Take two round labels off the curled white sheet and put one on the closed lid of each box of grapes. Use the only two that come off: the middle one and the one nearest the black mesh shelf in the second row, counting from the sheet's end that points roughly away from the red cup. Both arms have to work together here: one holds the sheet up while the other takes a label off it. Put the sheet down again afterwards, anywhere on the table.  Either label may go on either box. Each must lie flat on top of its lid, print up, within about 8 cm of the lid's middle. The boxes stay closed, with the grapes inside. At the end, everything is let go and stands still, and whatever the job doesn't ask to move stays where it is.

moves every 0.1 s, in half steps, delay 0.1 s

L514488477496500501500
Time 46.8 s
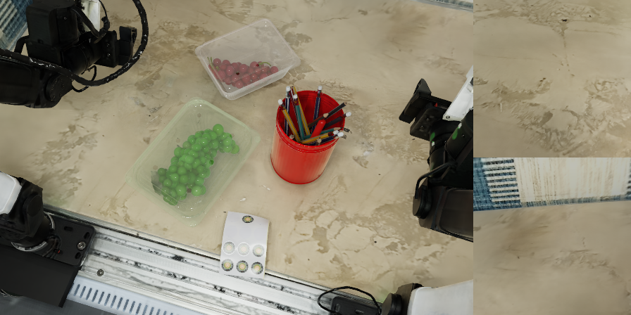C563 R590646352530522593594507468090 L442652395522546586597500475091

L526476452490498501500
L535462432488496502500
L521466449490494501500
L511476450486490502500
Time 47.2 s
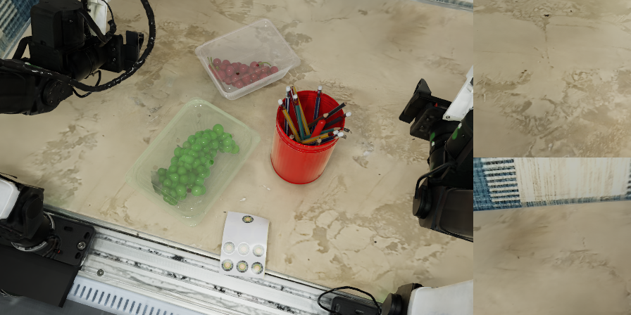C563 R590646352530522593594507468090 L447648388524549584596500473091

L513476448482490504500
L523460436484490503500
L517456457492490501500
L511462455490488503500
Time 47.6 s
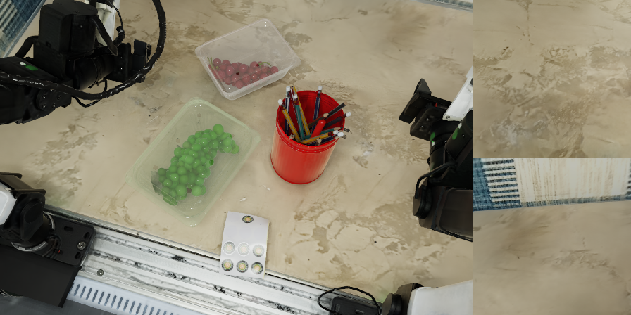C563 R590646352530522593594507468090 L451646380523555580596500473091

L512472446485486505500
L520462433485488505500
L512460452492488501500
L503470451490484503500
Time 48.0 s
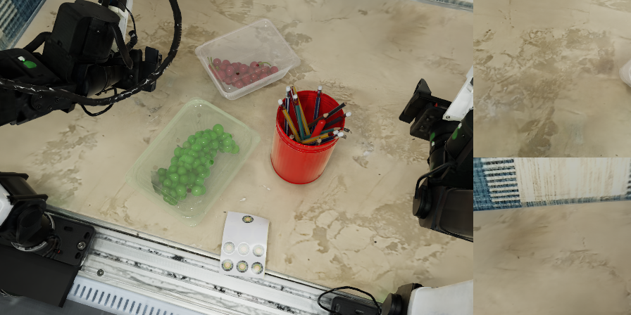C563 R590646352530522593594507468090 L458641369522561576596500472091

L506482441487484504500
L521480428485486505500
L509482451490486503500
L504490453491482505500
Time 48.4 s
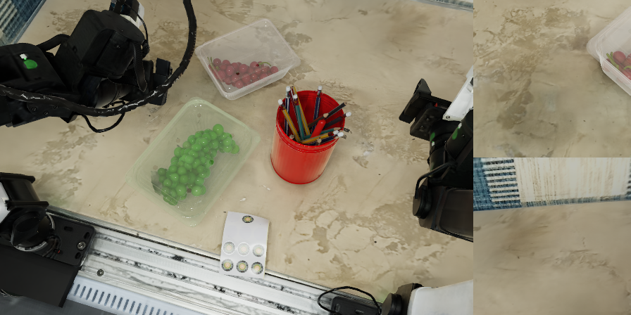C563 R590646352530522593594507468090 L464638359521566572596499472091

L504494446489482506500
L522490430487486506500
L510484453492486502500
L504486455492484502500
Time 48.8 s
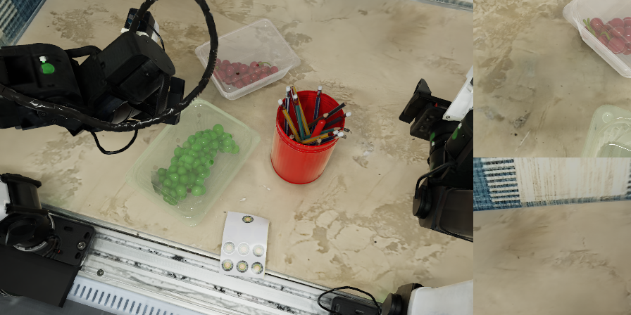C563 R590646352530522593594507468090 L468639350519572567596499474091

L504488448491482505500
L520486433489486506500
L512488452493486504500
L504488453493484504500
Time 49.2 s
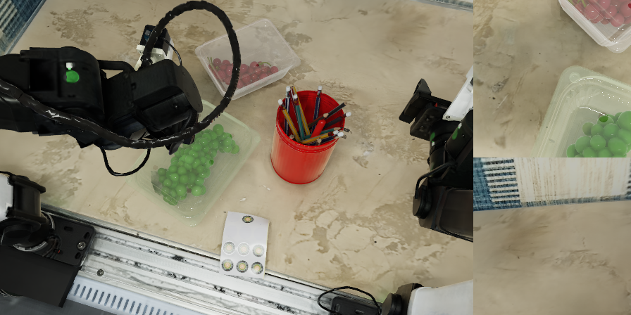C563 R590646352530522593594507468090 L474638339517577562597499475091

L506488448493484504500
L518486433491488505500
L510488453493490504500
L506490454492488507500
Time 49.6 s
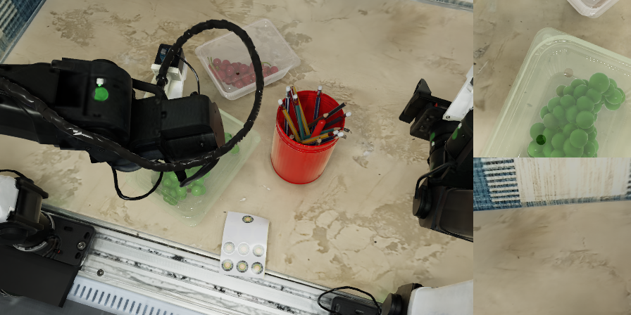C563 R590646352530522593594507468090 L479638329514580558598498478091

L509490444490488507500
L523490427486490509500
L512492446489492506500
L506496448490490507500
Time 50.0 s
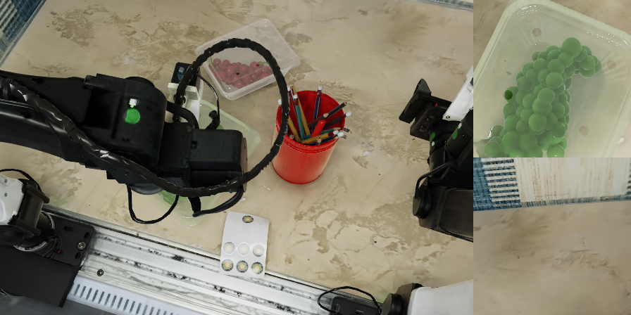C563 R590646352530522593594507468090 L485638319512584553598498480091

L507496443488490508500
L520496426486492509500
L510496446490494507500
L507506449490492509500
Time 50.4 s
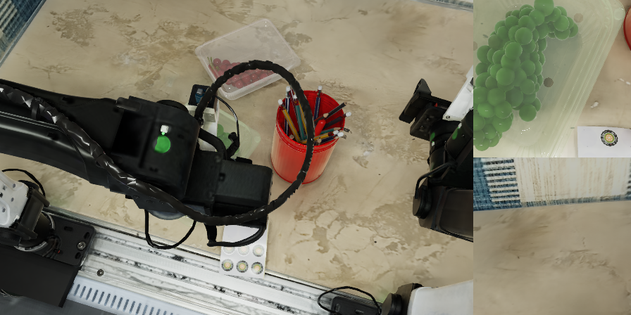C563 R590646352530522593594507468090 L491638309511587547598497482091

L506518448489492512500
L518526433487494511500
L509520451490496509500
L508524453490494507500
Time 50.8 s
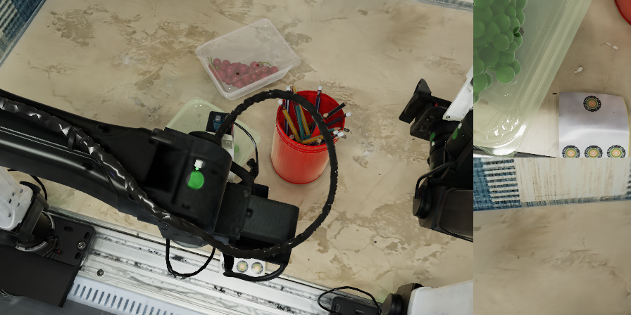C563 R590646352530522593594507468090 L495642300508590542599498484091

L514528451489494506500
L521536443489494506500
L514532453492496507500
L514526458493496504500
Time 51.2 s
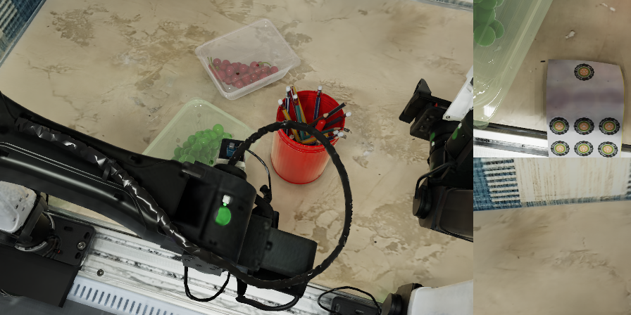C563 R590646352530522593594507468090 L498647292505593537599500485091

L510518465492496502500
L512514467494496502500
L510514472495496504500
L507512477497496505500
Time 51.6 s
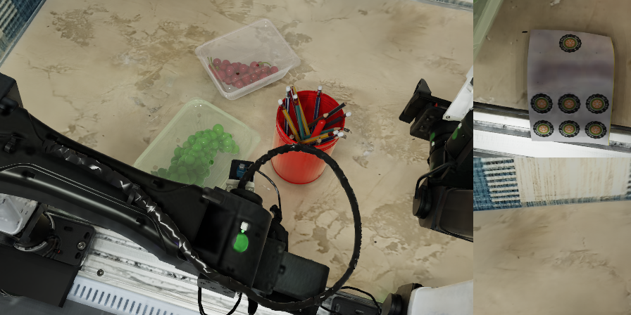C563 R590646352530522593594507468090 L501652287505594533599499486091

L504510480
L501508483497498505500
L501506483
L500506485
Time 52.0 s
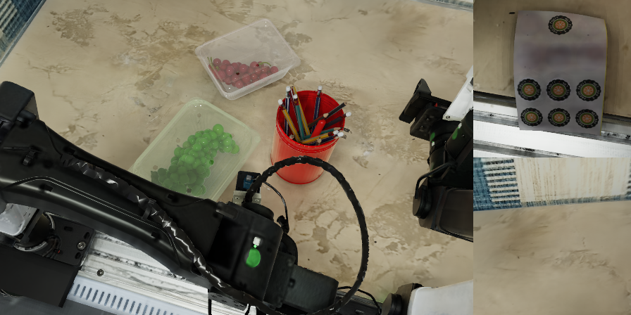C563 R590646352530522593594507468090 L502654284505595531599499487091

L501506485
L499504490
L496500495
L495498497
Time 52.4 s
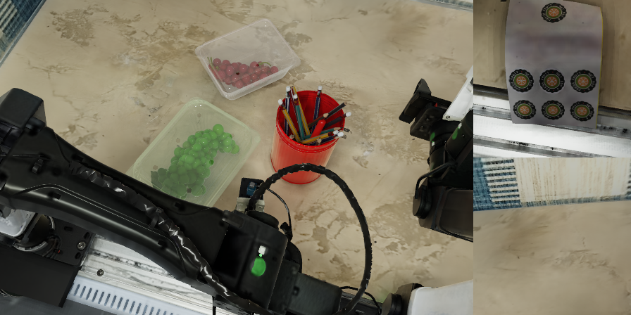C563 R590646352530522593594507468090 L504655282505595530599499487091

L493496498
L494496500
L494496500
L492496501
L488498502
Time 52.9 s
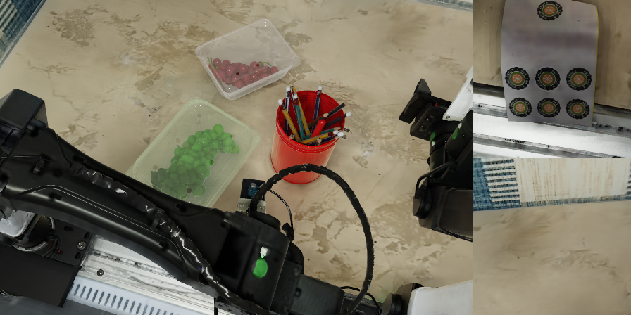C563 R590646352530522593594507468090 L504655281505595530599499488091

L489500504
L493500504
L497500503
hold
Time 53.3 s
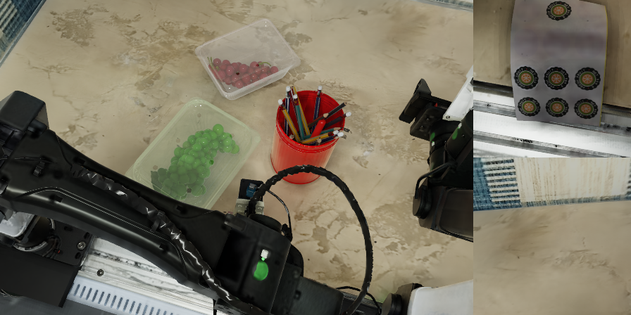C563 R590646352530522593594507468090 L503655281503595531599501488091

hold
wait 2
L507526515501500508500
L512550530504500518500
L515570539506502525500
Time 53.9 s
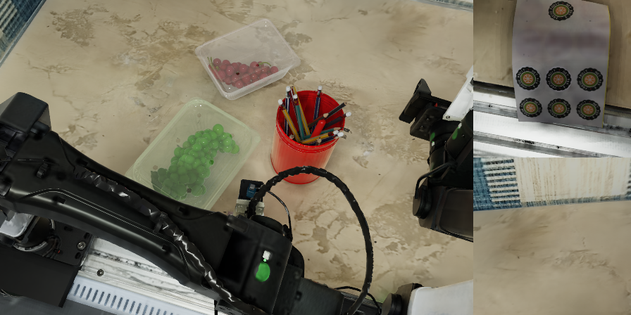C563 R590646352530522593594507468090 L503655281502595531599502488091

L515576546506502525500
L511566541505504522500
L510552532503506516500
L512542524502506508500
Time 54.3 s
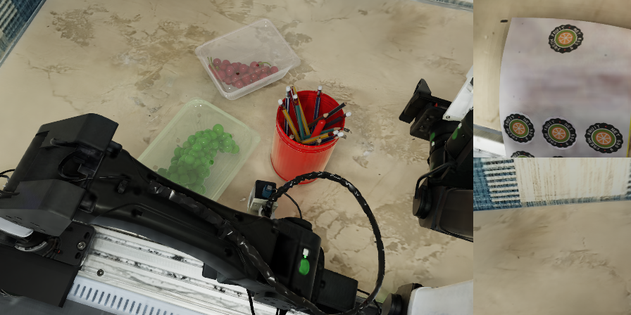C563 R590646352530522593594507468090 L504669288487593535598518490091

L512536517501506502500
L509530514
L499522515
L486520515
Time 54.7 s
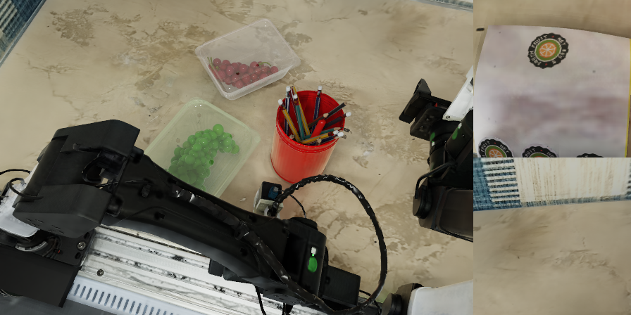C563 R590646352530522593594507468090 L506673289486593535597519488091

L484514516
L487508513502502493500
L483510514500502485500
L488516514498502473500
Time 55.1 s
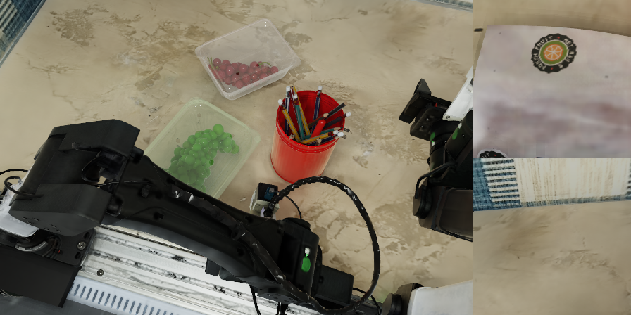C563 R590646352530522593594507468090 L504675290488593535598518488091

L494518513497502465500
L502516508497502472500
L506512506501502483500
L508508506501502491500
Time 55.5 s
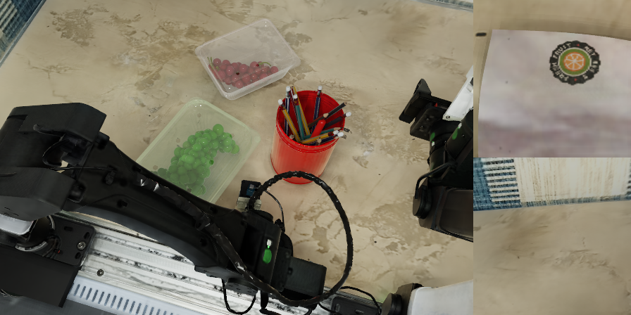C563 R590646352530522593594507468090 L502677291500594533599505488091

L504506507503500495500
L502506508
L501506508
L498504507
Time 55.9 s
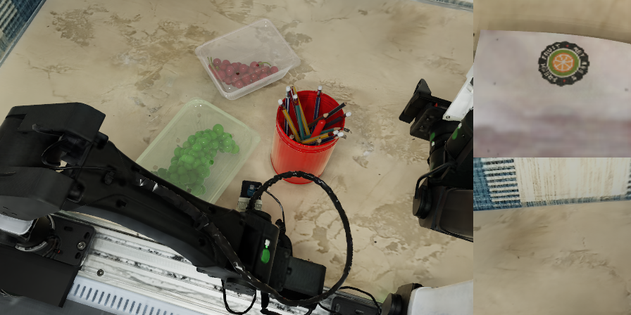C563 R590646352530522593594507468090 L504677291502594533599502488091

L496504508
L496504506
L495504504
L495504504
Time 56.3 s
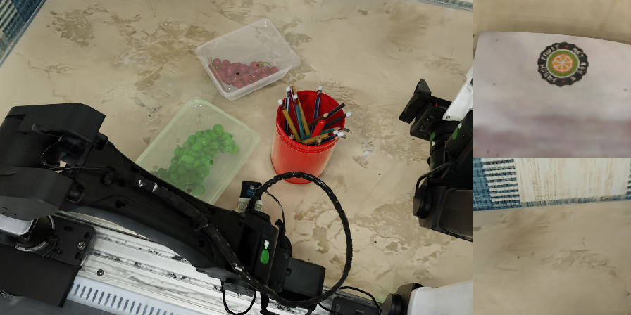C563 R590646352530522593594507468090 L504677291503594533599502487091

L495504504
L495502504
L495502504500502500495
L495502504500502500495
L495502504500502500494
L493500504501500502494
L493500504501500502494
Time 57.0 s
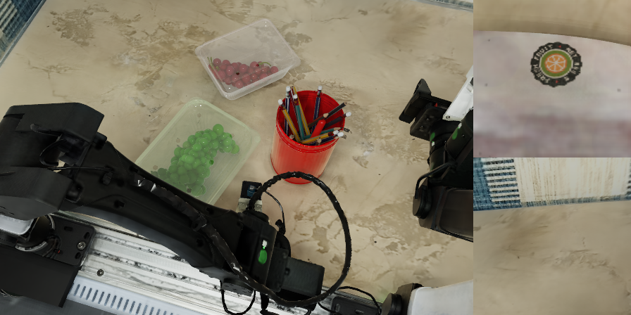C563 R590646352530522593594507468090 L504677291505594533599500487084

L490500503501500504494
L492500502501500504494
L492500502499500504494
L492500502499500504494
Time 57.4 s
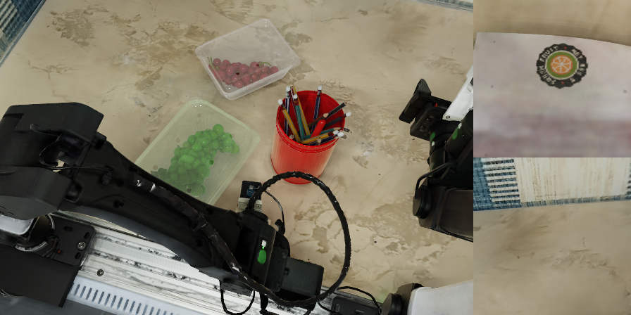C563 R590646352530522593594507468090 L504678291505594534599500487077

L492500502499500504494
L494500502499500504495
L494500502499500504507
L497462499
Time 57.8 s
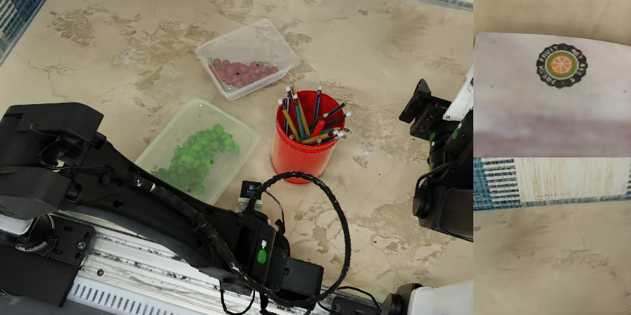C563 R590646352530522593594507468090 L504678291505594534599500487075

L501424496
L506382494
L520350489498500492500
L501340502496496489500
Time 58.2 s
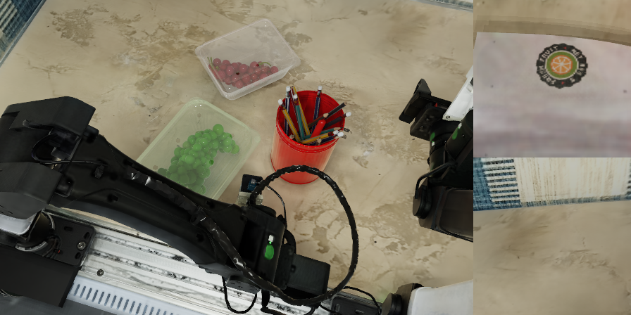C563 R590646352530522593594507468090 L502672292499594535599506487075

L478346516498490492500
L450386533499484496500
L439422545499478496500
L432446549499474496500
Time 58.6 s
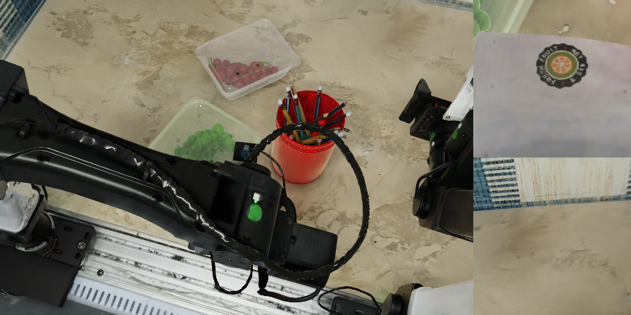C563 R590646352530522593594507468090 L500649295500594534599504490075

L455466531498480494500
L461474529499482490500
L458482532498482488500
L445482545498478488500
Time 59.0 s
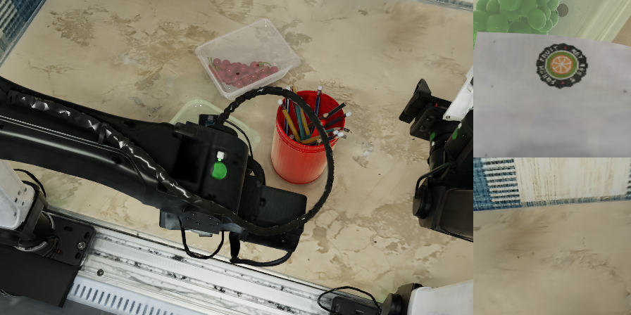C563 R590646352530522593594507468090 L489645302494594535600507500075

L472478530498482486500
L474480529497482484500
L467488534498482486500
L449492544498480488500
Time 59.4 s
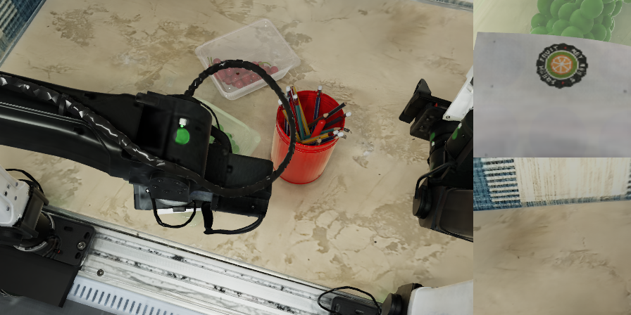C563 R590646352530522593594507468090 L479644309490594534599507508075

L472488532500484485500
L476488531500486485500
L470492537500486487500
L455494548500484487500
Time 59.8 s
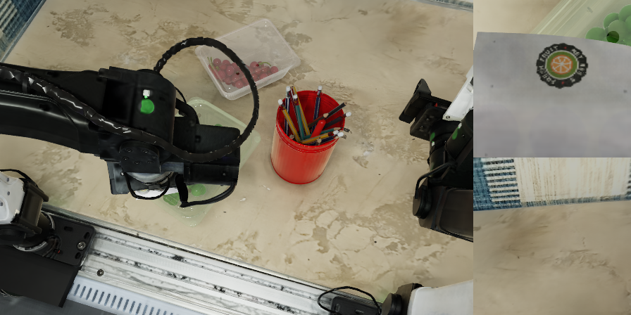C563 R590646352530522593594507468090 L470644316487594533598507518075

L474488536501488485500
L478488535501492485500
L473492540502490487500
L456494552503486489500
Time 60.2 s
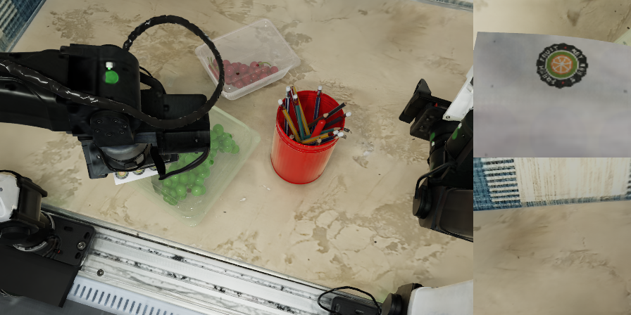C563 R590646352530522593594507468090 L461644322485594531596506527075

L476492537504492486500
L481498538504494486500
L476506543505492488500
L462512557505486488500
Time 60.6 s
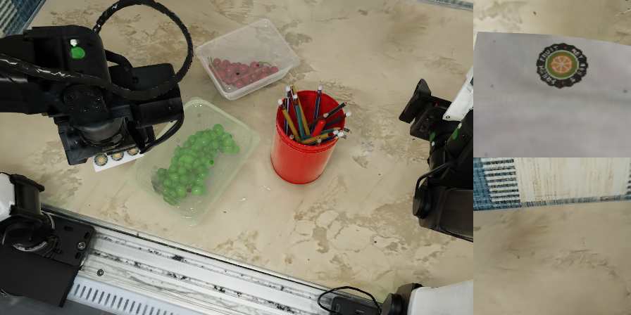C563 R590646352530522593594507468090 L451644328482594529593507535075

L483504543506494487500
L487510544508496485500
L486518549508496487500
L469528560508490487500
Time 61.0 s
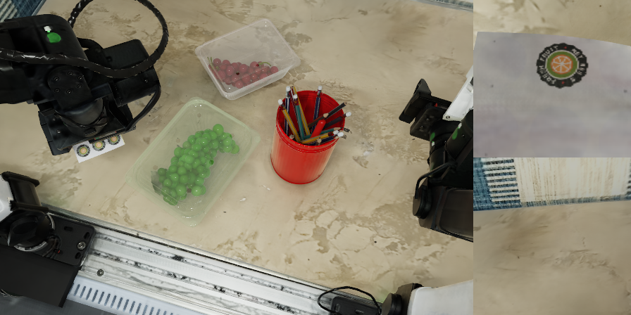C563 R590646352530522593594507468090 L442648334479594526590508543075

L489514550508496487500
L506528544512500484500
L514546542512502484500
L507564542512500486500
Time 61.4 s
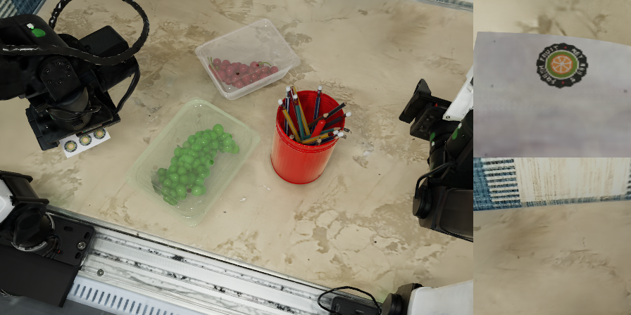C563 R590646352530522593594507468090 L435654338476594523587510549075

L514566542514500485500
L529560543515502482500
L536554541517502482500
L539542542517502482500
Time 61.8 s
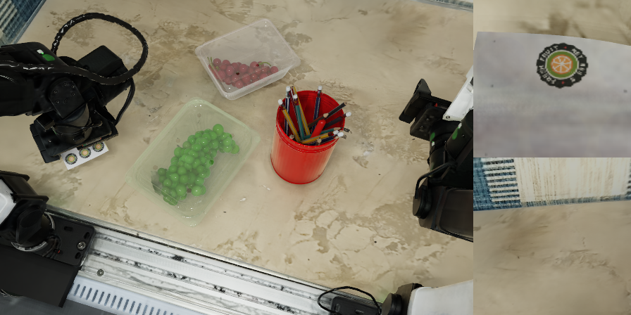C563 R590646352530522593594507468090 L431665339475595521586512550075

L538532540517502482500
L536524539518500484500
L534518535516500484500
L532514534515500487500
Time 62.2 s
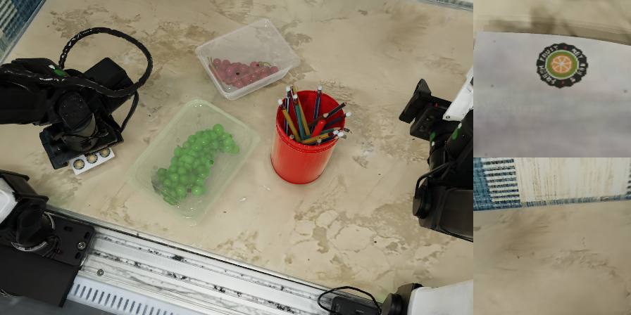C563 R590646352530522593594507468090 L431673340477595522587509549075

L531510532515500487500
L529510531513500487500
L528512529513500487500
L528510529513500487500
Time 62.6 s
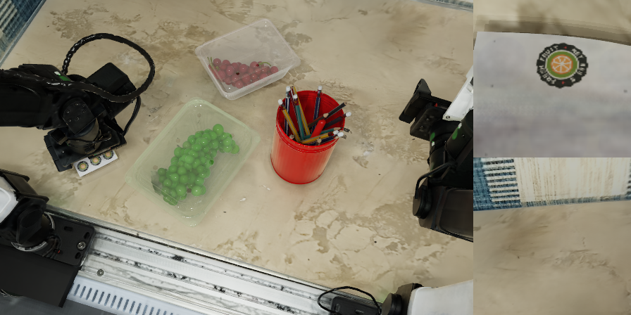C563 R590646352530522593594507468090 L432676340478595523587508549075

L528504527513500487500
L528502527513500487500
L528502527513500487500
L528502527513500487500
L528502527513500487500
L528502527513500487500
L528502527513500487500
L528502527513500487500
L523502524513500487500
L519500519513500487500
L515500514513500487500
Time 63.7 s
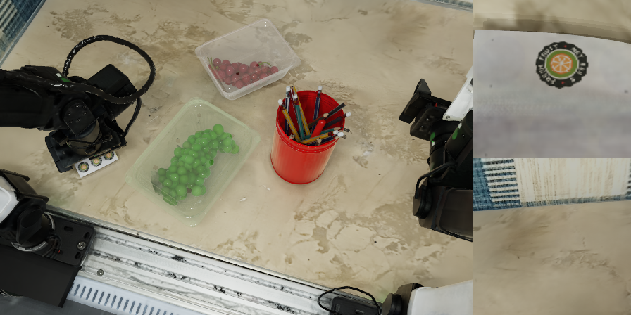C563 R590646352530522593594507468090 L432677340478595523587508549075

L510498511511500490500
L506496506508500491500
L506496506506500494500
L509494510506500494500
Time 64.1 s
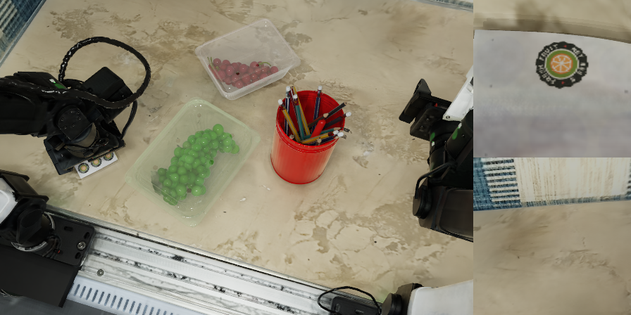C563 R590646352530522593594507468090 L431677340481595526587504550075

L512494511506500494500
L512494511506500494500
L512494511506500494500
L512494511506500494500
L512494511506500494500
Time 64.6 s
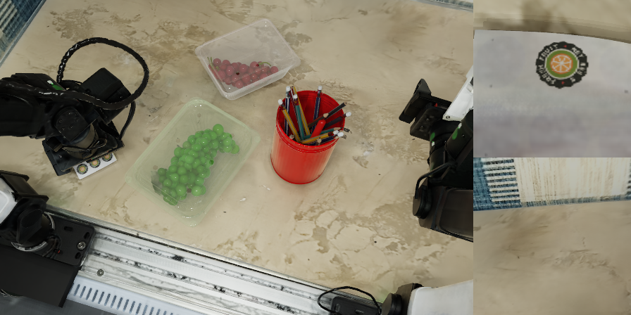C563 R590646352530522593594507468090 L431677340481595526587504550075

L512496511504500494500
L512496511505500496500
L509498510
L509498510
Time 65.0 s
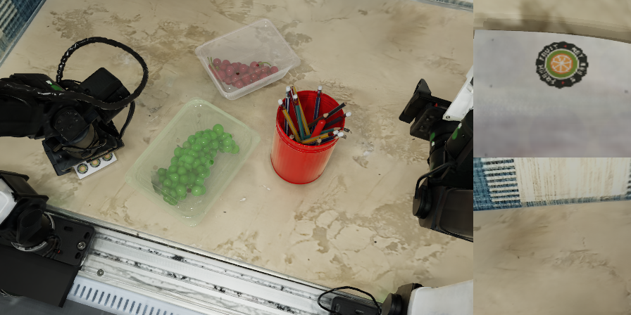C563 R590646352530522593594507468090 L431677340481595527587503550075

L507498508
L504498505
L501498504
hold
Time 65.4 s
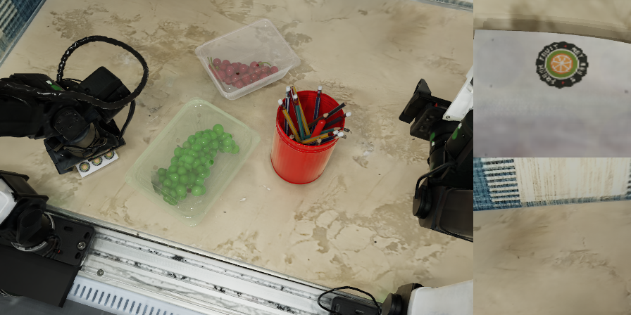C563 R590646352530522593594507468090 L432677341483594528587501550075

hold
L501498502500500500515
L501498502500500500515
L501498502500500500510
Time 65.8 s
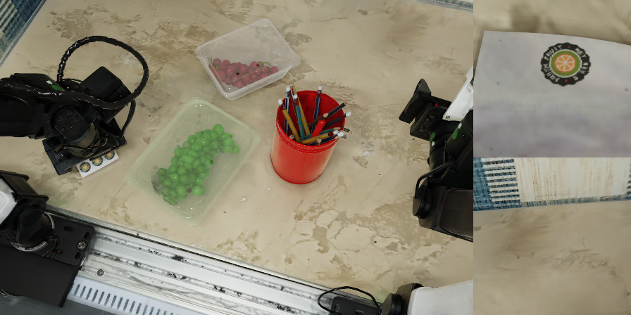C563 R590646352530522593594507468090 L432677341482594528587502550085

hold
hold
hold
L499490504487500494500
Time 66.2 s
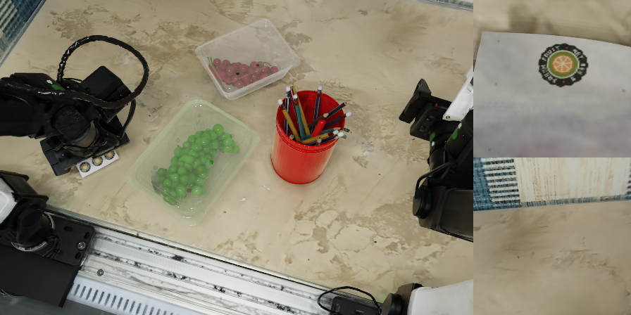C563 R590646352530522593594507468090 L432677341483594528587501550089

L496482508477500486500
L491482511464502480500
L492492507457508478500
L491504499450512476500
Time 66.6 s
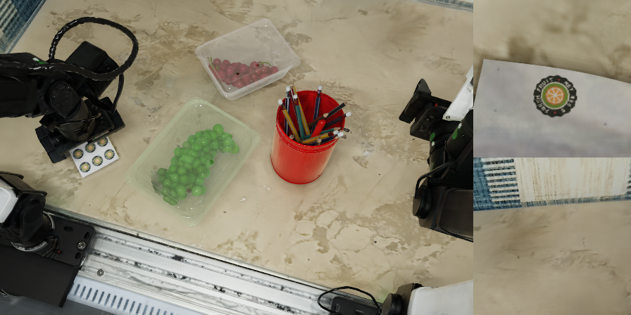C563 R590646352530522593594507468090 L431673346488597520584499554089

L497506497452514474500
L500506494453514471500
L504506492454514469500
L506506487454512469500
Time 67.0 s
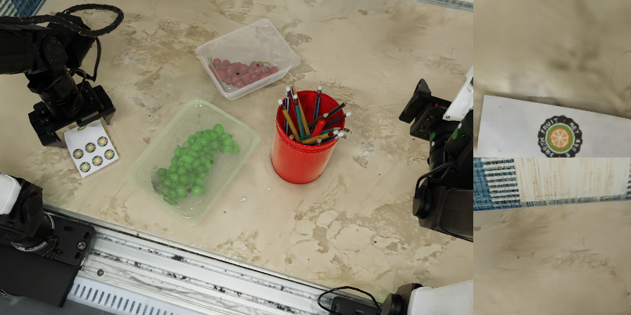C563 R590646352530522593594507468090 L428674349499600498584502554089

L506506486454510469500
L508502480465510476500
L509506476475508483500
L510508474484506488500
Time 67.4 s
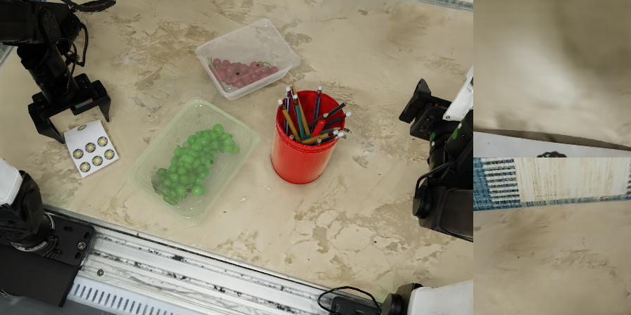C563 R590646352530522593594507468090 L427675352509598482586502552089

L509512476486504490500
L506512479489502493500
L505508482491500492500
L503504484492500494500
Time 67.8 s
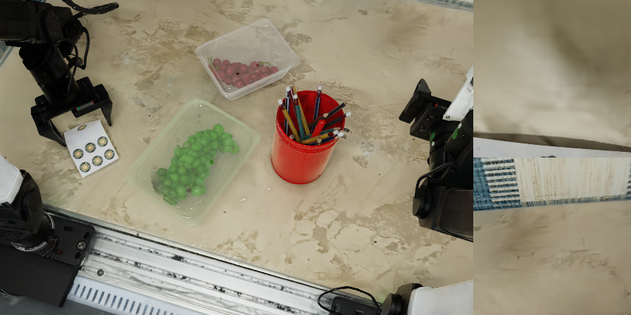C563 R590646352530522593594507468090 L428677350511597478587502549089

L503504484492498494500
L503504484492498496500
L503504484494498496500
L503504484494500496500
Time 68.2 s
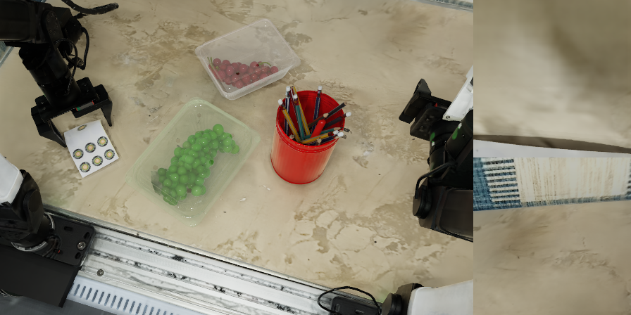C563 R590646352530522593594507468090 L428677350512597477587501549089

L501504485495500497500
L500502487
L499502492
L500500494
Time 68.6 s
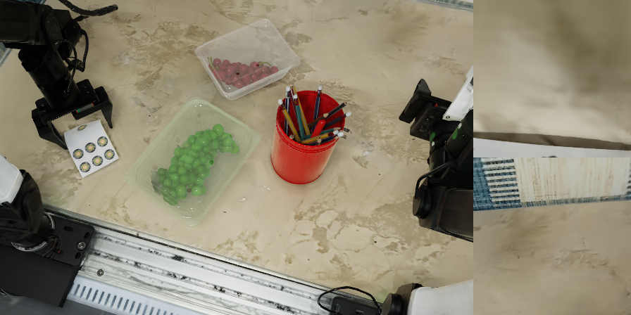C563 R590646352530522593594507468090 L429677349514596476587500549089

L498500494
L498500494
hold
hold
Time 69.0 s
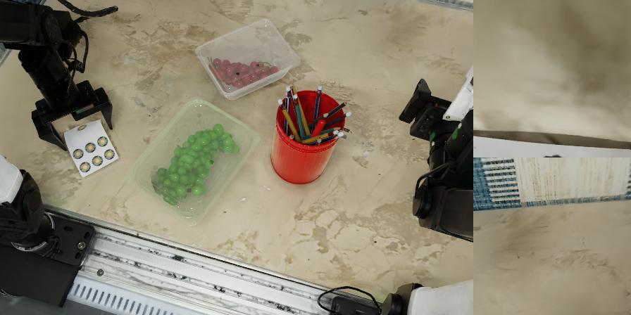C563 R590646352530522593594507468090 L429677349514596475587500549089

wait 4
L501500502500500500495
L501500502500500500495
L501500502500500500492
L501500502500500500492
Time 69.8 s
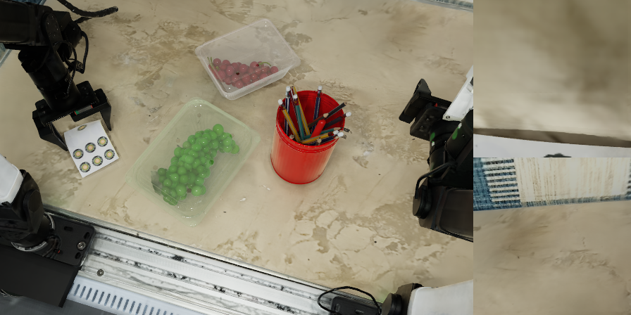C563 R590646352530522593594507468090 L429677348514596475587501549084

L501500502500500500492
L501500502500500500492
L501500502500500500492
L501500502500500500492
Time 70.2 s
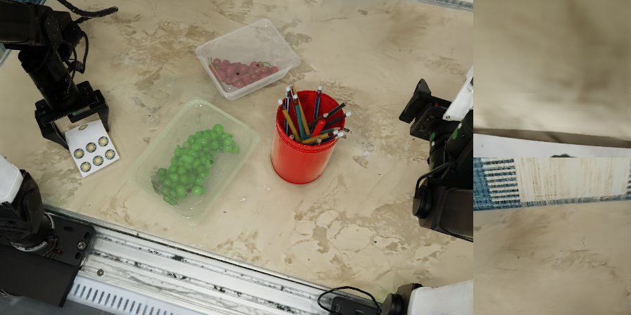C563 R590646352530522593594507468090 L429677348514596475587501549076

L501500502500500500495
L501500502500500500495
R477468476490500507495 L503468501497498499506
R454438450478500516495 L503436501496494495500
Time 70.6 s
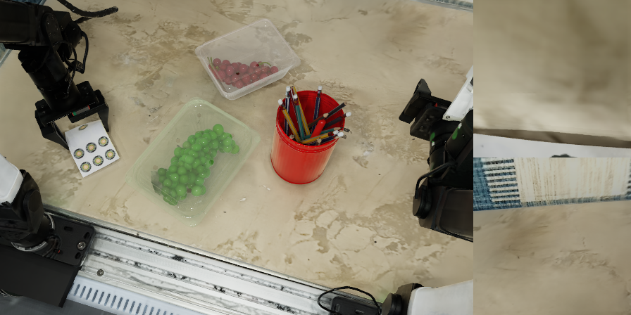C563 R590647351530523593594507468090 L429677348513596474587501549076

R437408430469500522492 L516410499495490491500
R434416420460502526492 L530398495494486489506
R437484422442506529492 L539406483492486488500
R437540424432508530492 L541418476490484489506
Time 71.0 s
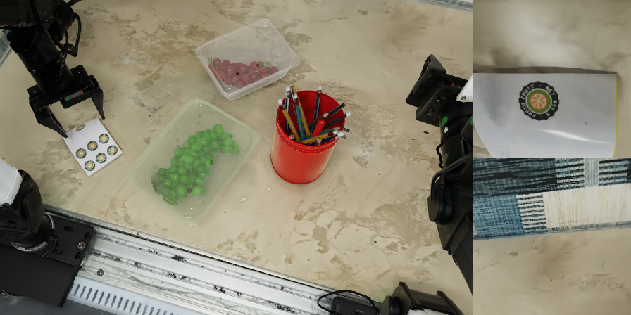C563 R580620344524522594595513472079 L430666350518595473585499553071

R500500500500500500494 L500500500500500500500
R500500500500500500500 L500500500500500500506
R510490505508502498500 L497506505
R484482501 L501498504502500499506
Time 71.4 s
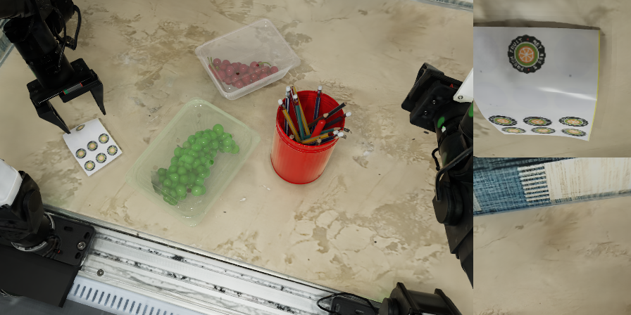C563 R576622341523534591594516470072 L433662349520593471584499555066

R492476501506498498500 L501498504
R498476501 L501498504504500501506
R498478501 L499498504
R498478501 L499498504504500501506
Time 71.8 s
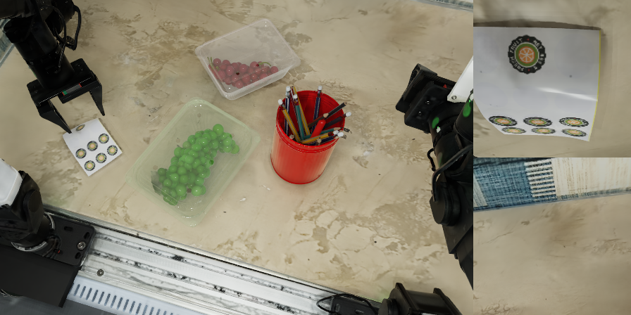C563 R575622341521534591595516472072 L433662349520593471584499555062

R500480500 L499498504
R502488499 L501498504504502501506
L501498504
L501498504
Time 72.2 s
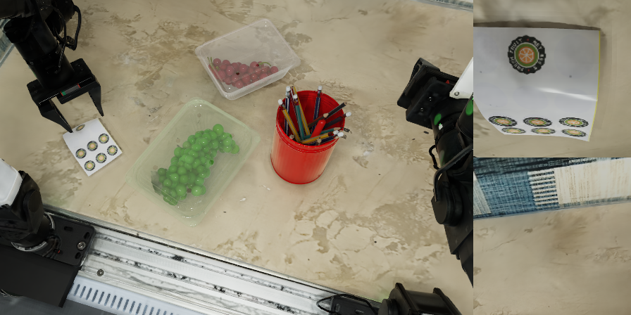C563 R574619341522532592595516472072 L433662349520593471584499555058

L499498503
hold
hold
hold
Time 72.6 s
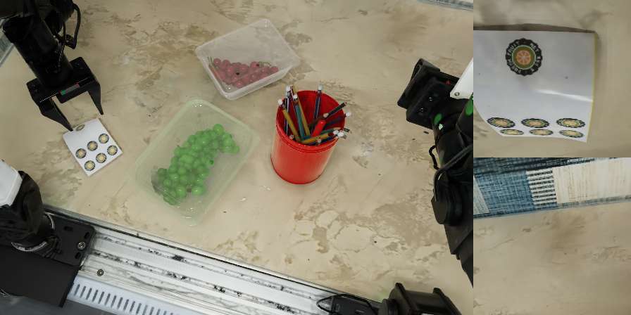C563 R575619341522532592595516472072 L433662349520594472584498554057

hold
hold
L489520499501494504533
L482538502504488507533
L478550503507486508518
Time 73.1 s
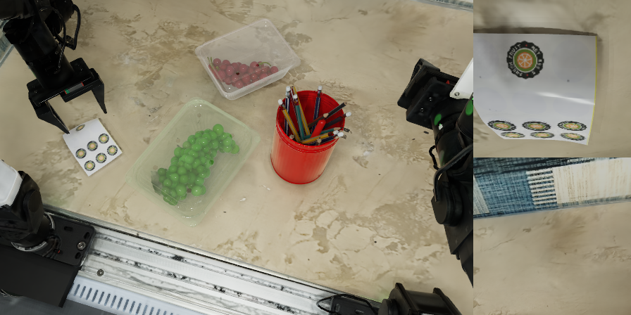C563 R575619341522532592595516472072 L432663349520594473584498554080

L478548511509486508500
L483538518511488507500
L489532518510490505500
L494530514505492503500
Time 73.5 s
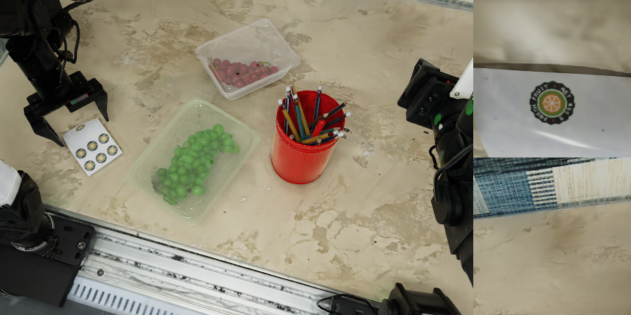C563 R575619341522532592595516472072 L429670348518595476582500558089

L495528512503494501500
L497526509501494502500
L496524506499494503500
L496524501496494501500
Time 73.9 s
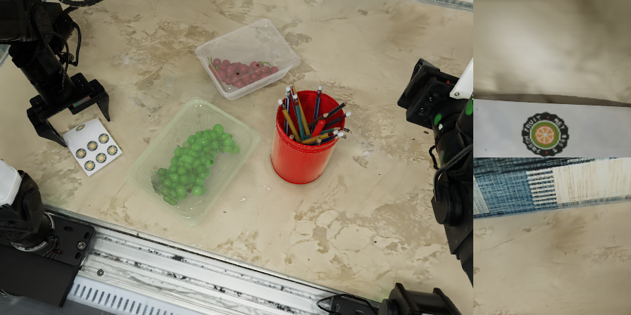C563 R575619341522532592595516472072 L429673350517596479581498559089

L496526501496496501500
L497526499496496501500
L497520499496496501500
L498514501
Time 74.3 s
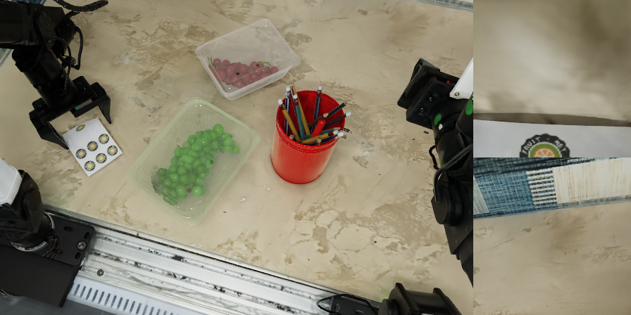C563 R575619341522532592595516472072 L429676350517596479581498559089

L496510501496496501500
L497510499496496501500
L497510499496496501500
L497510499496496501500
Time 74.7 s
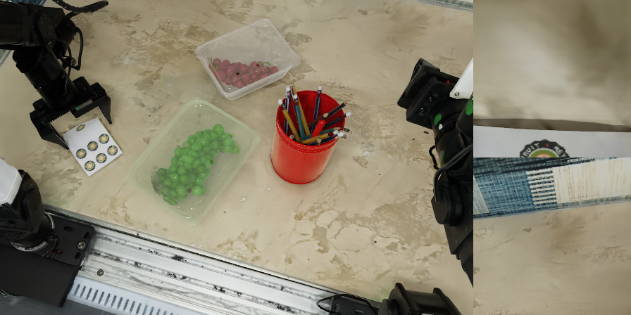C563 R575619341522532592595516472072 L429676350517596480581498559089

L497508497496496501500
L497504497
hold
hold
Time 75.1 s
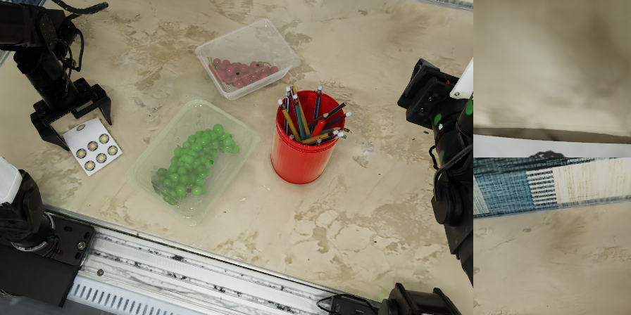C563 R575619341522532592595516472072 L429677350517596479580499560089

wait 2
L499502498496498499500
L498504494494498500500
L499502496494498500495
L501500497496500501495
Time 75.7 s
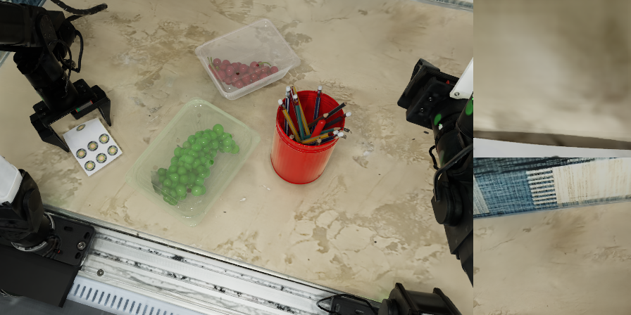C563 R575619341522532592595516472072 L429677349518596478579500561088

L499500498496500501492
L499500496497500503492
L499500496497500503492
L497500497497502503492
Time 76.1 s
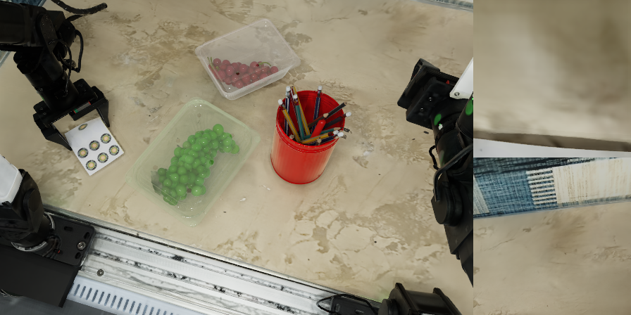C563 R575619341522532592595516472072 L429677350518596478579499561078

L497500497497502503492
L497500497497502503492
L497500497499502503495
L497500497499502503506
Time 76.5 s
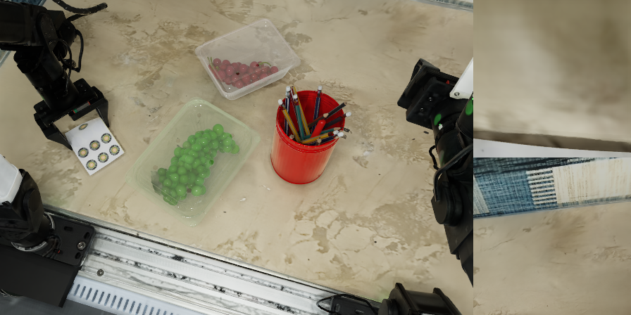C563 R575619341522532592595516472072 L429677350518596477579500562077

R474500485491500505495 L499476496498500501500
R447500471482500510495 L501450496496498499500
R430498459477502514500 L503430497496496495500
R436494451476508516495 L521416501499494490500
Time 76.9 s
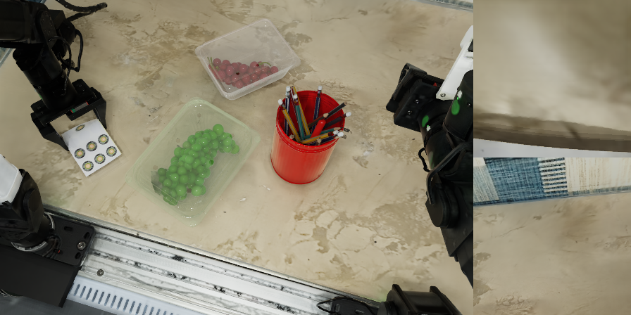C563 R567620340517537591596516476068 L428675348516595473579504561077

R446506444472514517495 L533412498500492485500
R452516442468518517500 L543414490496490482500
R454518441465518515495 L550416486496490480500
R454518441465520515495 L556414484495488477500
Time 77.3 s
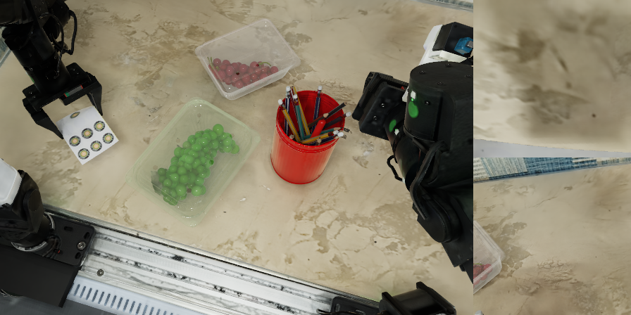C563 R553617333510548587595521478062 L430665349518595473577504563077

R456520443464520514500 L558414483495488477500
R456522443464520514495 L562416484496486476500
R458518442466522513495 L565418481498486473500
R457514445468522512500 L567420480498486473500
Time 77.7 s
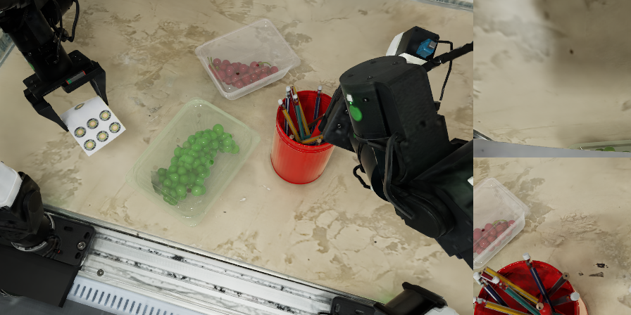C563 R541617327506560580594524475057 L435656348523593471575502566077

R453514452470520512500 L575432480496486474500
R452514463470520512500 L586446479492486475500
R450516470470520510500 L589456477490484476500
R445518480470518510495 L590462479490482476500
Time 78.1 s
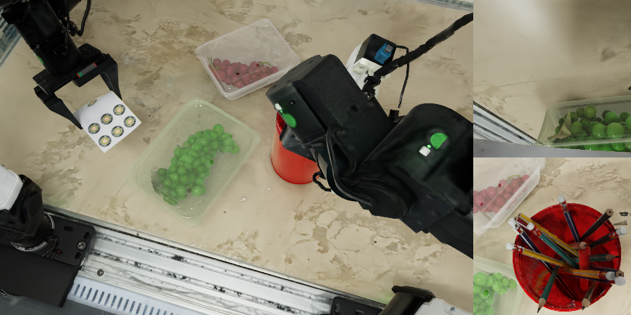C563 R527619321503574568591527468054 L445648344530590468573500568077

R438520484470514512495 L591464483492482475500
R436520489471512514500 L594468486492482475500
R432520490471510514500 L598468490496482474500
R427518490469508514500 L600470491495482472500
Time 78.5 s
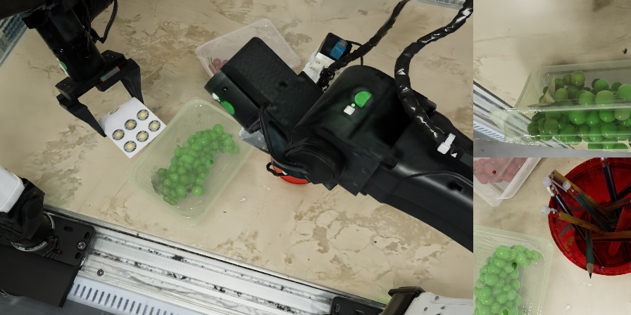C563 R514621321500582557588528461050 L456647340535586463570502572077

R425520490468508512500 L599470493495482472500
R425520490468506512495 L598470491495482470500
R427522488468506510495 L598470491495482470500
R433520488470506510500 L596472490493484471500
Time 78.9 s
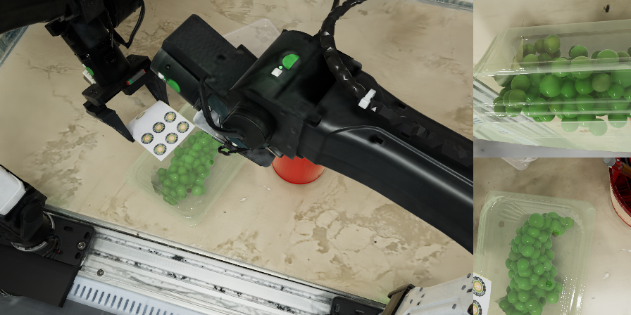C563 R499622322493588546585530456047 L467646337541583463566501576077

R458518486475506506500 L575474492494486475500
R468516485478506503500 L552476498495490478500
R474514485480504502500 L534480500496492480500
R473512488480504502500 L525480498496496482500
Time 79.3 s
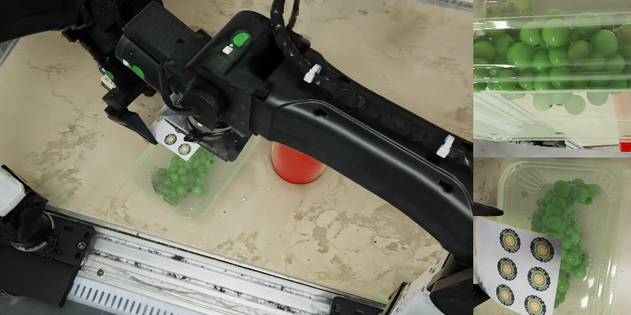C563 R490624323488592538583530453045 L475645336546581464561500579077

R477516488481504500500 L522482497498498482500
R486516488482504497500 L522482495499500484500
R489516487484504497500 L520482496499500484500
R494514487486504496500 L518480496500500485500
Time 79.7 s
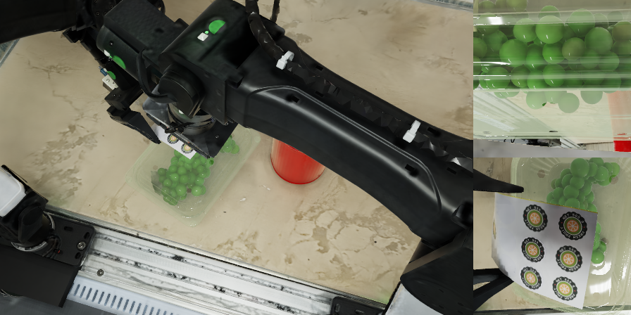C563 R484624323485593532582530451045 L476645336548580465560499580077

R494512487489504497500 L513484496498500488500
R494512489489504497500 L507486496499500492500
R494512489488504495500 L503492497
R499512492490504495500 L499496498
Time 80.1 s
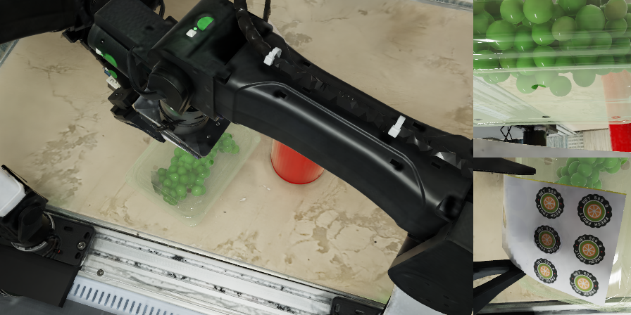C563 R481625323483594530581531450045 L478643336553577464560496580077

R505514490492504494500
R511514490491504492500
R513512489493502492500
R513512489493502492500
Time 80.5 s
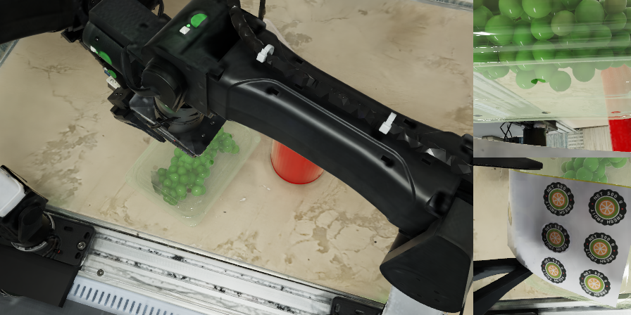C563 R480625323482594528581530450045 L478642336554576464560496580077

R514512491494502494500
R510510493494502494500
R507508496496502495500
R505506496
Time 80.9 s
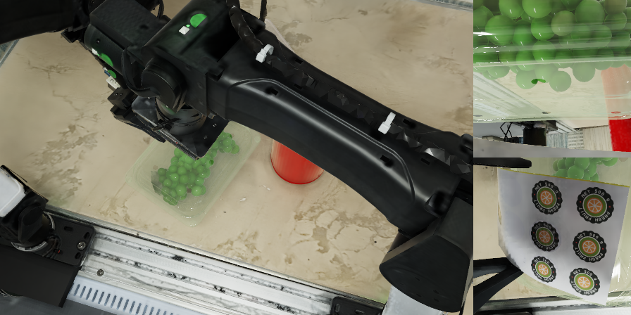C563 R481626322484595527581528449045 L478642336554576464560496580077

hold
hold
hold
hold
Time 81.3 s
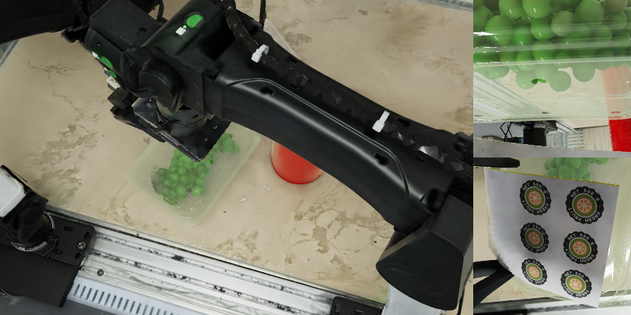C563 R481627321486596525581526448045 L478642336553577464560496580077

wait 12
R494516513
R488532521
R485544526
R487554525
R486556523
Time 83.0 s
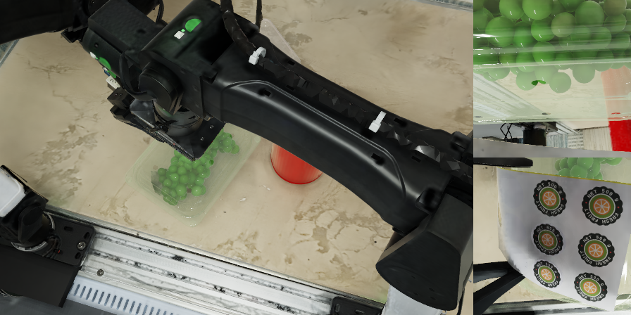C563 R479628323484595527581529448045 L478643336553577464560496580077

R492550521496500495500
R495546518496500495500
R498544513496498495500
R499546511496498495500
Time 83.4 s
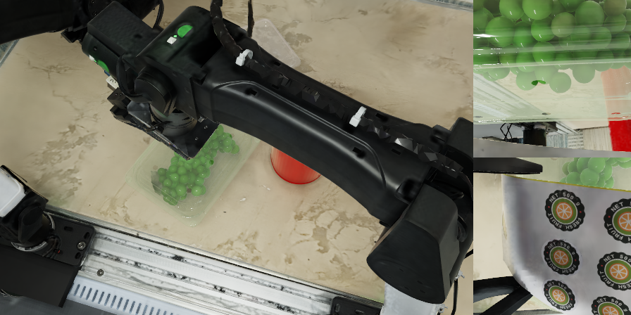C563 R478631325483595528580529448045 L478643336553577464560496580077

R501548510496498493500
R501548510494498494500
R501544510494498496500
R503540510494498496500
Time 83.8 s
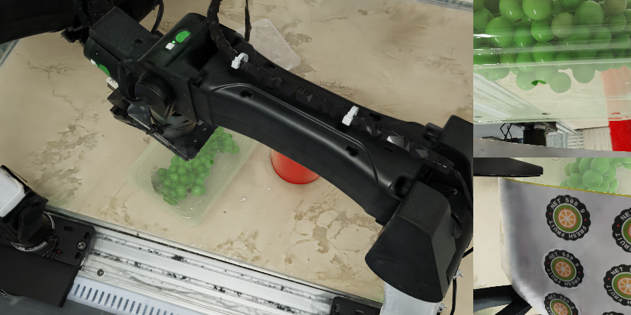C563 R477634326483595528580529448045 L478643336553577464560496580077

R504534505494498496500
R501530504494498496500
R503530501494498494500
R504530501494498494500
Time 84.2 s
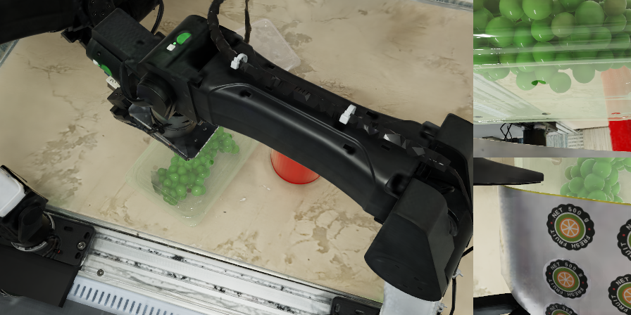C563 R477635327483594528580530448045 L478643336553577464560496580077

R504528501494498496500
R504518499
R500508500
hold
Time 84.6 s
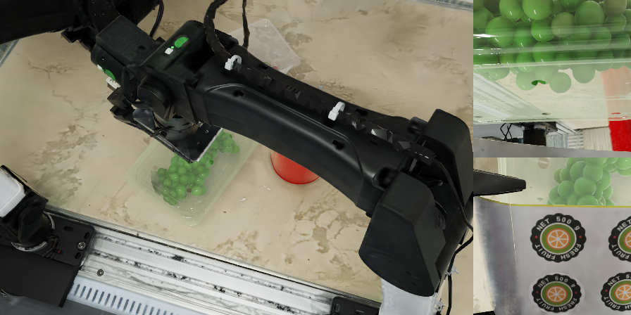C563 R478639327486596526581526447045 L478643336553577464560496580077

hold
hold
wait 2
R497500505499500498495
R497500511499500498495
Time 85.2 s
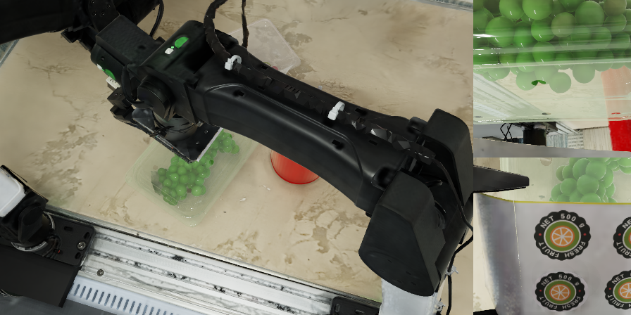C563 R477639327485596525581527448044 L478643336553577464560496580077

R497498511
R497490509503500501494
R496484506503500501495
R495484504503500503494
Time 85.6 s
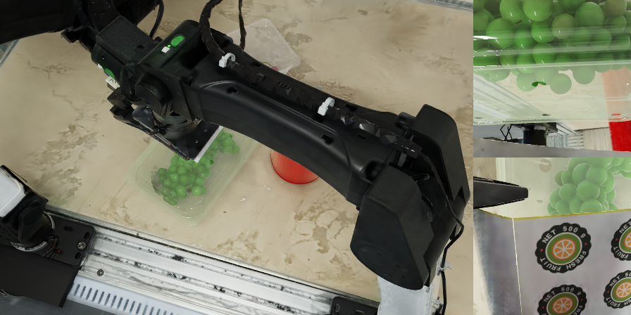C563 R477641328486596525581525447037 L478643336553577464560496580076

R497484503503500501494
R496486501503500501494
R497486503503500501494
R495486504503500501494
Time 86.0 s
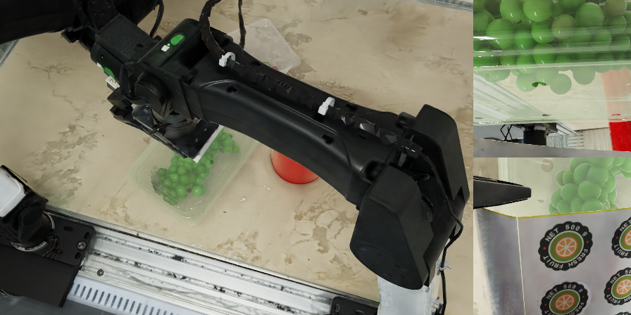C563 R477640328486596525581525448031 L478643336553577465560496580076

R496488506503500503494
R492490507503500503494
R492492507504500505494
R490492507504500505494 L504498499
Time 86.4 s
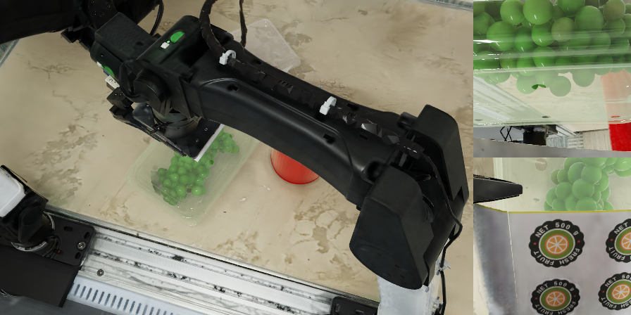C563 R478639327488596524582523447023 L478643336553577465560496580076

R490494509506500504494 L503498497
R490494509506500504494 L503496497
R490494509506500504495 L503496497
R490494509506500504495 L503496497
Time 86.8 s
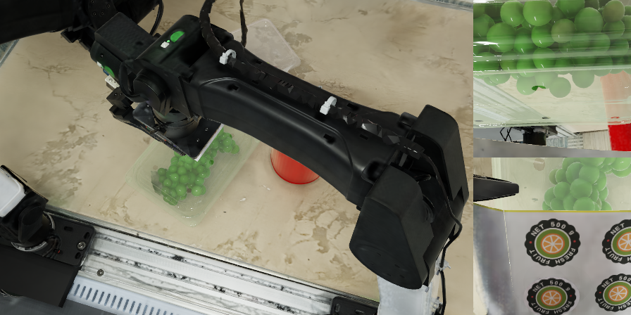C563 R478639327488596523582523447020 L477643336552578465560496580076

R490494509504500505507 L503496497
R490494509504500505500 L503496497
R490494509504500505500 L503496497
R490494507504500505500 L504496499
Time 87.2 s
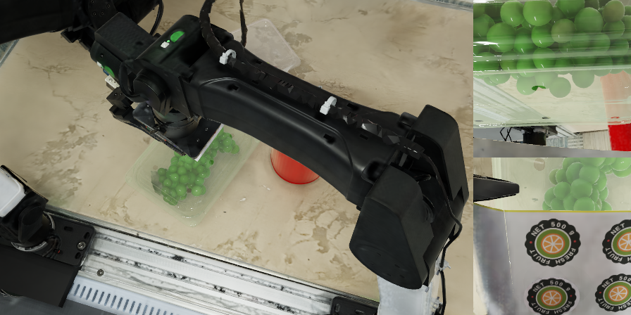C563 R478639327488596523582523447020 L477643336552578465560496580076

R490494507504500505500 L504496499
R490494507504500505500 L504496499
R490494507504500505500 L504496499
R490494507504500505500 L506496498
R503472495504500505500 L506496498
R513448483504500505500 L504496499
R536436501506502504500 L503496497
R559426519506502504500 L503498497
R561432520
R578458540 L496500495
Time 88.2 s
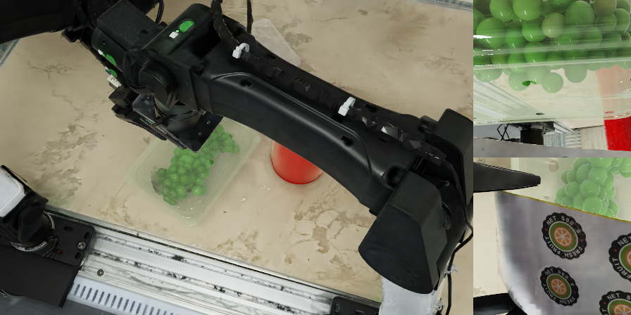C563 R478633329482595526581529449020 L479642337555576466559493580076

R593486554500504485500 L487506494499502509500
R594506543492500482500 L489508506504500507500
R571512511488496483500 L494508513508500504500
R562524509484492482500 L497508516509500503500
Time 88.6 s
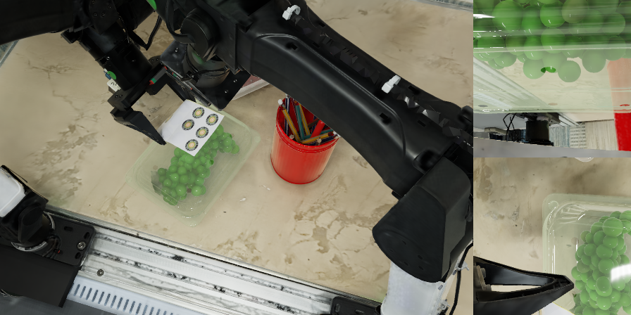C563 R487626343480591535577537448020 L478642334554575461560498580076

R562536518482494483500 L497506516509500503500
R566540529480494483500 L499506511507500502500
R557542509478494484500 L501502508
R547548508477494486500 L502500508
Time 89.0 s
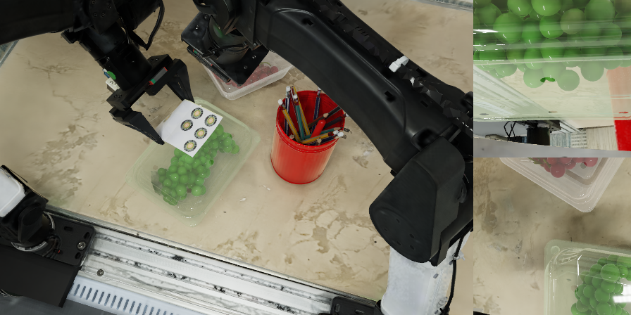C563 R494627354482591538578537449020 L478643335553577463560497580076

R538556509477492488500 L504500505
R536562522478492490500 L503498503
R536558507477494488500
R537558511478496490500
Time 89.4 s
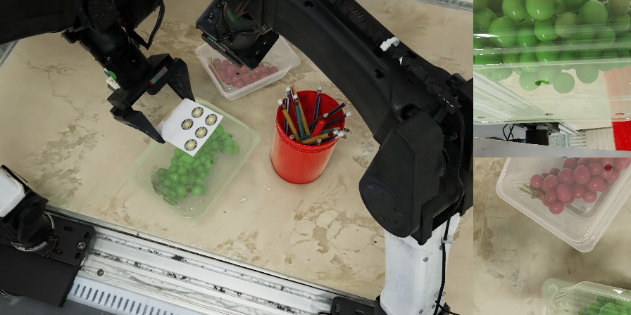C563 R498631363483591538579535449020 L478643335553577464560496580076

R534554514478494490500
R533558525479494492500
R530556507479496492500
R535564503476496491500
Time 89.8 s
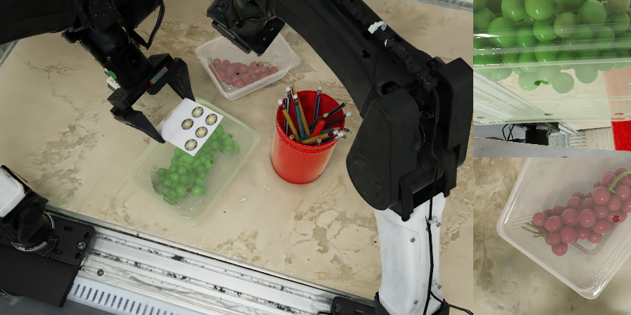C563 R501636373484591539579535450020 L478643336553577464560496580076

R532562502477496493500
R530562509477494493500
R528564503475494493500
R528564489475496493500
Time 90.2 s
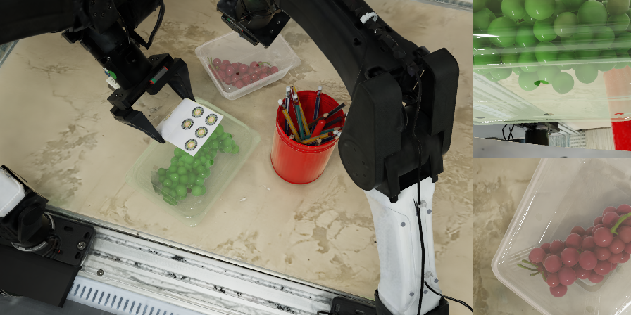C563 R504640380485590540579535450020 L478643336553577464560496580076

R523562474475496493500
R516558465475496495500
R515560462473496494500
R516568457471496495500
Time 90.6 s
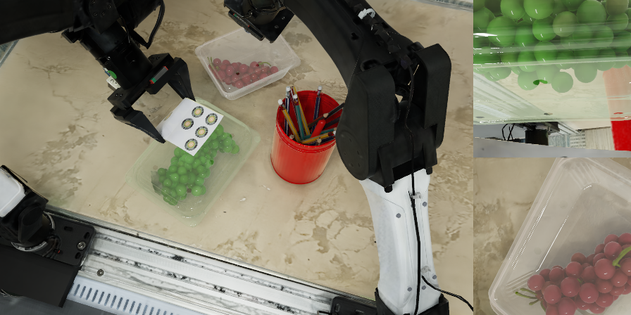C563 R507643386485590542579536451020 L478643336553577464560496580076

R517570457470496493500
R519568456470498493500
R519566456470498493500
R519566454470498493500
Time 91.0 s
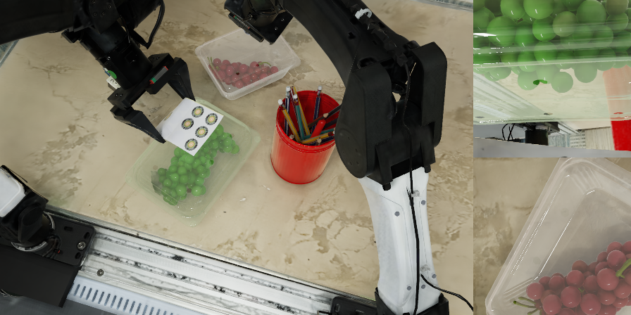C563 R506646388485589542580536452020 L478643336553577464560496580076

R518564450468498493500
R517560448468498493500
R516556446468498493500
R516552446470498493500
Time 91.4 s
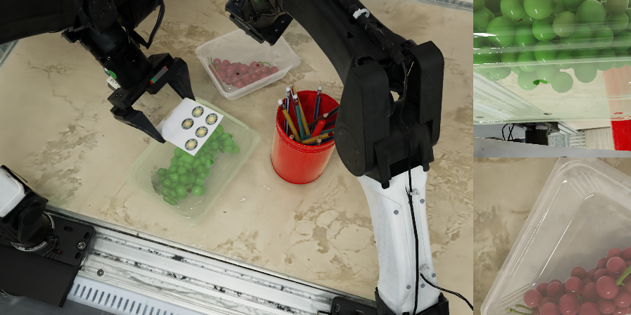C563 R507648389485590542580536452020 L478643336553577464560496580076

R516550446470498493500
R516550444470498493500
R514544447471498495500
R514536453475498493500
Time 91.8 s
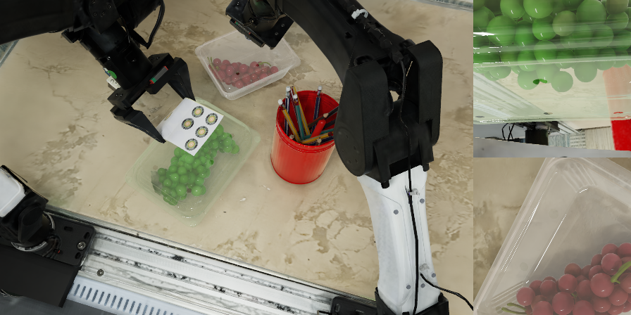C563 R507651387485591539580534451020 L478642336553577464560496580076

R514524464482498495500
R510516474486500496500
R507506481491500497500
R503498491
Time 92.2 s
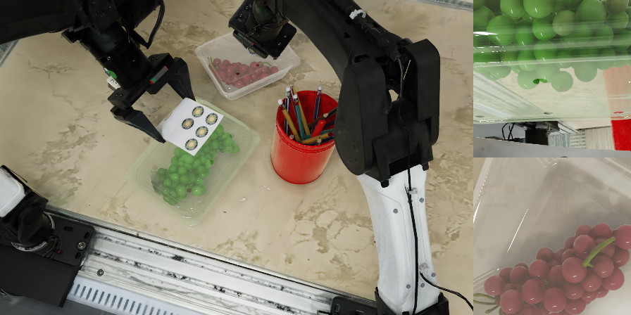C563 R509655383486594530581528449020 L478642336553577464560496580076

R499494498
R497492505
R498492507
R496492508
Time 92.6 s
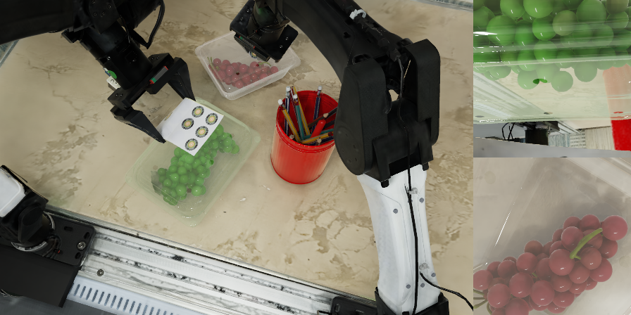C563 R509655381487595528581526448020 L478642336553577464560496580076

R497494505
R497496505
R499496504
R499498504
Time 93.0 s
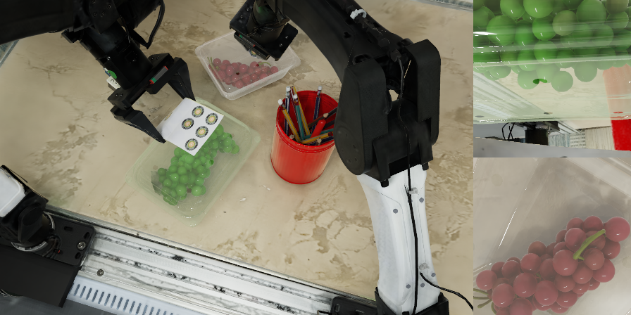C563 R509654382487595529581527448020 L478642336553577464560496580076

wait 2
R499506503
R499512503
R501512502
R502520499
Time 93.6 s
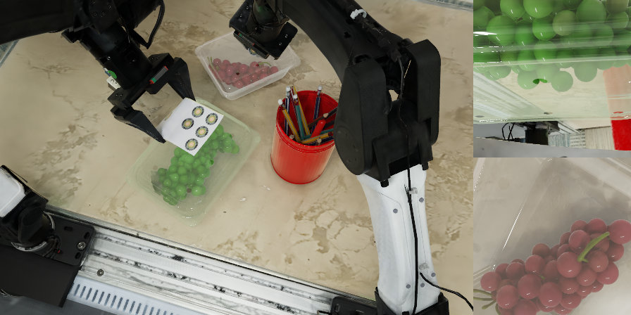C563 R509654383487594530581528449020 L478642336553577464560496580076

R503526495
R502526493
R503524495
R503524497
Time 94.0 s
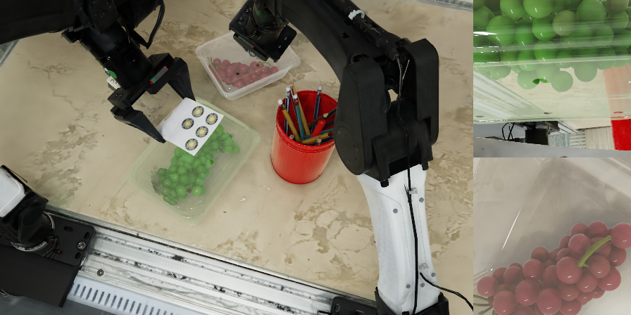C563 R509656383486594530581528449020 L478642336553577464560496580076

R503522495
R502524493
R503524495
R503524495
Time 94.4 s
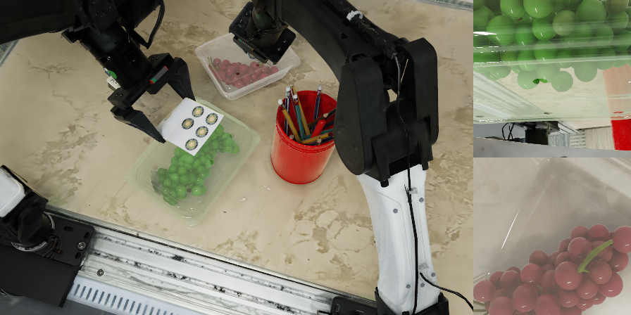C563 R508658383486594530581528449020 L478642336553577464560496580076

R503524495
R500500500500500500500
R500500500
hold
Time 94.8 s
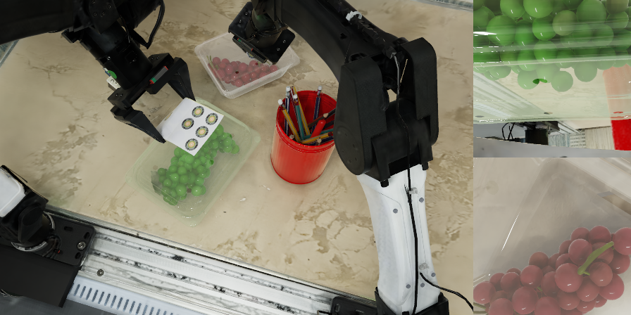C563 R508658384486594532581529449020 L478642336553577464560496580076

R501502497
R503504495
R503504495
R503502495
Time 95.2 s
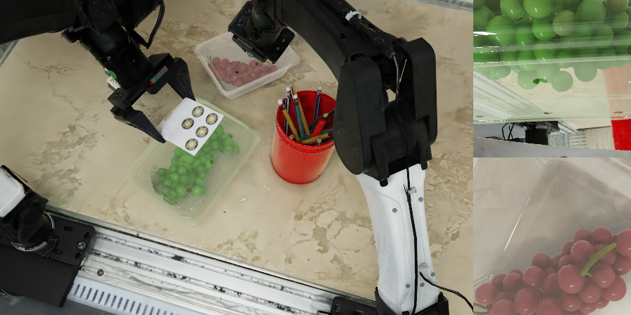C563 R508658384486594532581529449020 L478642336553577464560496580076

R501502496
hold
R501502497500500500523
R501502497500500500523
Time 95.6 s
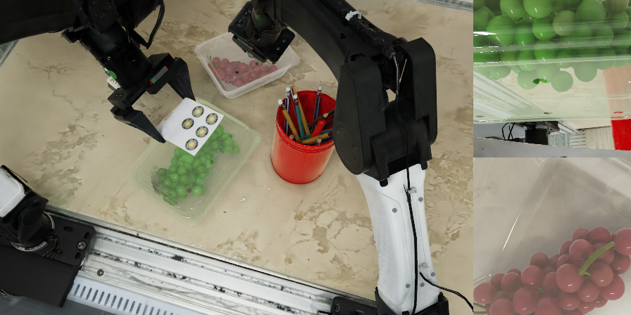C563 R508658384486594531581529449020 L478642336553577464560496580076

R503504495497500499514
R507508489
R506508487
R507508489
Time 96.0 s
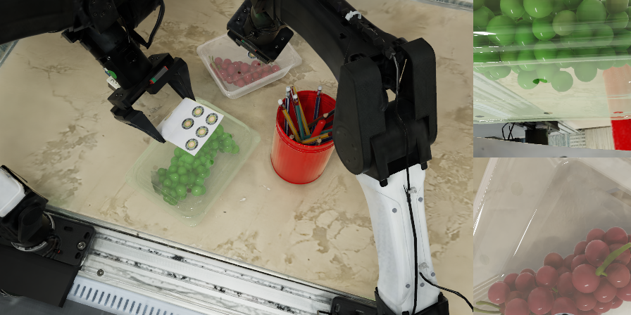C563 R507657385485593533581531450042 L478642336553577464560496580076

R505466482
R500422475
R490402444
R476392426503502501500
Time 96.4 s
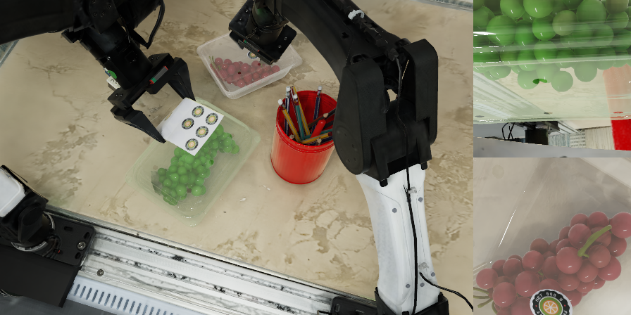C563 R509656382487595528581527448042 L478642336553577464560496580076

R466400393
R459388387504502505500
R461382391508504506500
R467386397509506508500
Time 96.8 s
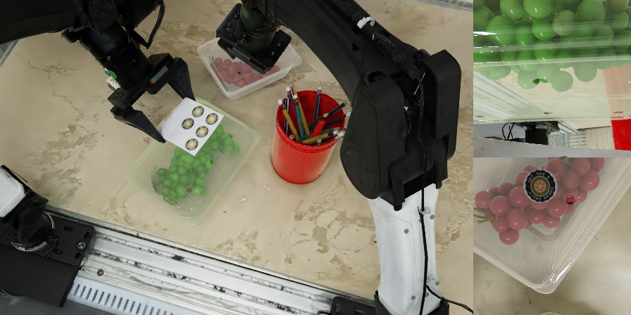C563 R504643365488596524583523449042 L478642336553577464560496580076

R469412405506506506500
R468432414504506505500
R467448424504506505500
R460460429506508504500
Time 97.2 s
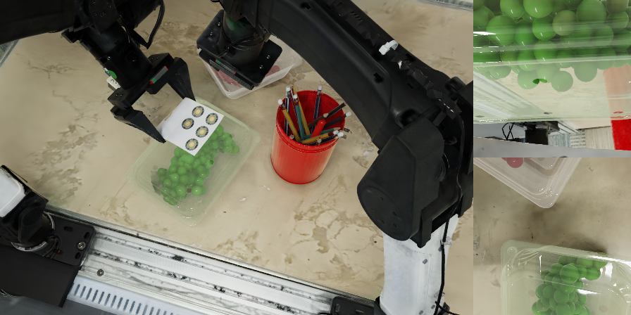C563 R498632349487596523583523449042 L478642336553577464560496580076

R456464430506508504500
R454464435508508506500
R465464457509508508500
R474468466509508508500
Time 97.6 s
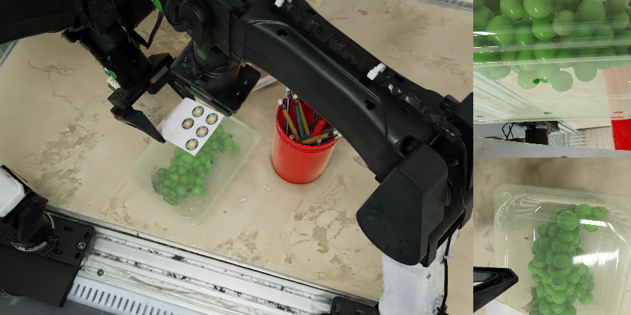C563 R490630337489597521584520449042 L478642336553577464560496580076

R479468473511508509500
R479468473511506509500
R477466474511504509500
R479464480512504511500
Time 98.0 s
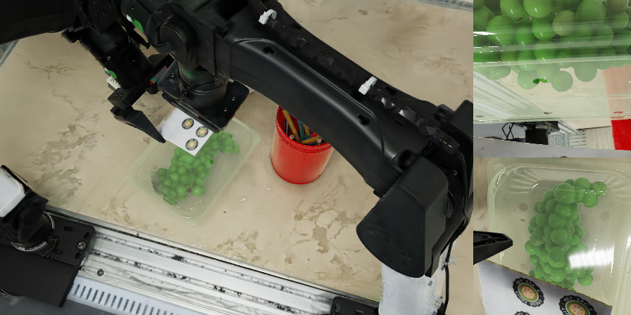C563 R487631331490597521583520448042 L478642336553577464560496580076

R485466486509506510500
R486466488509506510500
R486466490509504510500
R484466490511504509500
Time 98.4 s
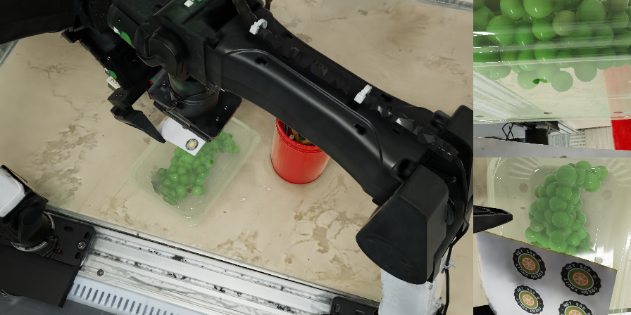C563 R485630328490597520583519447042 L478642336553577464560496580076

R484466490512504511500
R486466494512504511500
R489466499510502511500
R495466504510502511500
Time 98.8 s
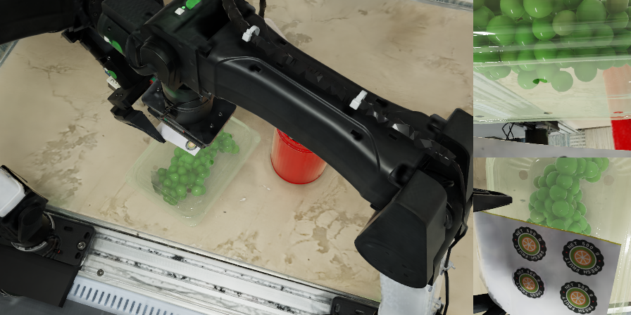C563 R484630326490597521582519447042 L478642336553577464560496580076

R495466504510502511500
R495466504510502511500
R495466504510502511500
R495470504509502510500
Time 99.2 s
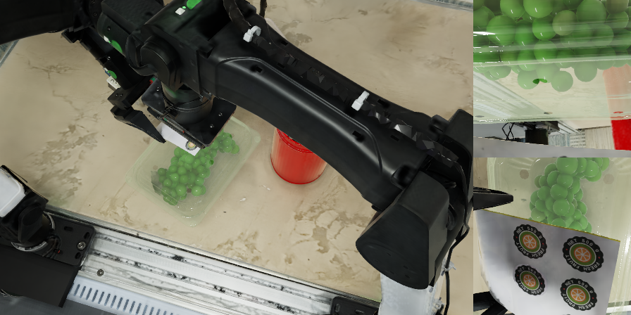C563 R484629326490597521582521447042 L478642336553577464560496580076

R493480504508502506500
R493494504
R493502504
R495502504
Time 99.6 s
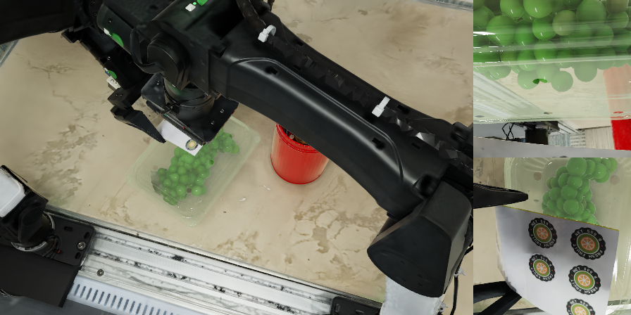C563 R483626326486596525581525447042 L478642336553577464560496580076

R497504503
R499504503
R498504501
R498504501
R498504501
R498504501
R498504501
R498504501
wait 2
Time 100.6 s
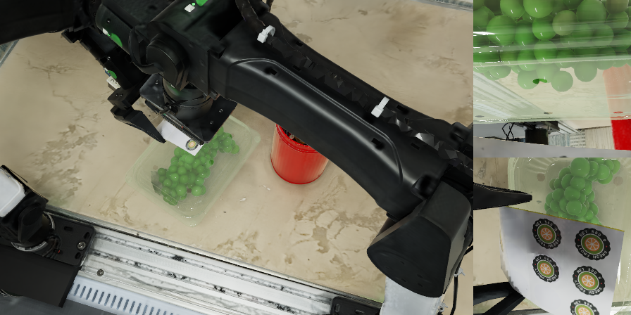C563 R483626327486596526581526447042 L478642336553577464560496580076

hold
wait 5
R501520508
R499536515
R500548521
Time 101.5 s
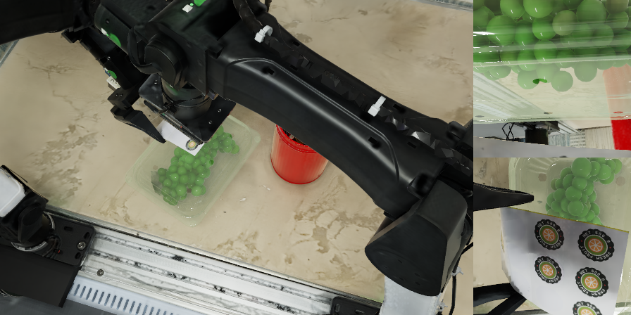C563 R483626327486596526581526447042 L478642336553577464560496580076

R500550521
R500544521
R499534517
R500530513
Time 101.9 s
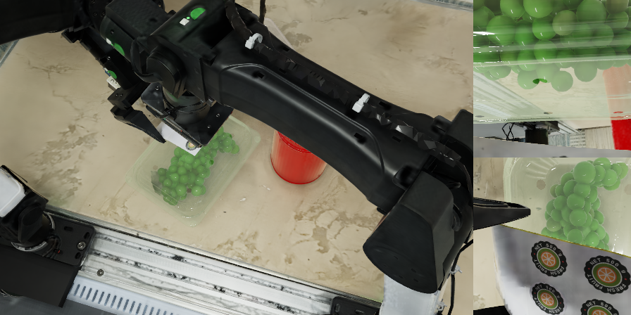C563 R482632329487596526580526446042 L478642336553577464560496580076

R501528510
R503530510
R503534510
R502534508
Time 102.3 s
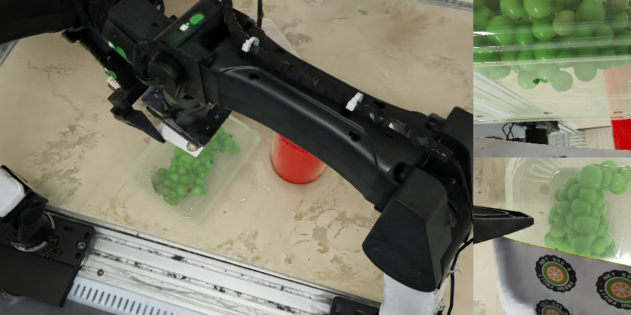C563 R481635330486595527580527447042 L478642336553577464560496580076

R502530506
R503522503
R505516503
R507514502
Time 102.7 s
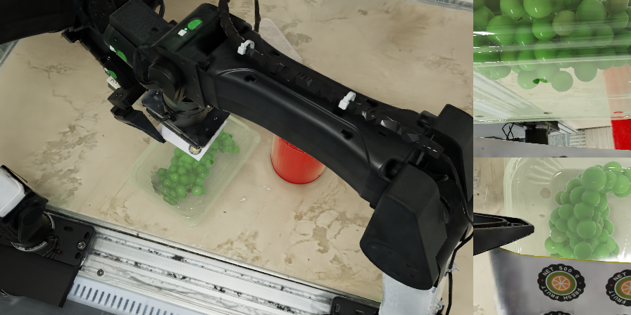C563 R481637331486595527580527447042 L478642336553577464560496580076

R509516501
R509516501
R506512500
R502506499
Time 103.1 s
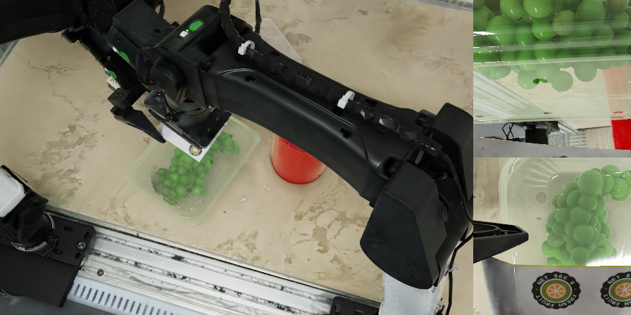C563 R481638331487596526581526447042 L478642336553577464560496580076

hold
R499502496
hold
hold
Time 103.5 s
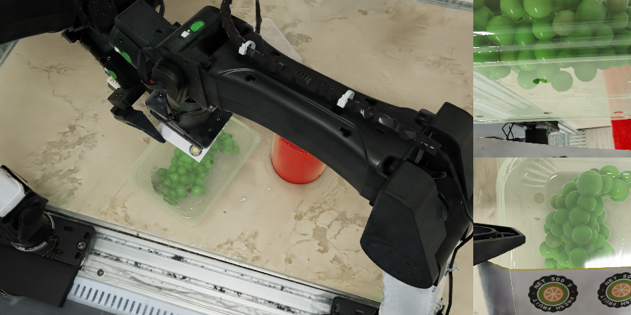C563 R482639331487596526581526447042 L478642336553577464560496580076

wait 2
R499498504
R497496509
R495496510500500500495
R491492511500500500495
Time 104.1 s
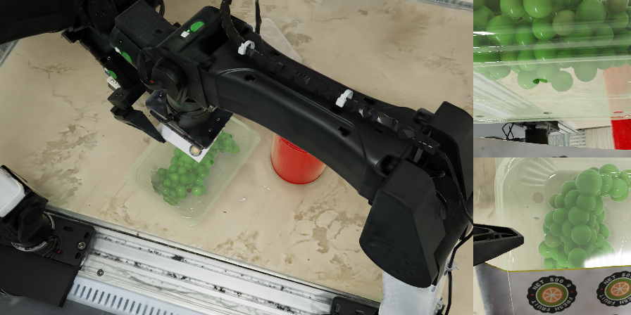C563 R481639332487596525581525447041 L478642336553577464560496580076

R494490508501500502494
R497492505500500500494
R499490503500500500494
R501490502500500500494
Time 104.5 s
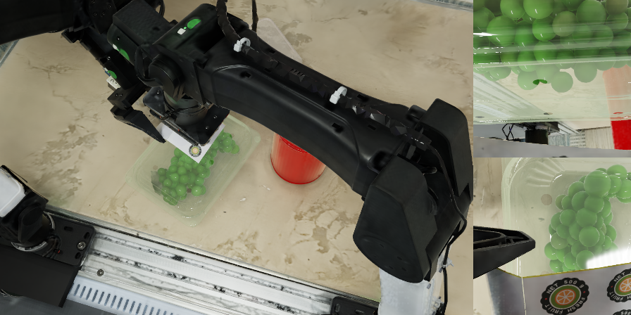C563 R480639333486596525581526447033 L478643336553577464560496580076

R501492502500500500494
R499494504503500501494
R497496505503500501494
R496496506503500501494
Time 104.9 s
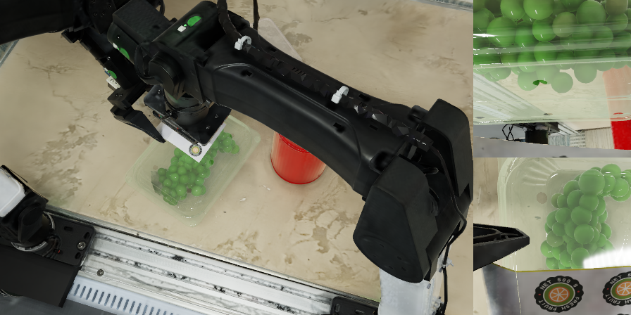C563 R481639332487596524581524447026 L478643336553577464560496580076

R496496506503500501494
R494496506503500503494
R492498509503500503494
R492498507503500503494
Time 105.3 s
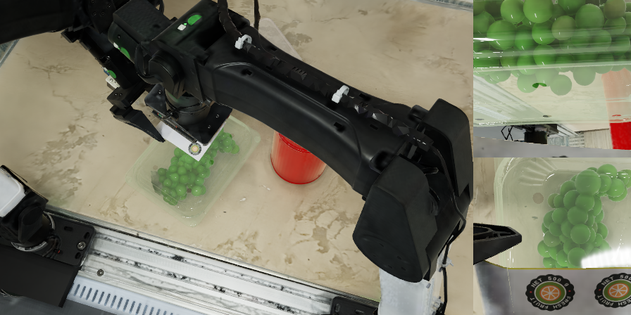C563 R482638332488596523581523447020 L478643336553577465560496580076

R492496507503500503495
R494496506503500503495
R494496506503500503507
R494496506
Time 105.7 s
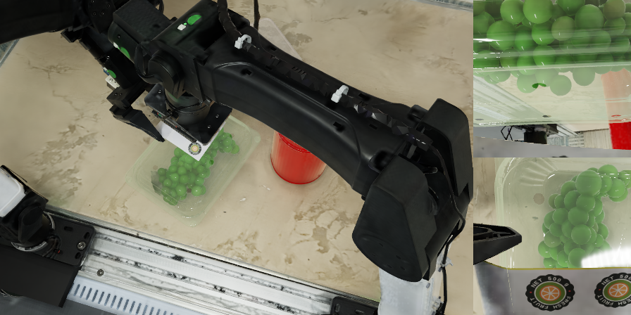C563 R482638332488596524581523447020 L478643336553577465560496580076

R494498506
R494496506
R493498504
R493498504
R495498504
R495498504
R495498504
R495498504
R495498504
R499486498
R506476494
R515462487
R522448478
R524444476498502501500 L474500511501502502500
R526442475494502500500 L445504524504504507500
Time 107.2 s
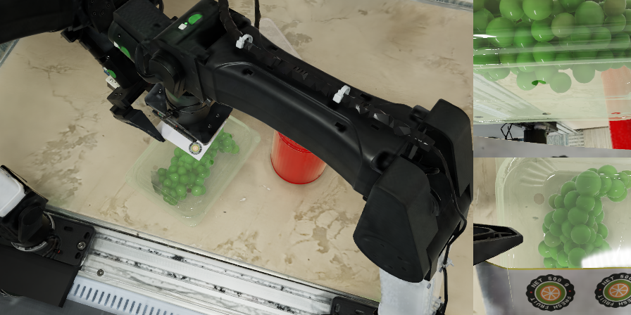C563 R482638332487596524581524447020 L478642336554576464560495580076

R527446472491502499500 L419508537508506512500
R537468465487502492500 L428514525507506517500
R544498454476500485500 L420522526509510522500
R545512452470500480500 L412528533512512525500
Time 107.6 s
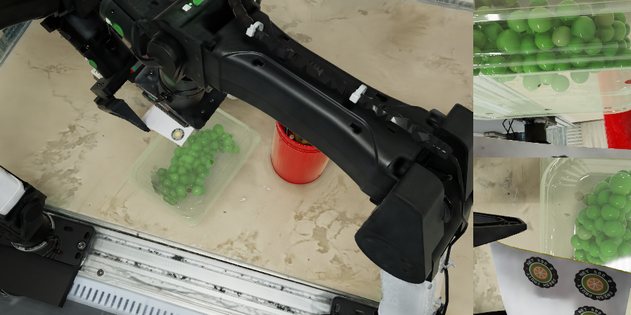C563 R479629334480594529579532449020 L471640339556575464560494580076

R542520455466500479500 L395534545516512529500
R542526455468500479500 L410532535515510527500
R543540452467498477500 L411540529514514529500
R545542450469498476500 L407546530514516531500
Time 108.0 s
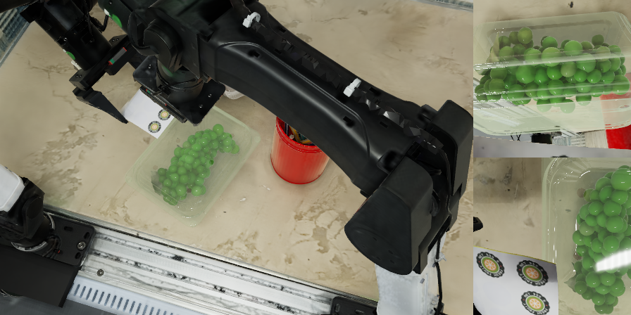C563 R478629335480595525579530447020 L462642344553578466561492579076

R543542452470498478500 L392554537515516535500
R543538452472498478500 L409546531512512532500
R546542454472500479500 L413556524514516536500
R546548454472500479500 L414570521515520539500
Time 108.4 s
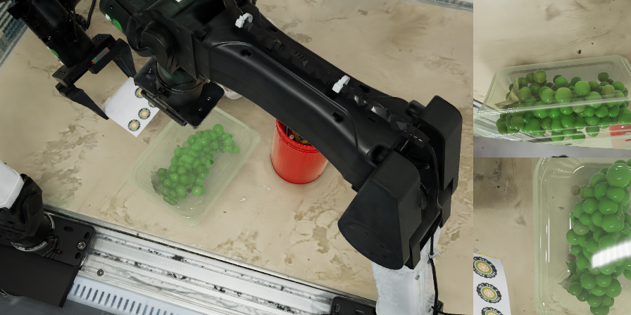C563 R478632335481596522580528447020 L454646349549582469564492577076

R546554454472498479500 L407582526518520543500
R542556455472498479500 L415600523519520544500
R540556455475498481500 L426606520520520544500
R538554456475498481500 L437604520520518542500
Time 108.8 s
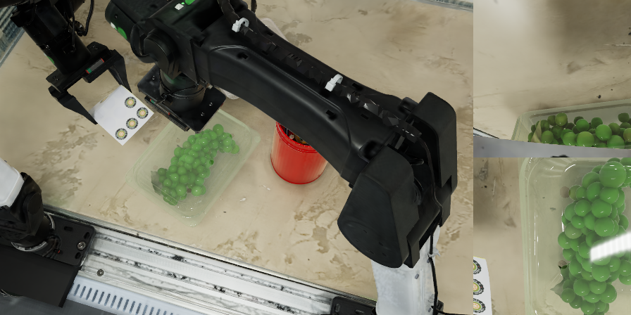C563 R478636334482596519580526446020 L447653351539587470570493571076

R540546455475498481500 L446580522519514538500
R541544457477500480500 L454570521517510532500
R543544457477500480500 L458562520514508529500
R544548454475500481500 L458562514511506526500
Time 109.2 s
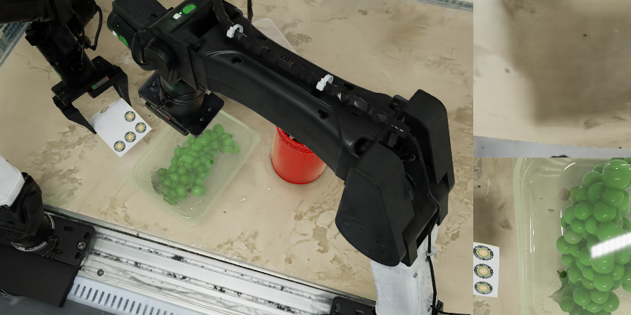C563 R478640334482597518580525446020 L444664351530592474574495567076

R544544454475500481500 L459558511509506527500
R544540454475500481500 L461550508508506525500
R544540454477498480500 L463542508507506523500
R544542454477498480500 L463540508505504523500
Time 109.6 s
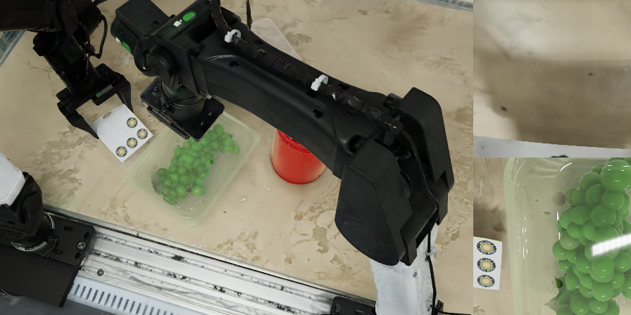C563 R477643335482597517580525446020 L443670352527593475575495566076

R545544452477498480500 L462540506505504523500
R544544454477500480500 L461540504504504524500
R544540454477500480500 L461538502503504522500
R544532454477500480500 L461532502503502522500
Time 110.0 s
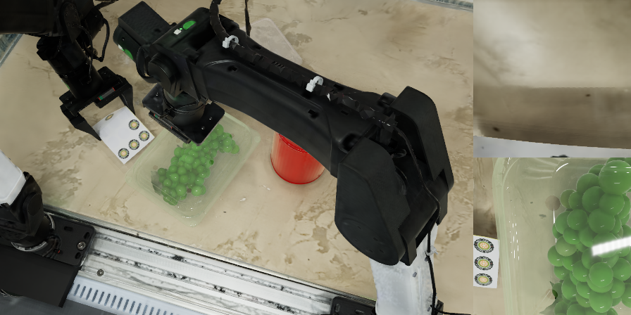C563 R478647334483597517581524446020 L443673353527593476575495566076

R546528454477500480500 L463526502503502522500
R545526452477500480500 L461524502503502522500
R547526451477500480500 L461522502503502522500
R547528451477500480500 L460522500503502522500
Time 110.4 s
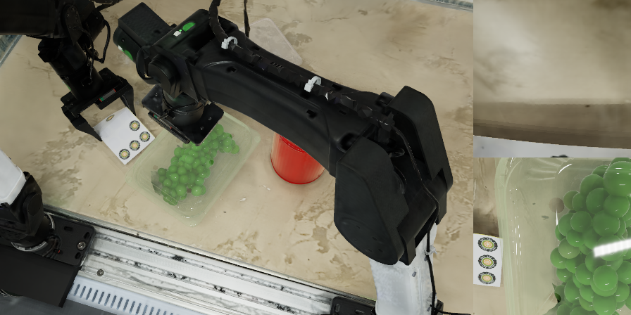C563 R477647335482597517580524446020 L443674353527593476575494566076

R546522454477500480500 L464520499503504522500
R540512460482500483500 L471514501502504518500
R532506469485500486500 L477508505502502514500
R526504475488500489500 L482504504503502510500
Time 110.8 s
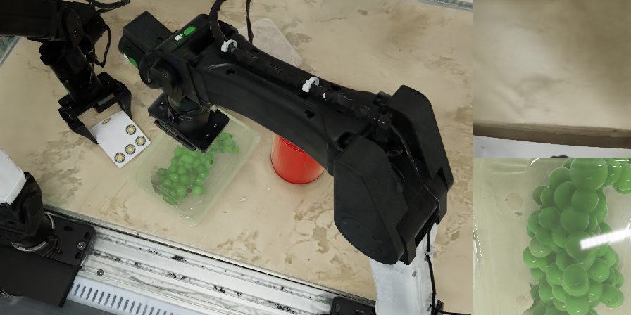C563 R480650331486598512581518445020 L440676352521595476576499565076

R519504481491500492500 L490500503502502506500
R513502487494500494500 L494500502
R508500493
R503500497
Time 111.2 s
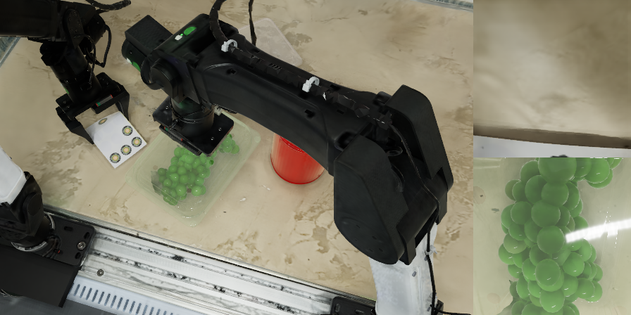C563 R483650329490599507582512444020 L439677352517596477577502564076

hold
R497498505
R497498505
R495498504
R497498503
R497498503
R497498503
R497498503
R497498503
R497498503
hold
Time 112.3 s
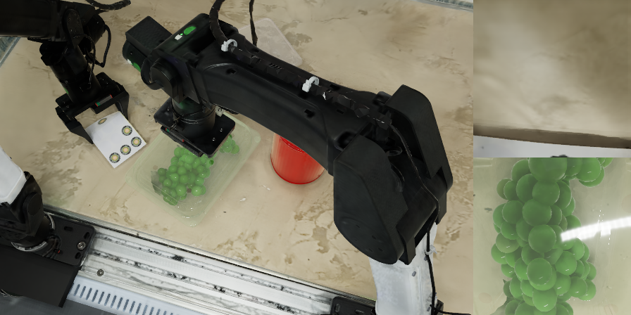C563 R483650329491599507582511444020 L438677353517596477577502564076

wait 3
R500506500
R500512500
R502514499
R502520499
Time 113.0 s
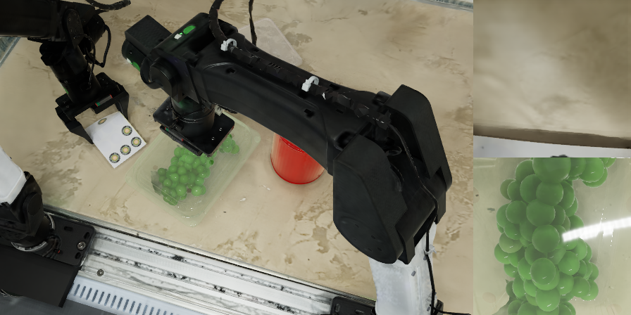C563 R483650329491599507582512444020 L438677352517596477577502564076

R503526497
R505524496
R505524496
R503526497
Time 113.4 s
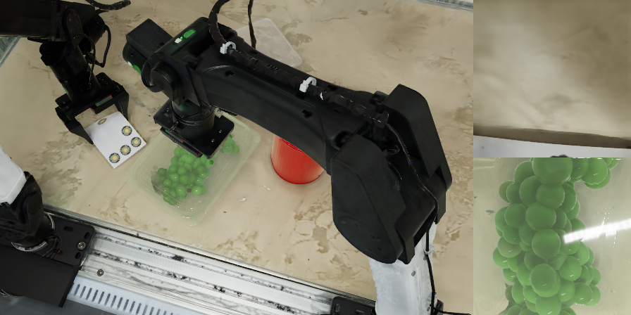C563 R483652329490599507582512444020 L438677352517596477577502564076

R505524496
R503524497
R504526499
R503524497
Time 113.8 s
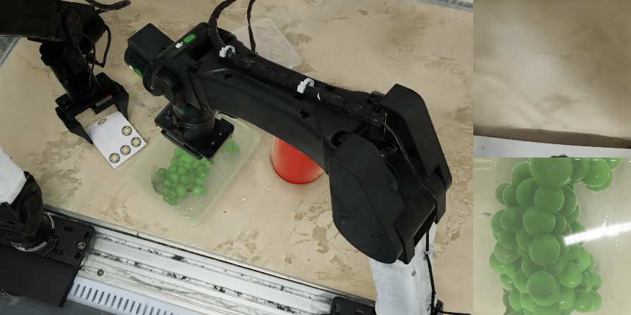C563 R483654329490599507582512444020 L438677352517596477577502564076

R500500500500500500500
hold
R500498500
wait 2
R500500500500500500522 L501500502500500500514
R500500500500500500522 L501500502500500500514
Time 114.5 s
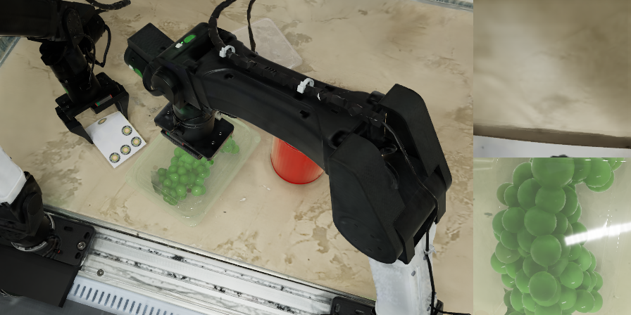C563 R482654329490599507582512444024 L438677353517596477577502564078

R500500500500500500514 L502500499500500500509
R501502497 L501500497
R501502497
R501502497
R503462497 L494464506
R505420496 L486426515
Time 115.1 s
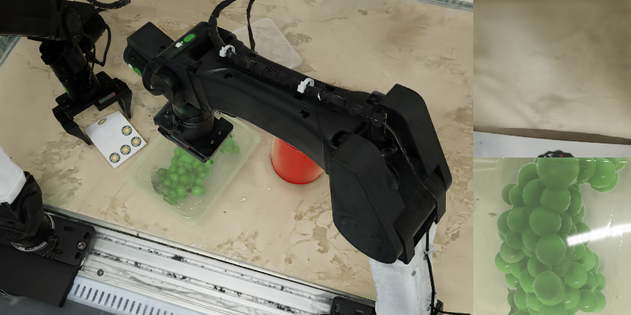C563 R482653329490599508582513444041 L439677353517596477577501564089

R529402478506500506512 L463400514
R557408454513500513512 L444392501
R581430432513500513520 L432406478
R577428439519500519514 L434422465492506502500
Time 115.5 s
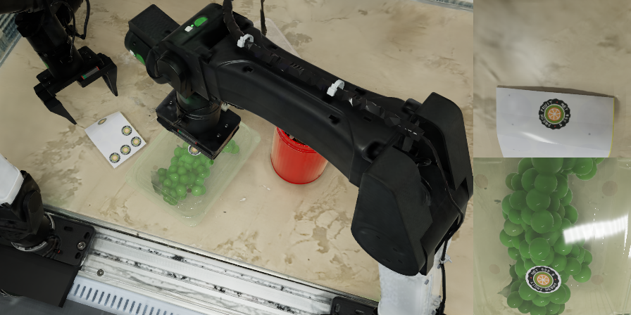C563 R487643325488599509582515444056 L433663358520596480575498566089

R556436459520500523507 L441436467492508502500
R553454462519498521512 L462458474495508504500
R550464461519498519512 L479476481499508503500
R548468459516498518507 L492488488499508503500
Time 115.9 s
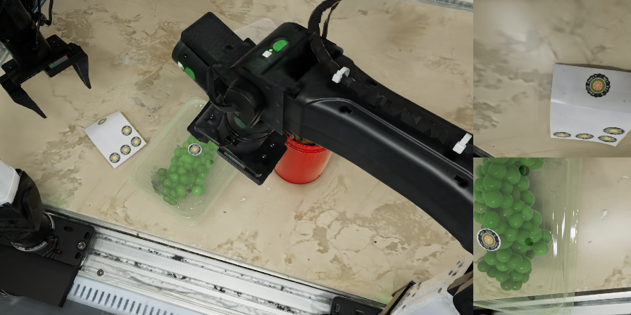C563 R499634316481597517580525445074 L426654355520595477575500566089

R530470476514498517500 L496492493
R522472482513496515512 L495494497
R520482483511496513512 L496494499
R521484481510496511507 L496494501
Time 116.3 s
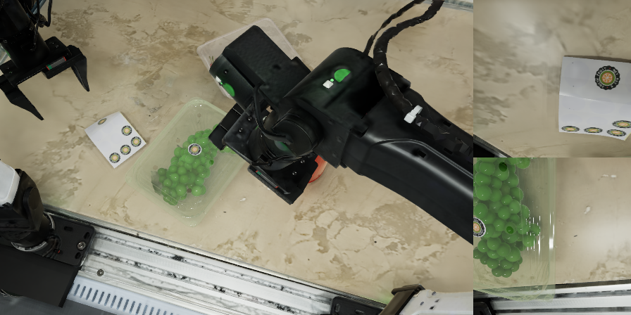C563 R505631311476595522578532446086 L425654353519595475576502565089

R519480481511496513500 L498494501
R514480485510496511500 L499496503
R513486487509496510500
R510488491507496508500
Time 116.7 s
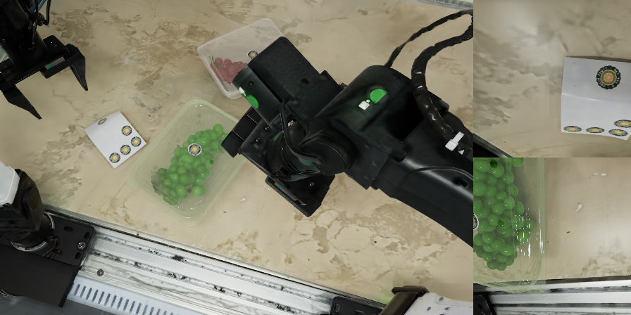C563 R509629308473593525577536447089 L425653353518596476577501564089

R511488490507498508500
R511486488507498510500
R509488489507496508500
R506490492507496508500
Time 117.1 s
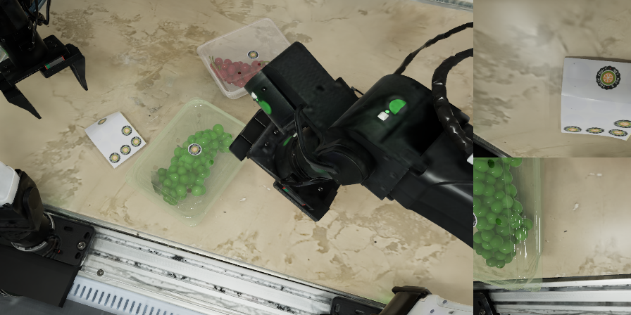C563 R511628307471592526576539448089 L425653353518596476577501564089

R501492496504496507500
R499496496504496505500
R497494499504496505500
R499494498504498505500
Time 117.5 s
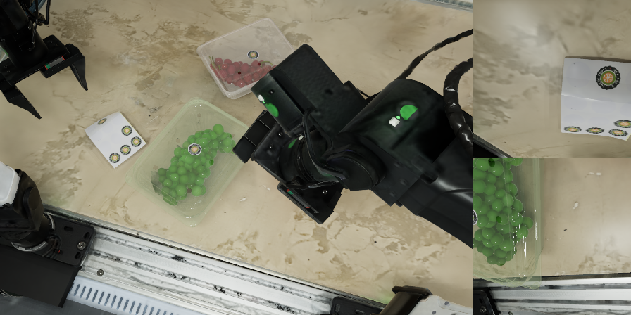C563 R512628306470592527576540448089 L425653353518596476577501564089

R497494499504498505500
R498494501
R497496503
hold
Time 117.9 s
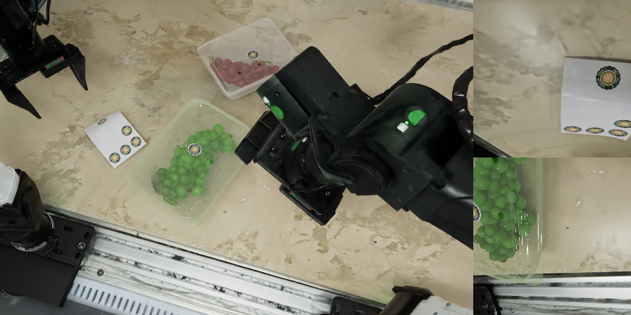C563 R512627306468591527576542450089 L425653353518596477577501564089

hold
hold
hold
hold
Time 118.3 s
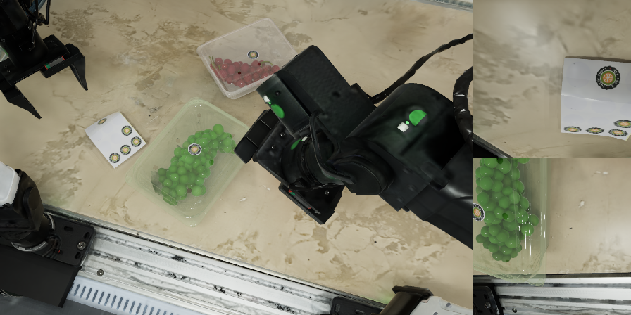C563 R511627306468590528576542450089 L425653353518596477577501564089

hold
hold
hold
hold
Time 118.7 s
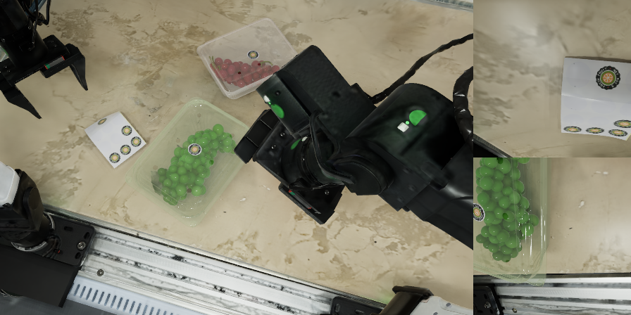C563 R511627306468590528576542450089 L425653353518596477577501564089

hold
hold
hold
hold
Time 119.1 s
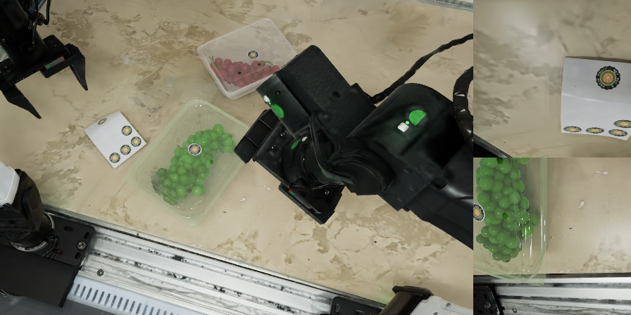C563 R511627306468590528576542450089 L425653353518596477577501564089

hold
hold
hold
hold
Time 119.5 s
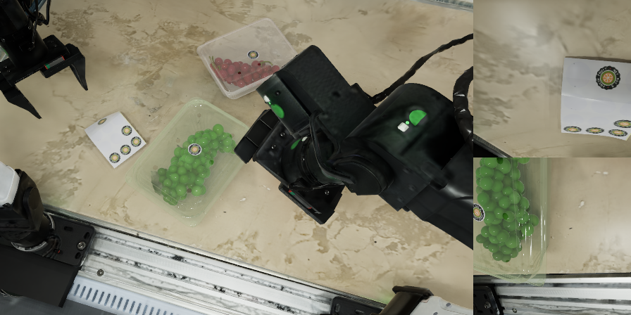C563 R511627306468590528576542450089 L425653353518596477577501564089

done
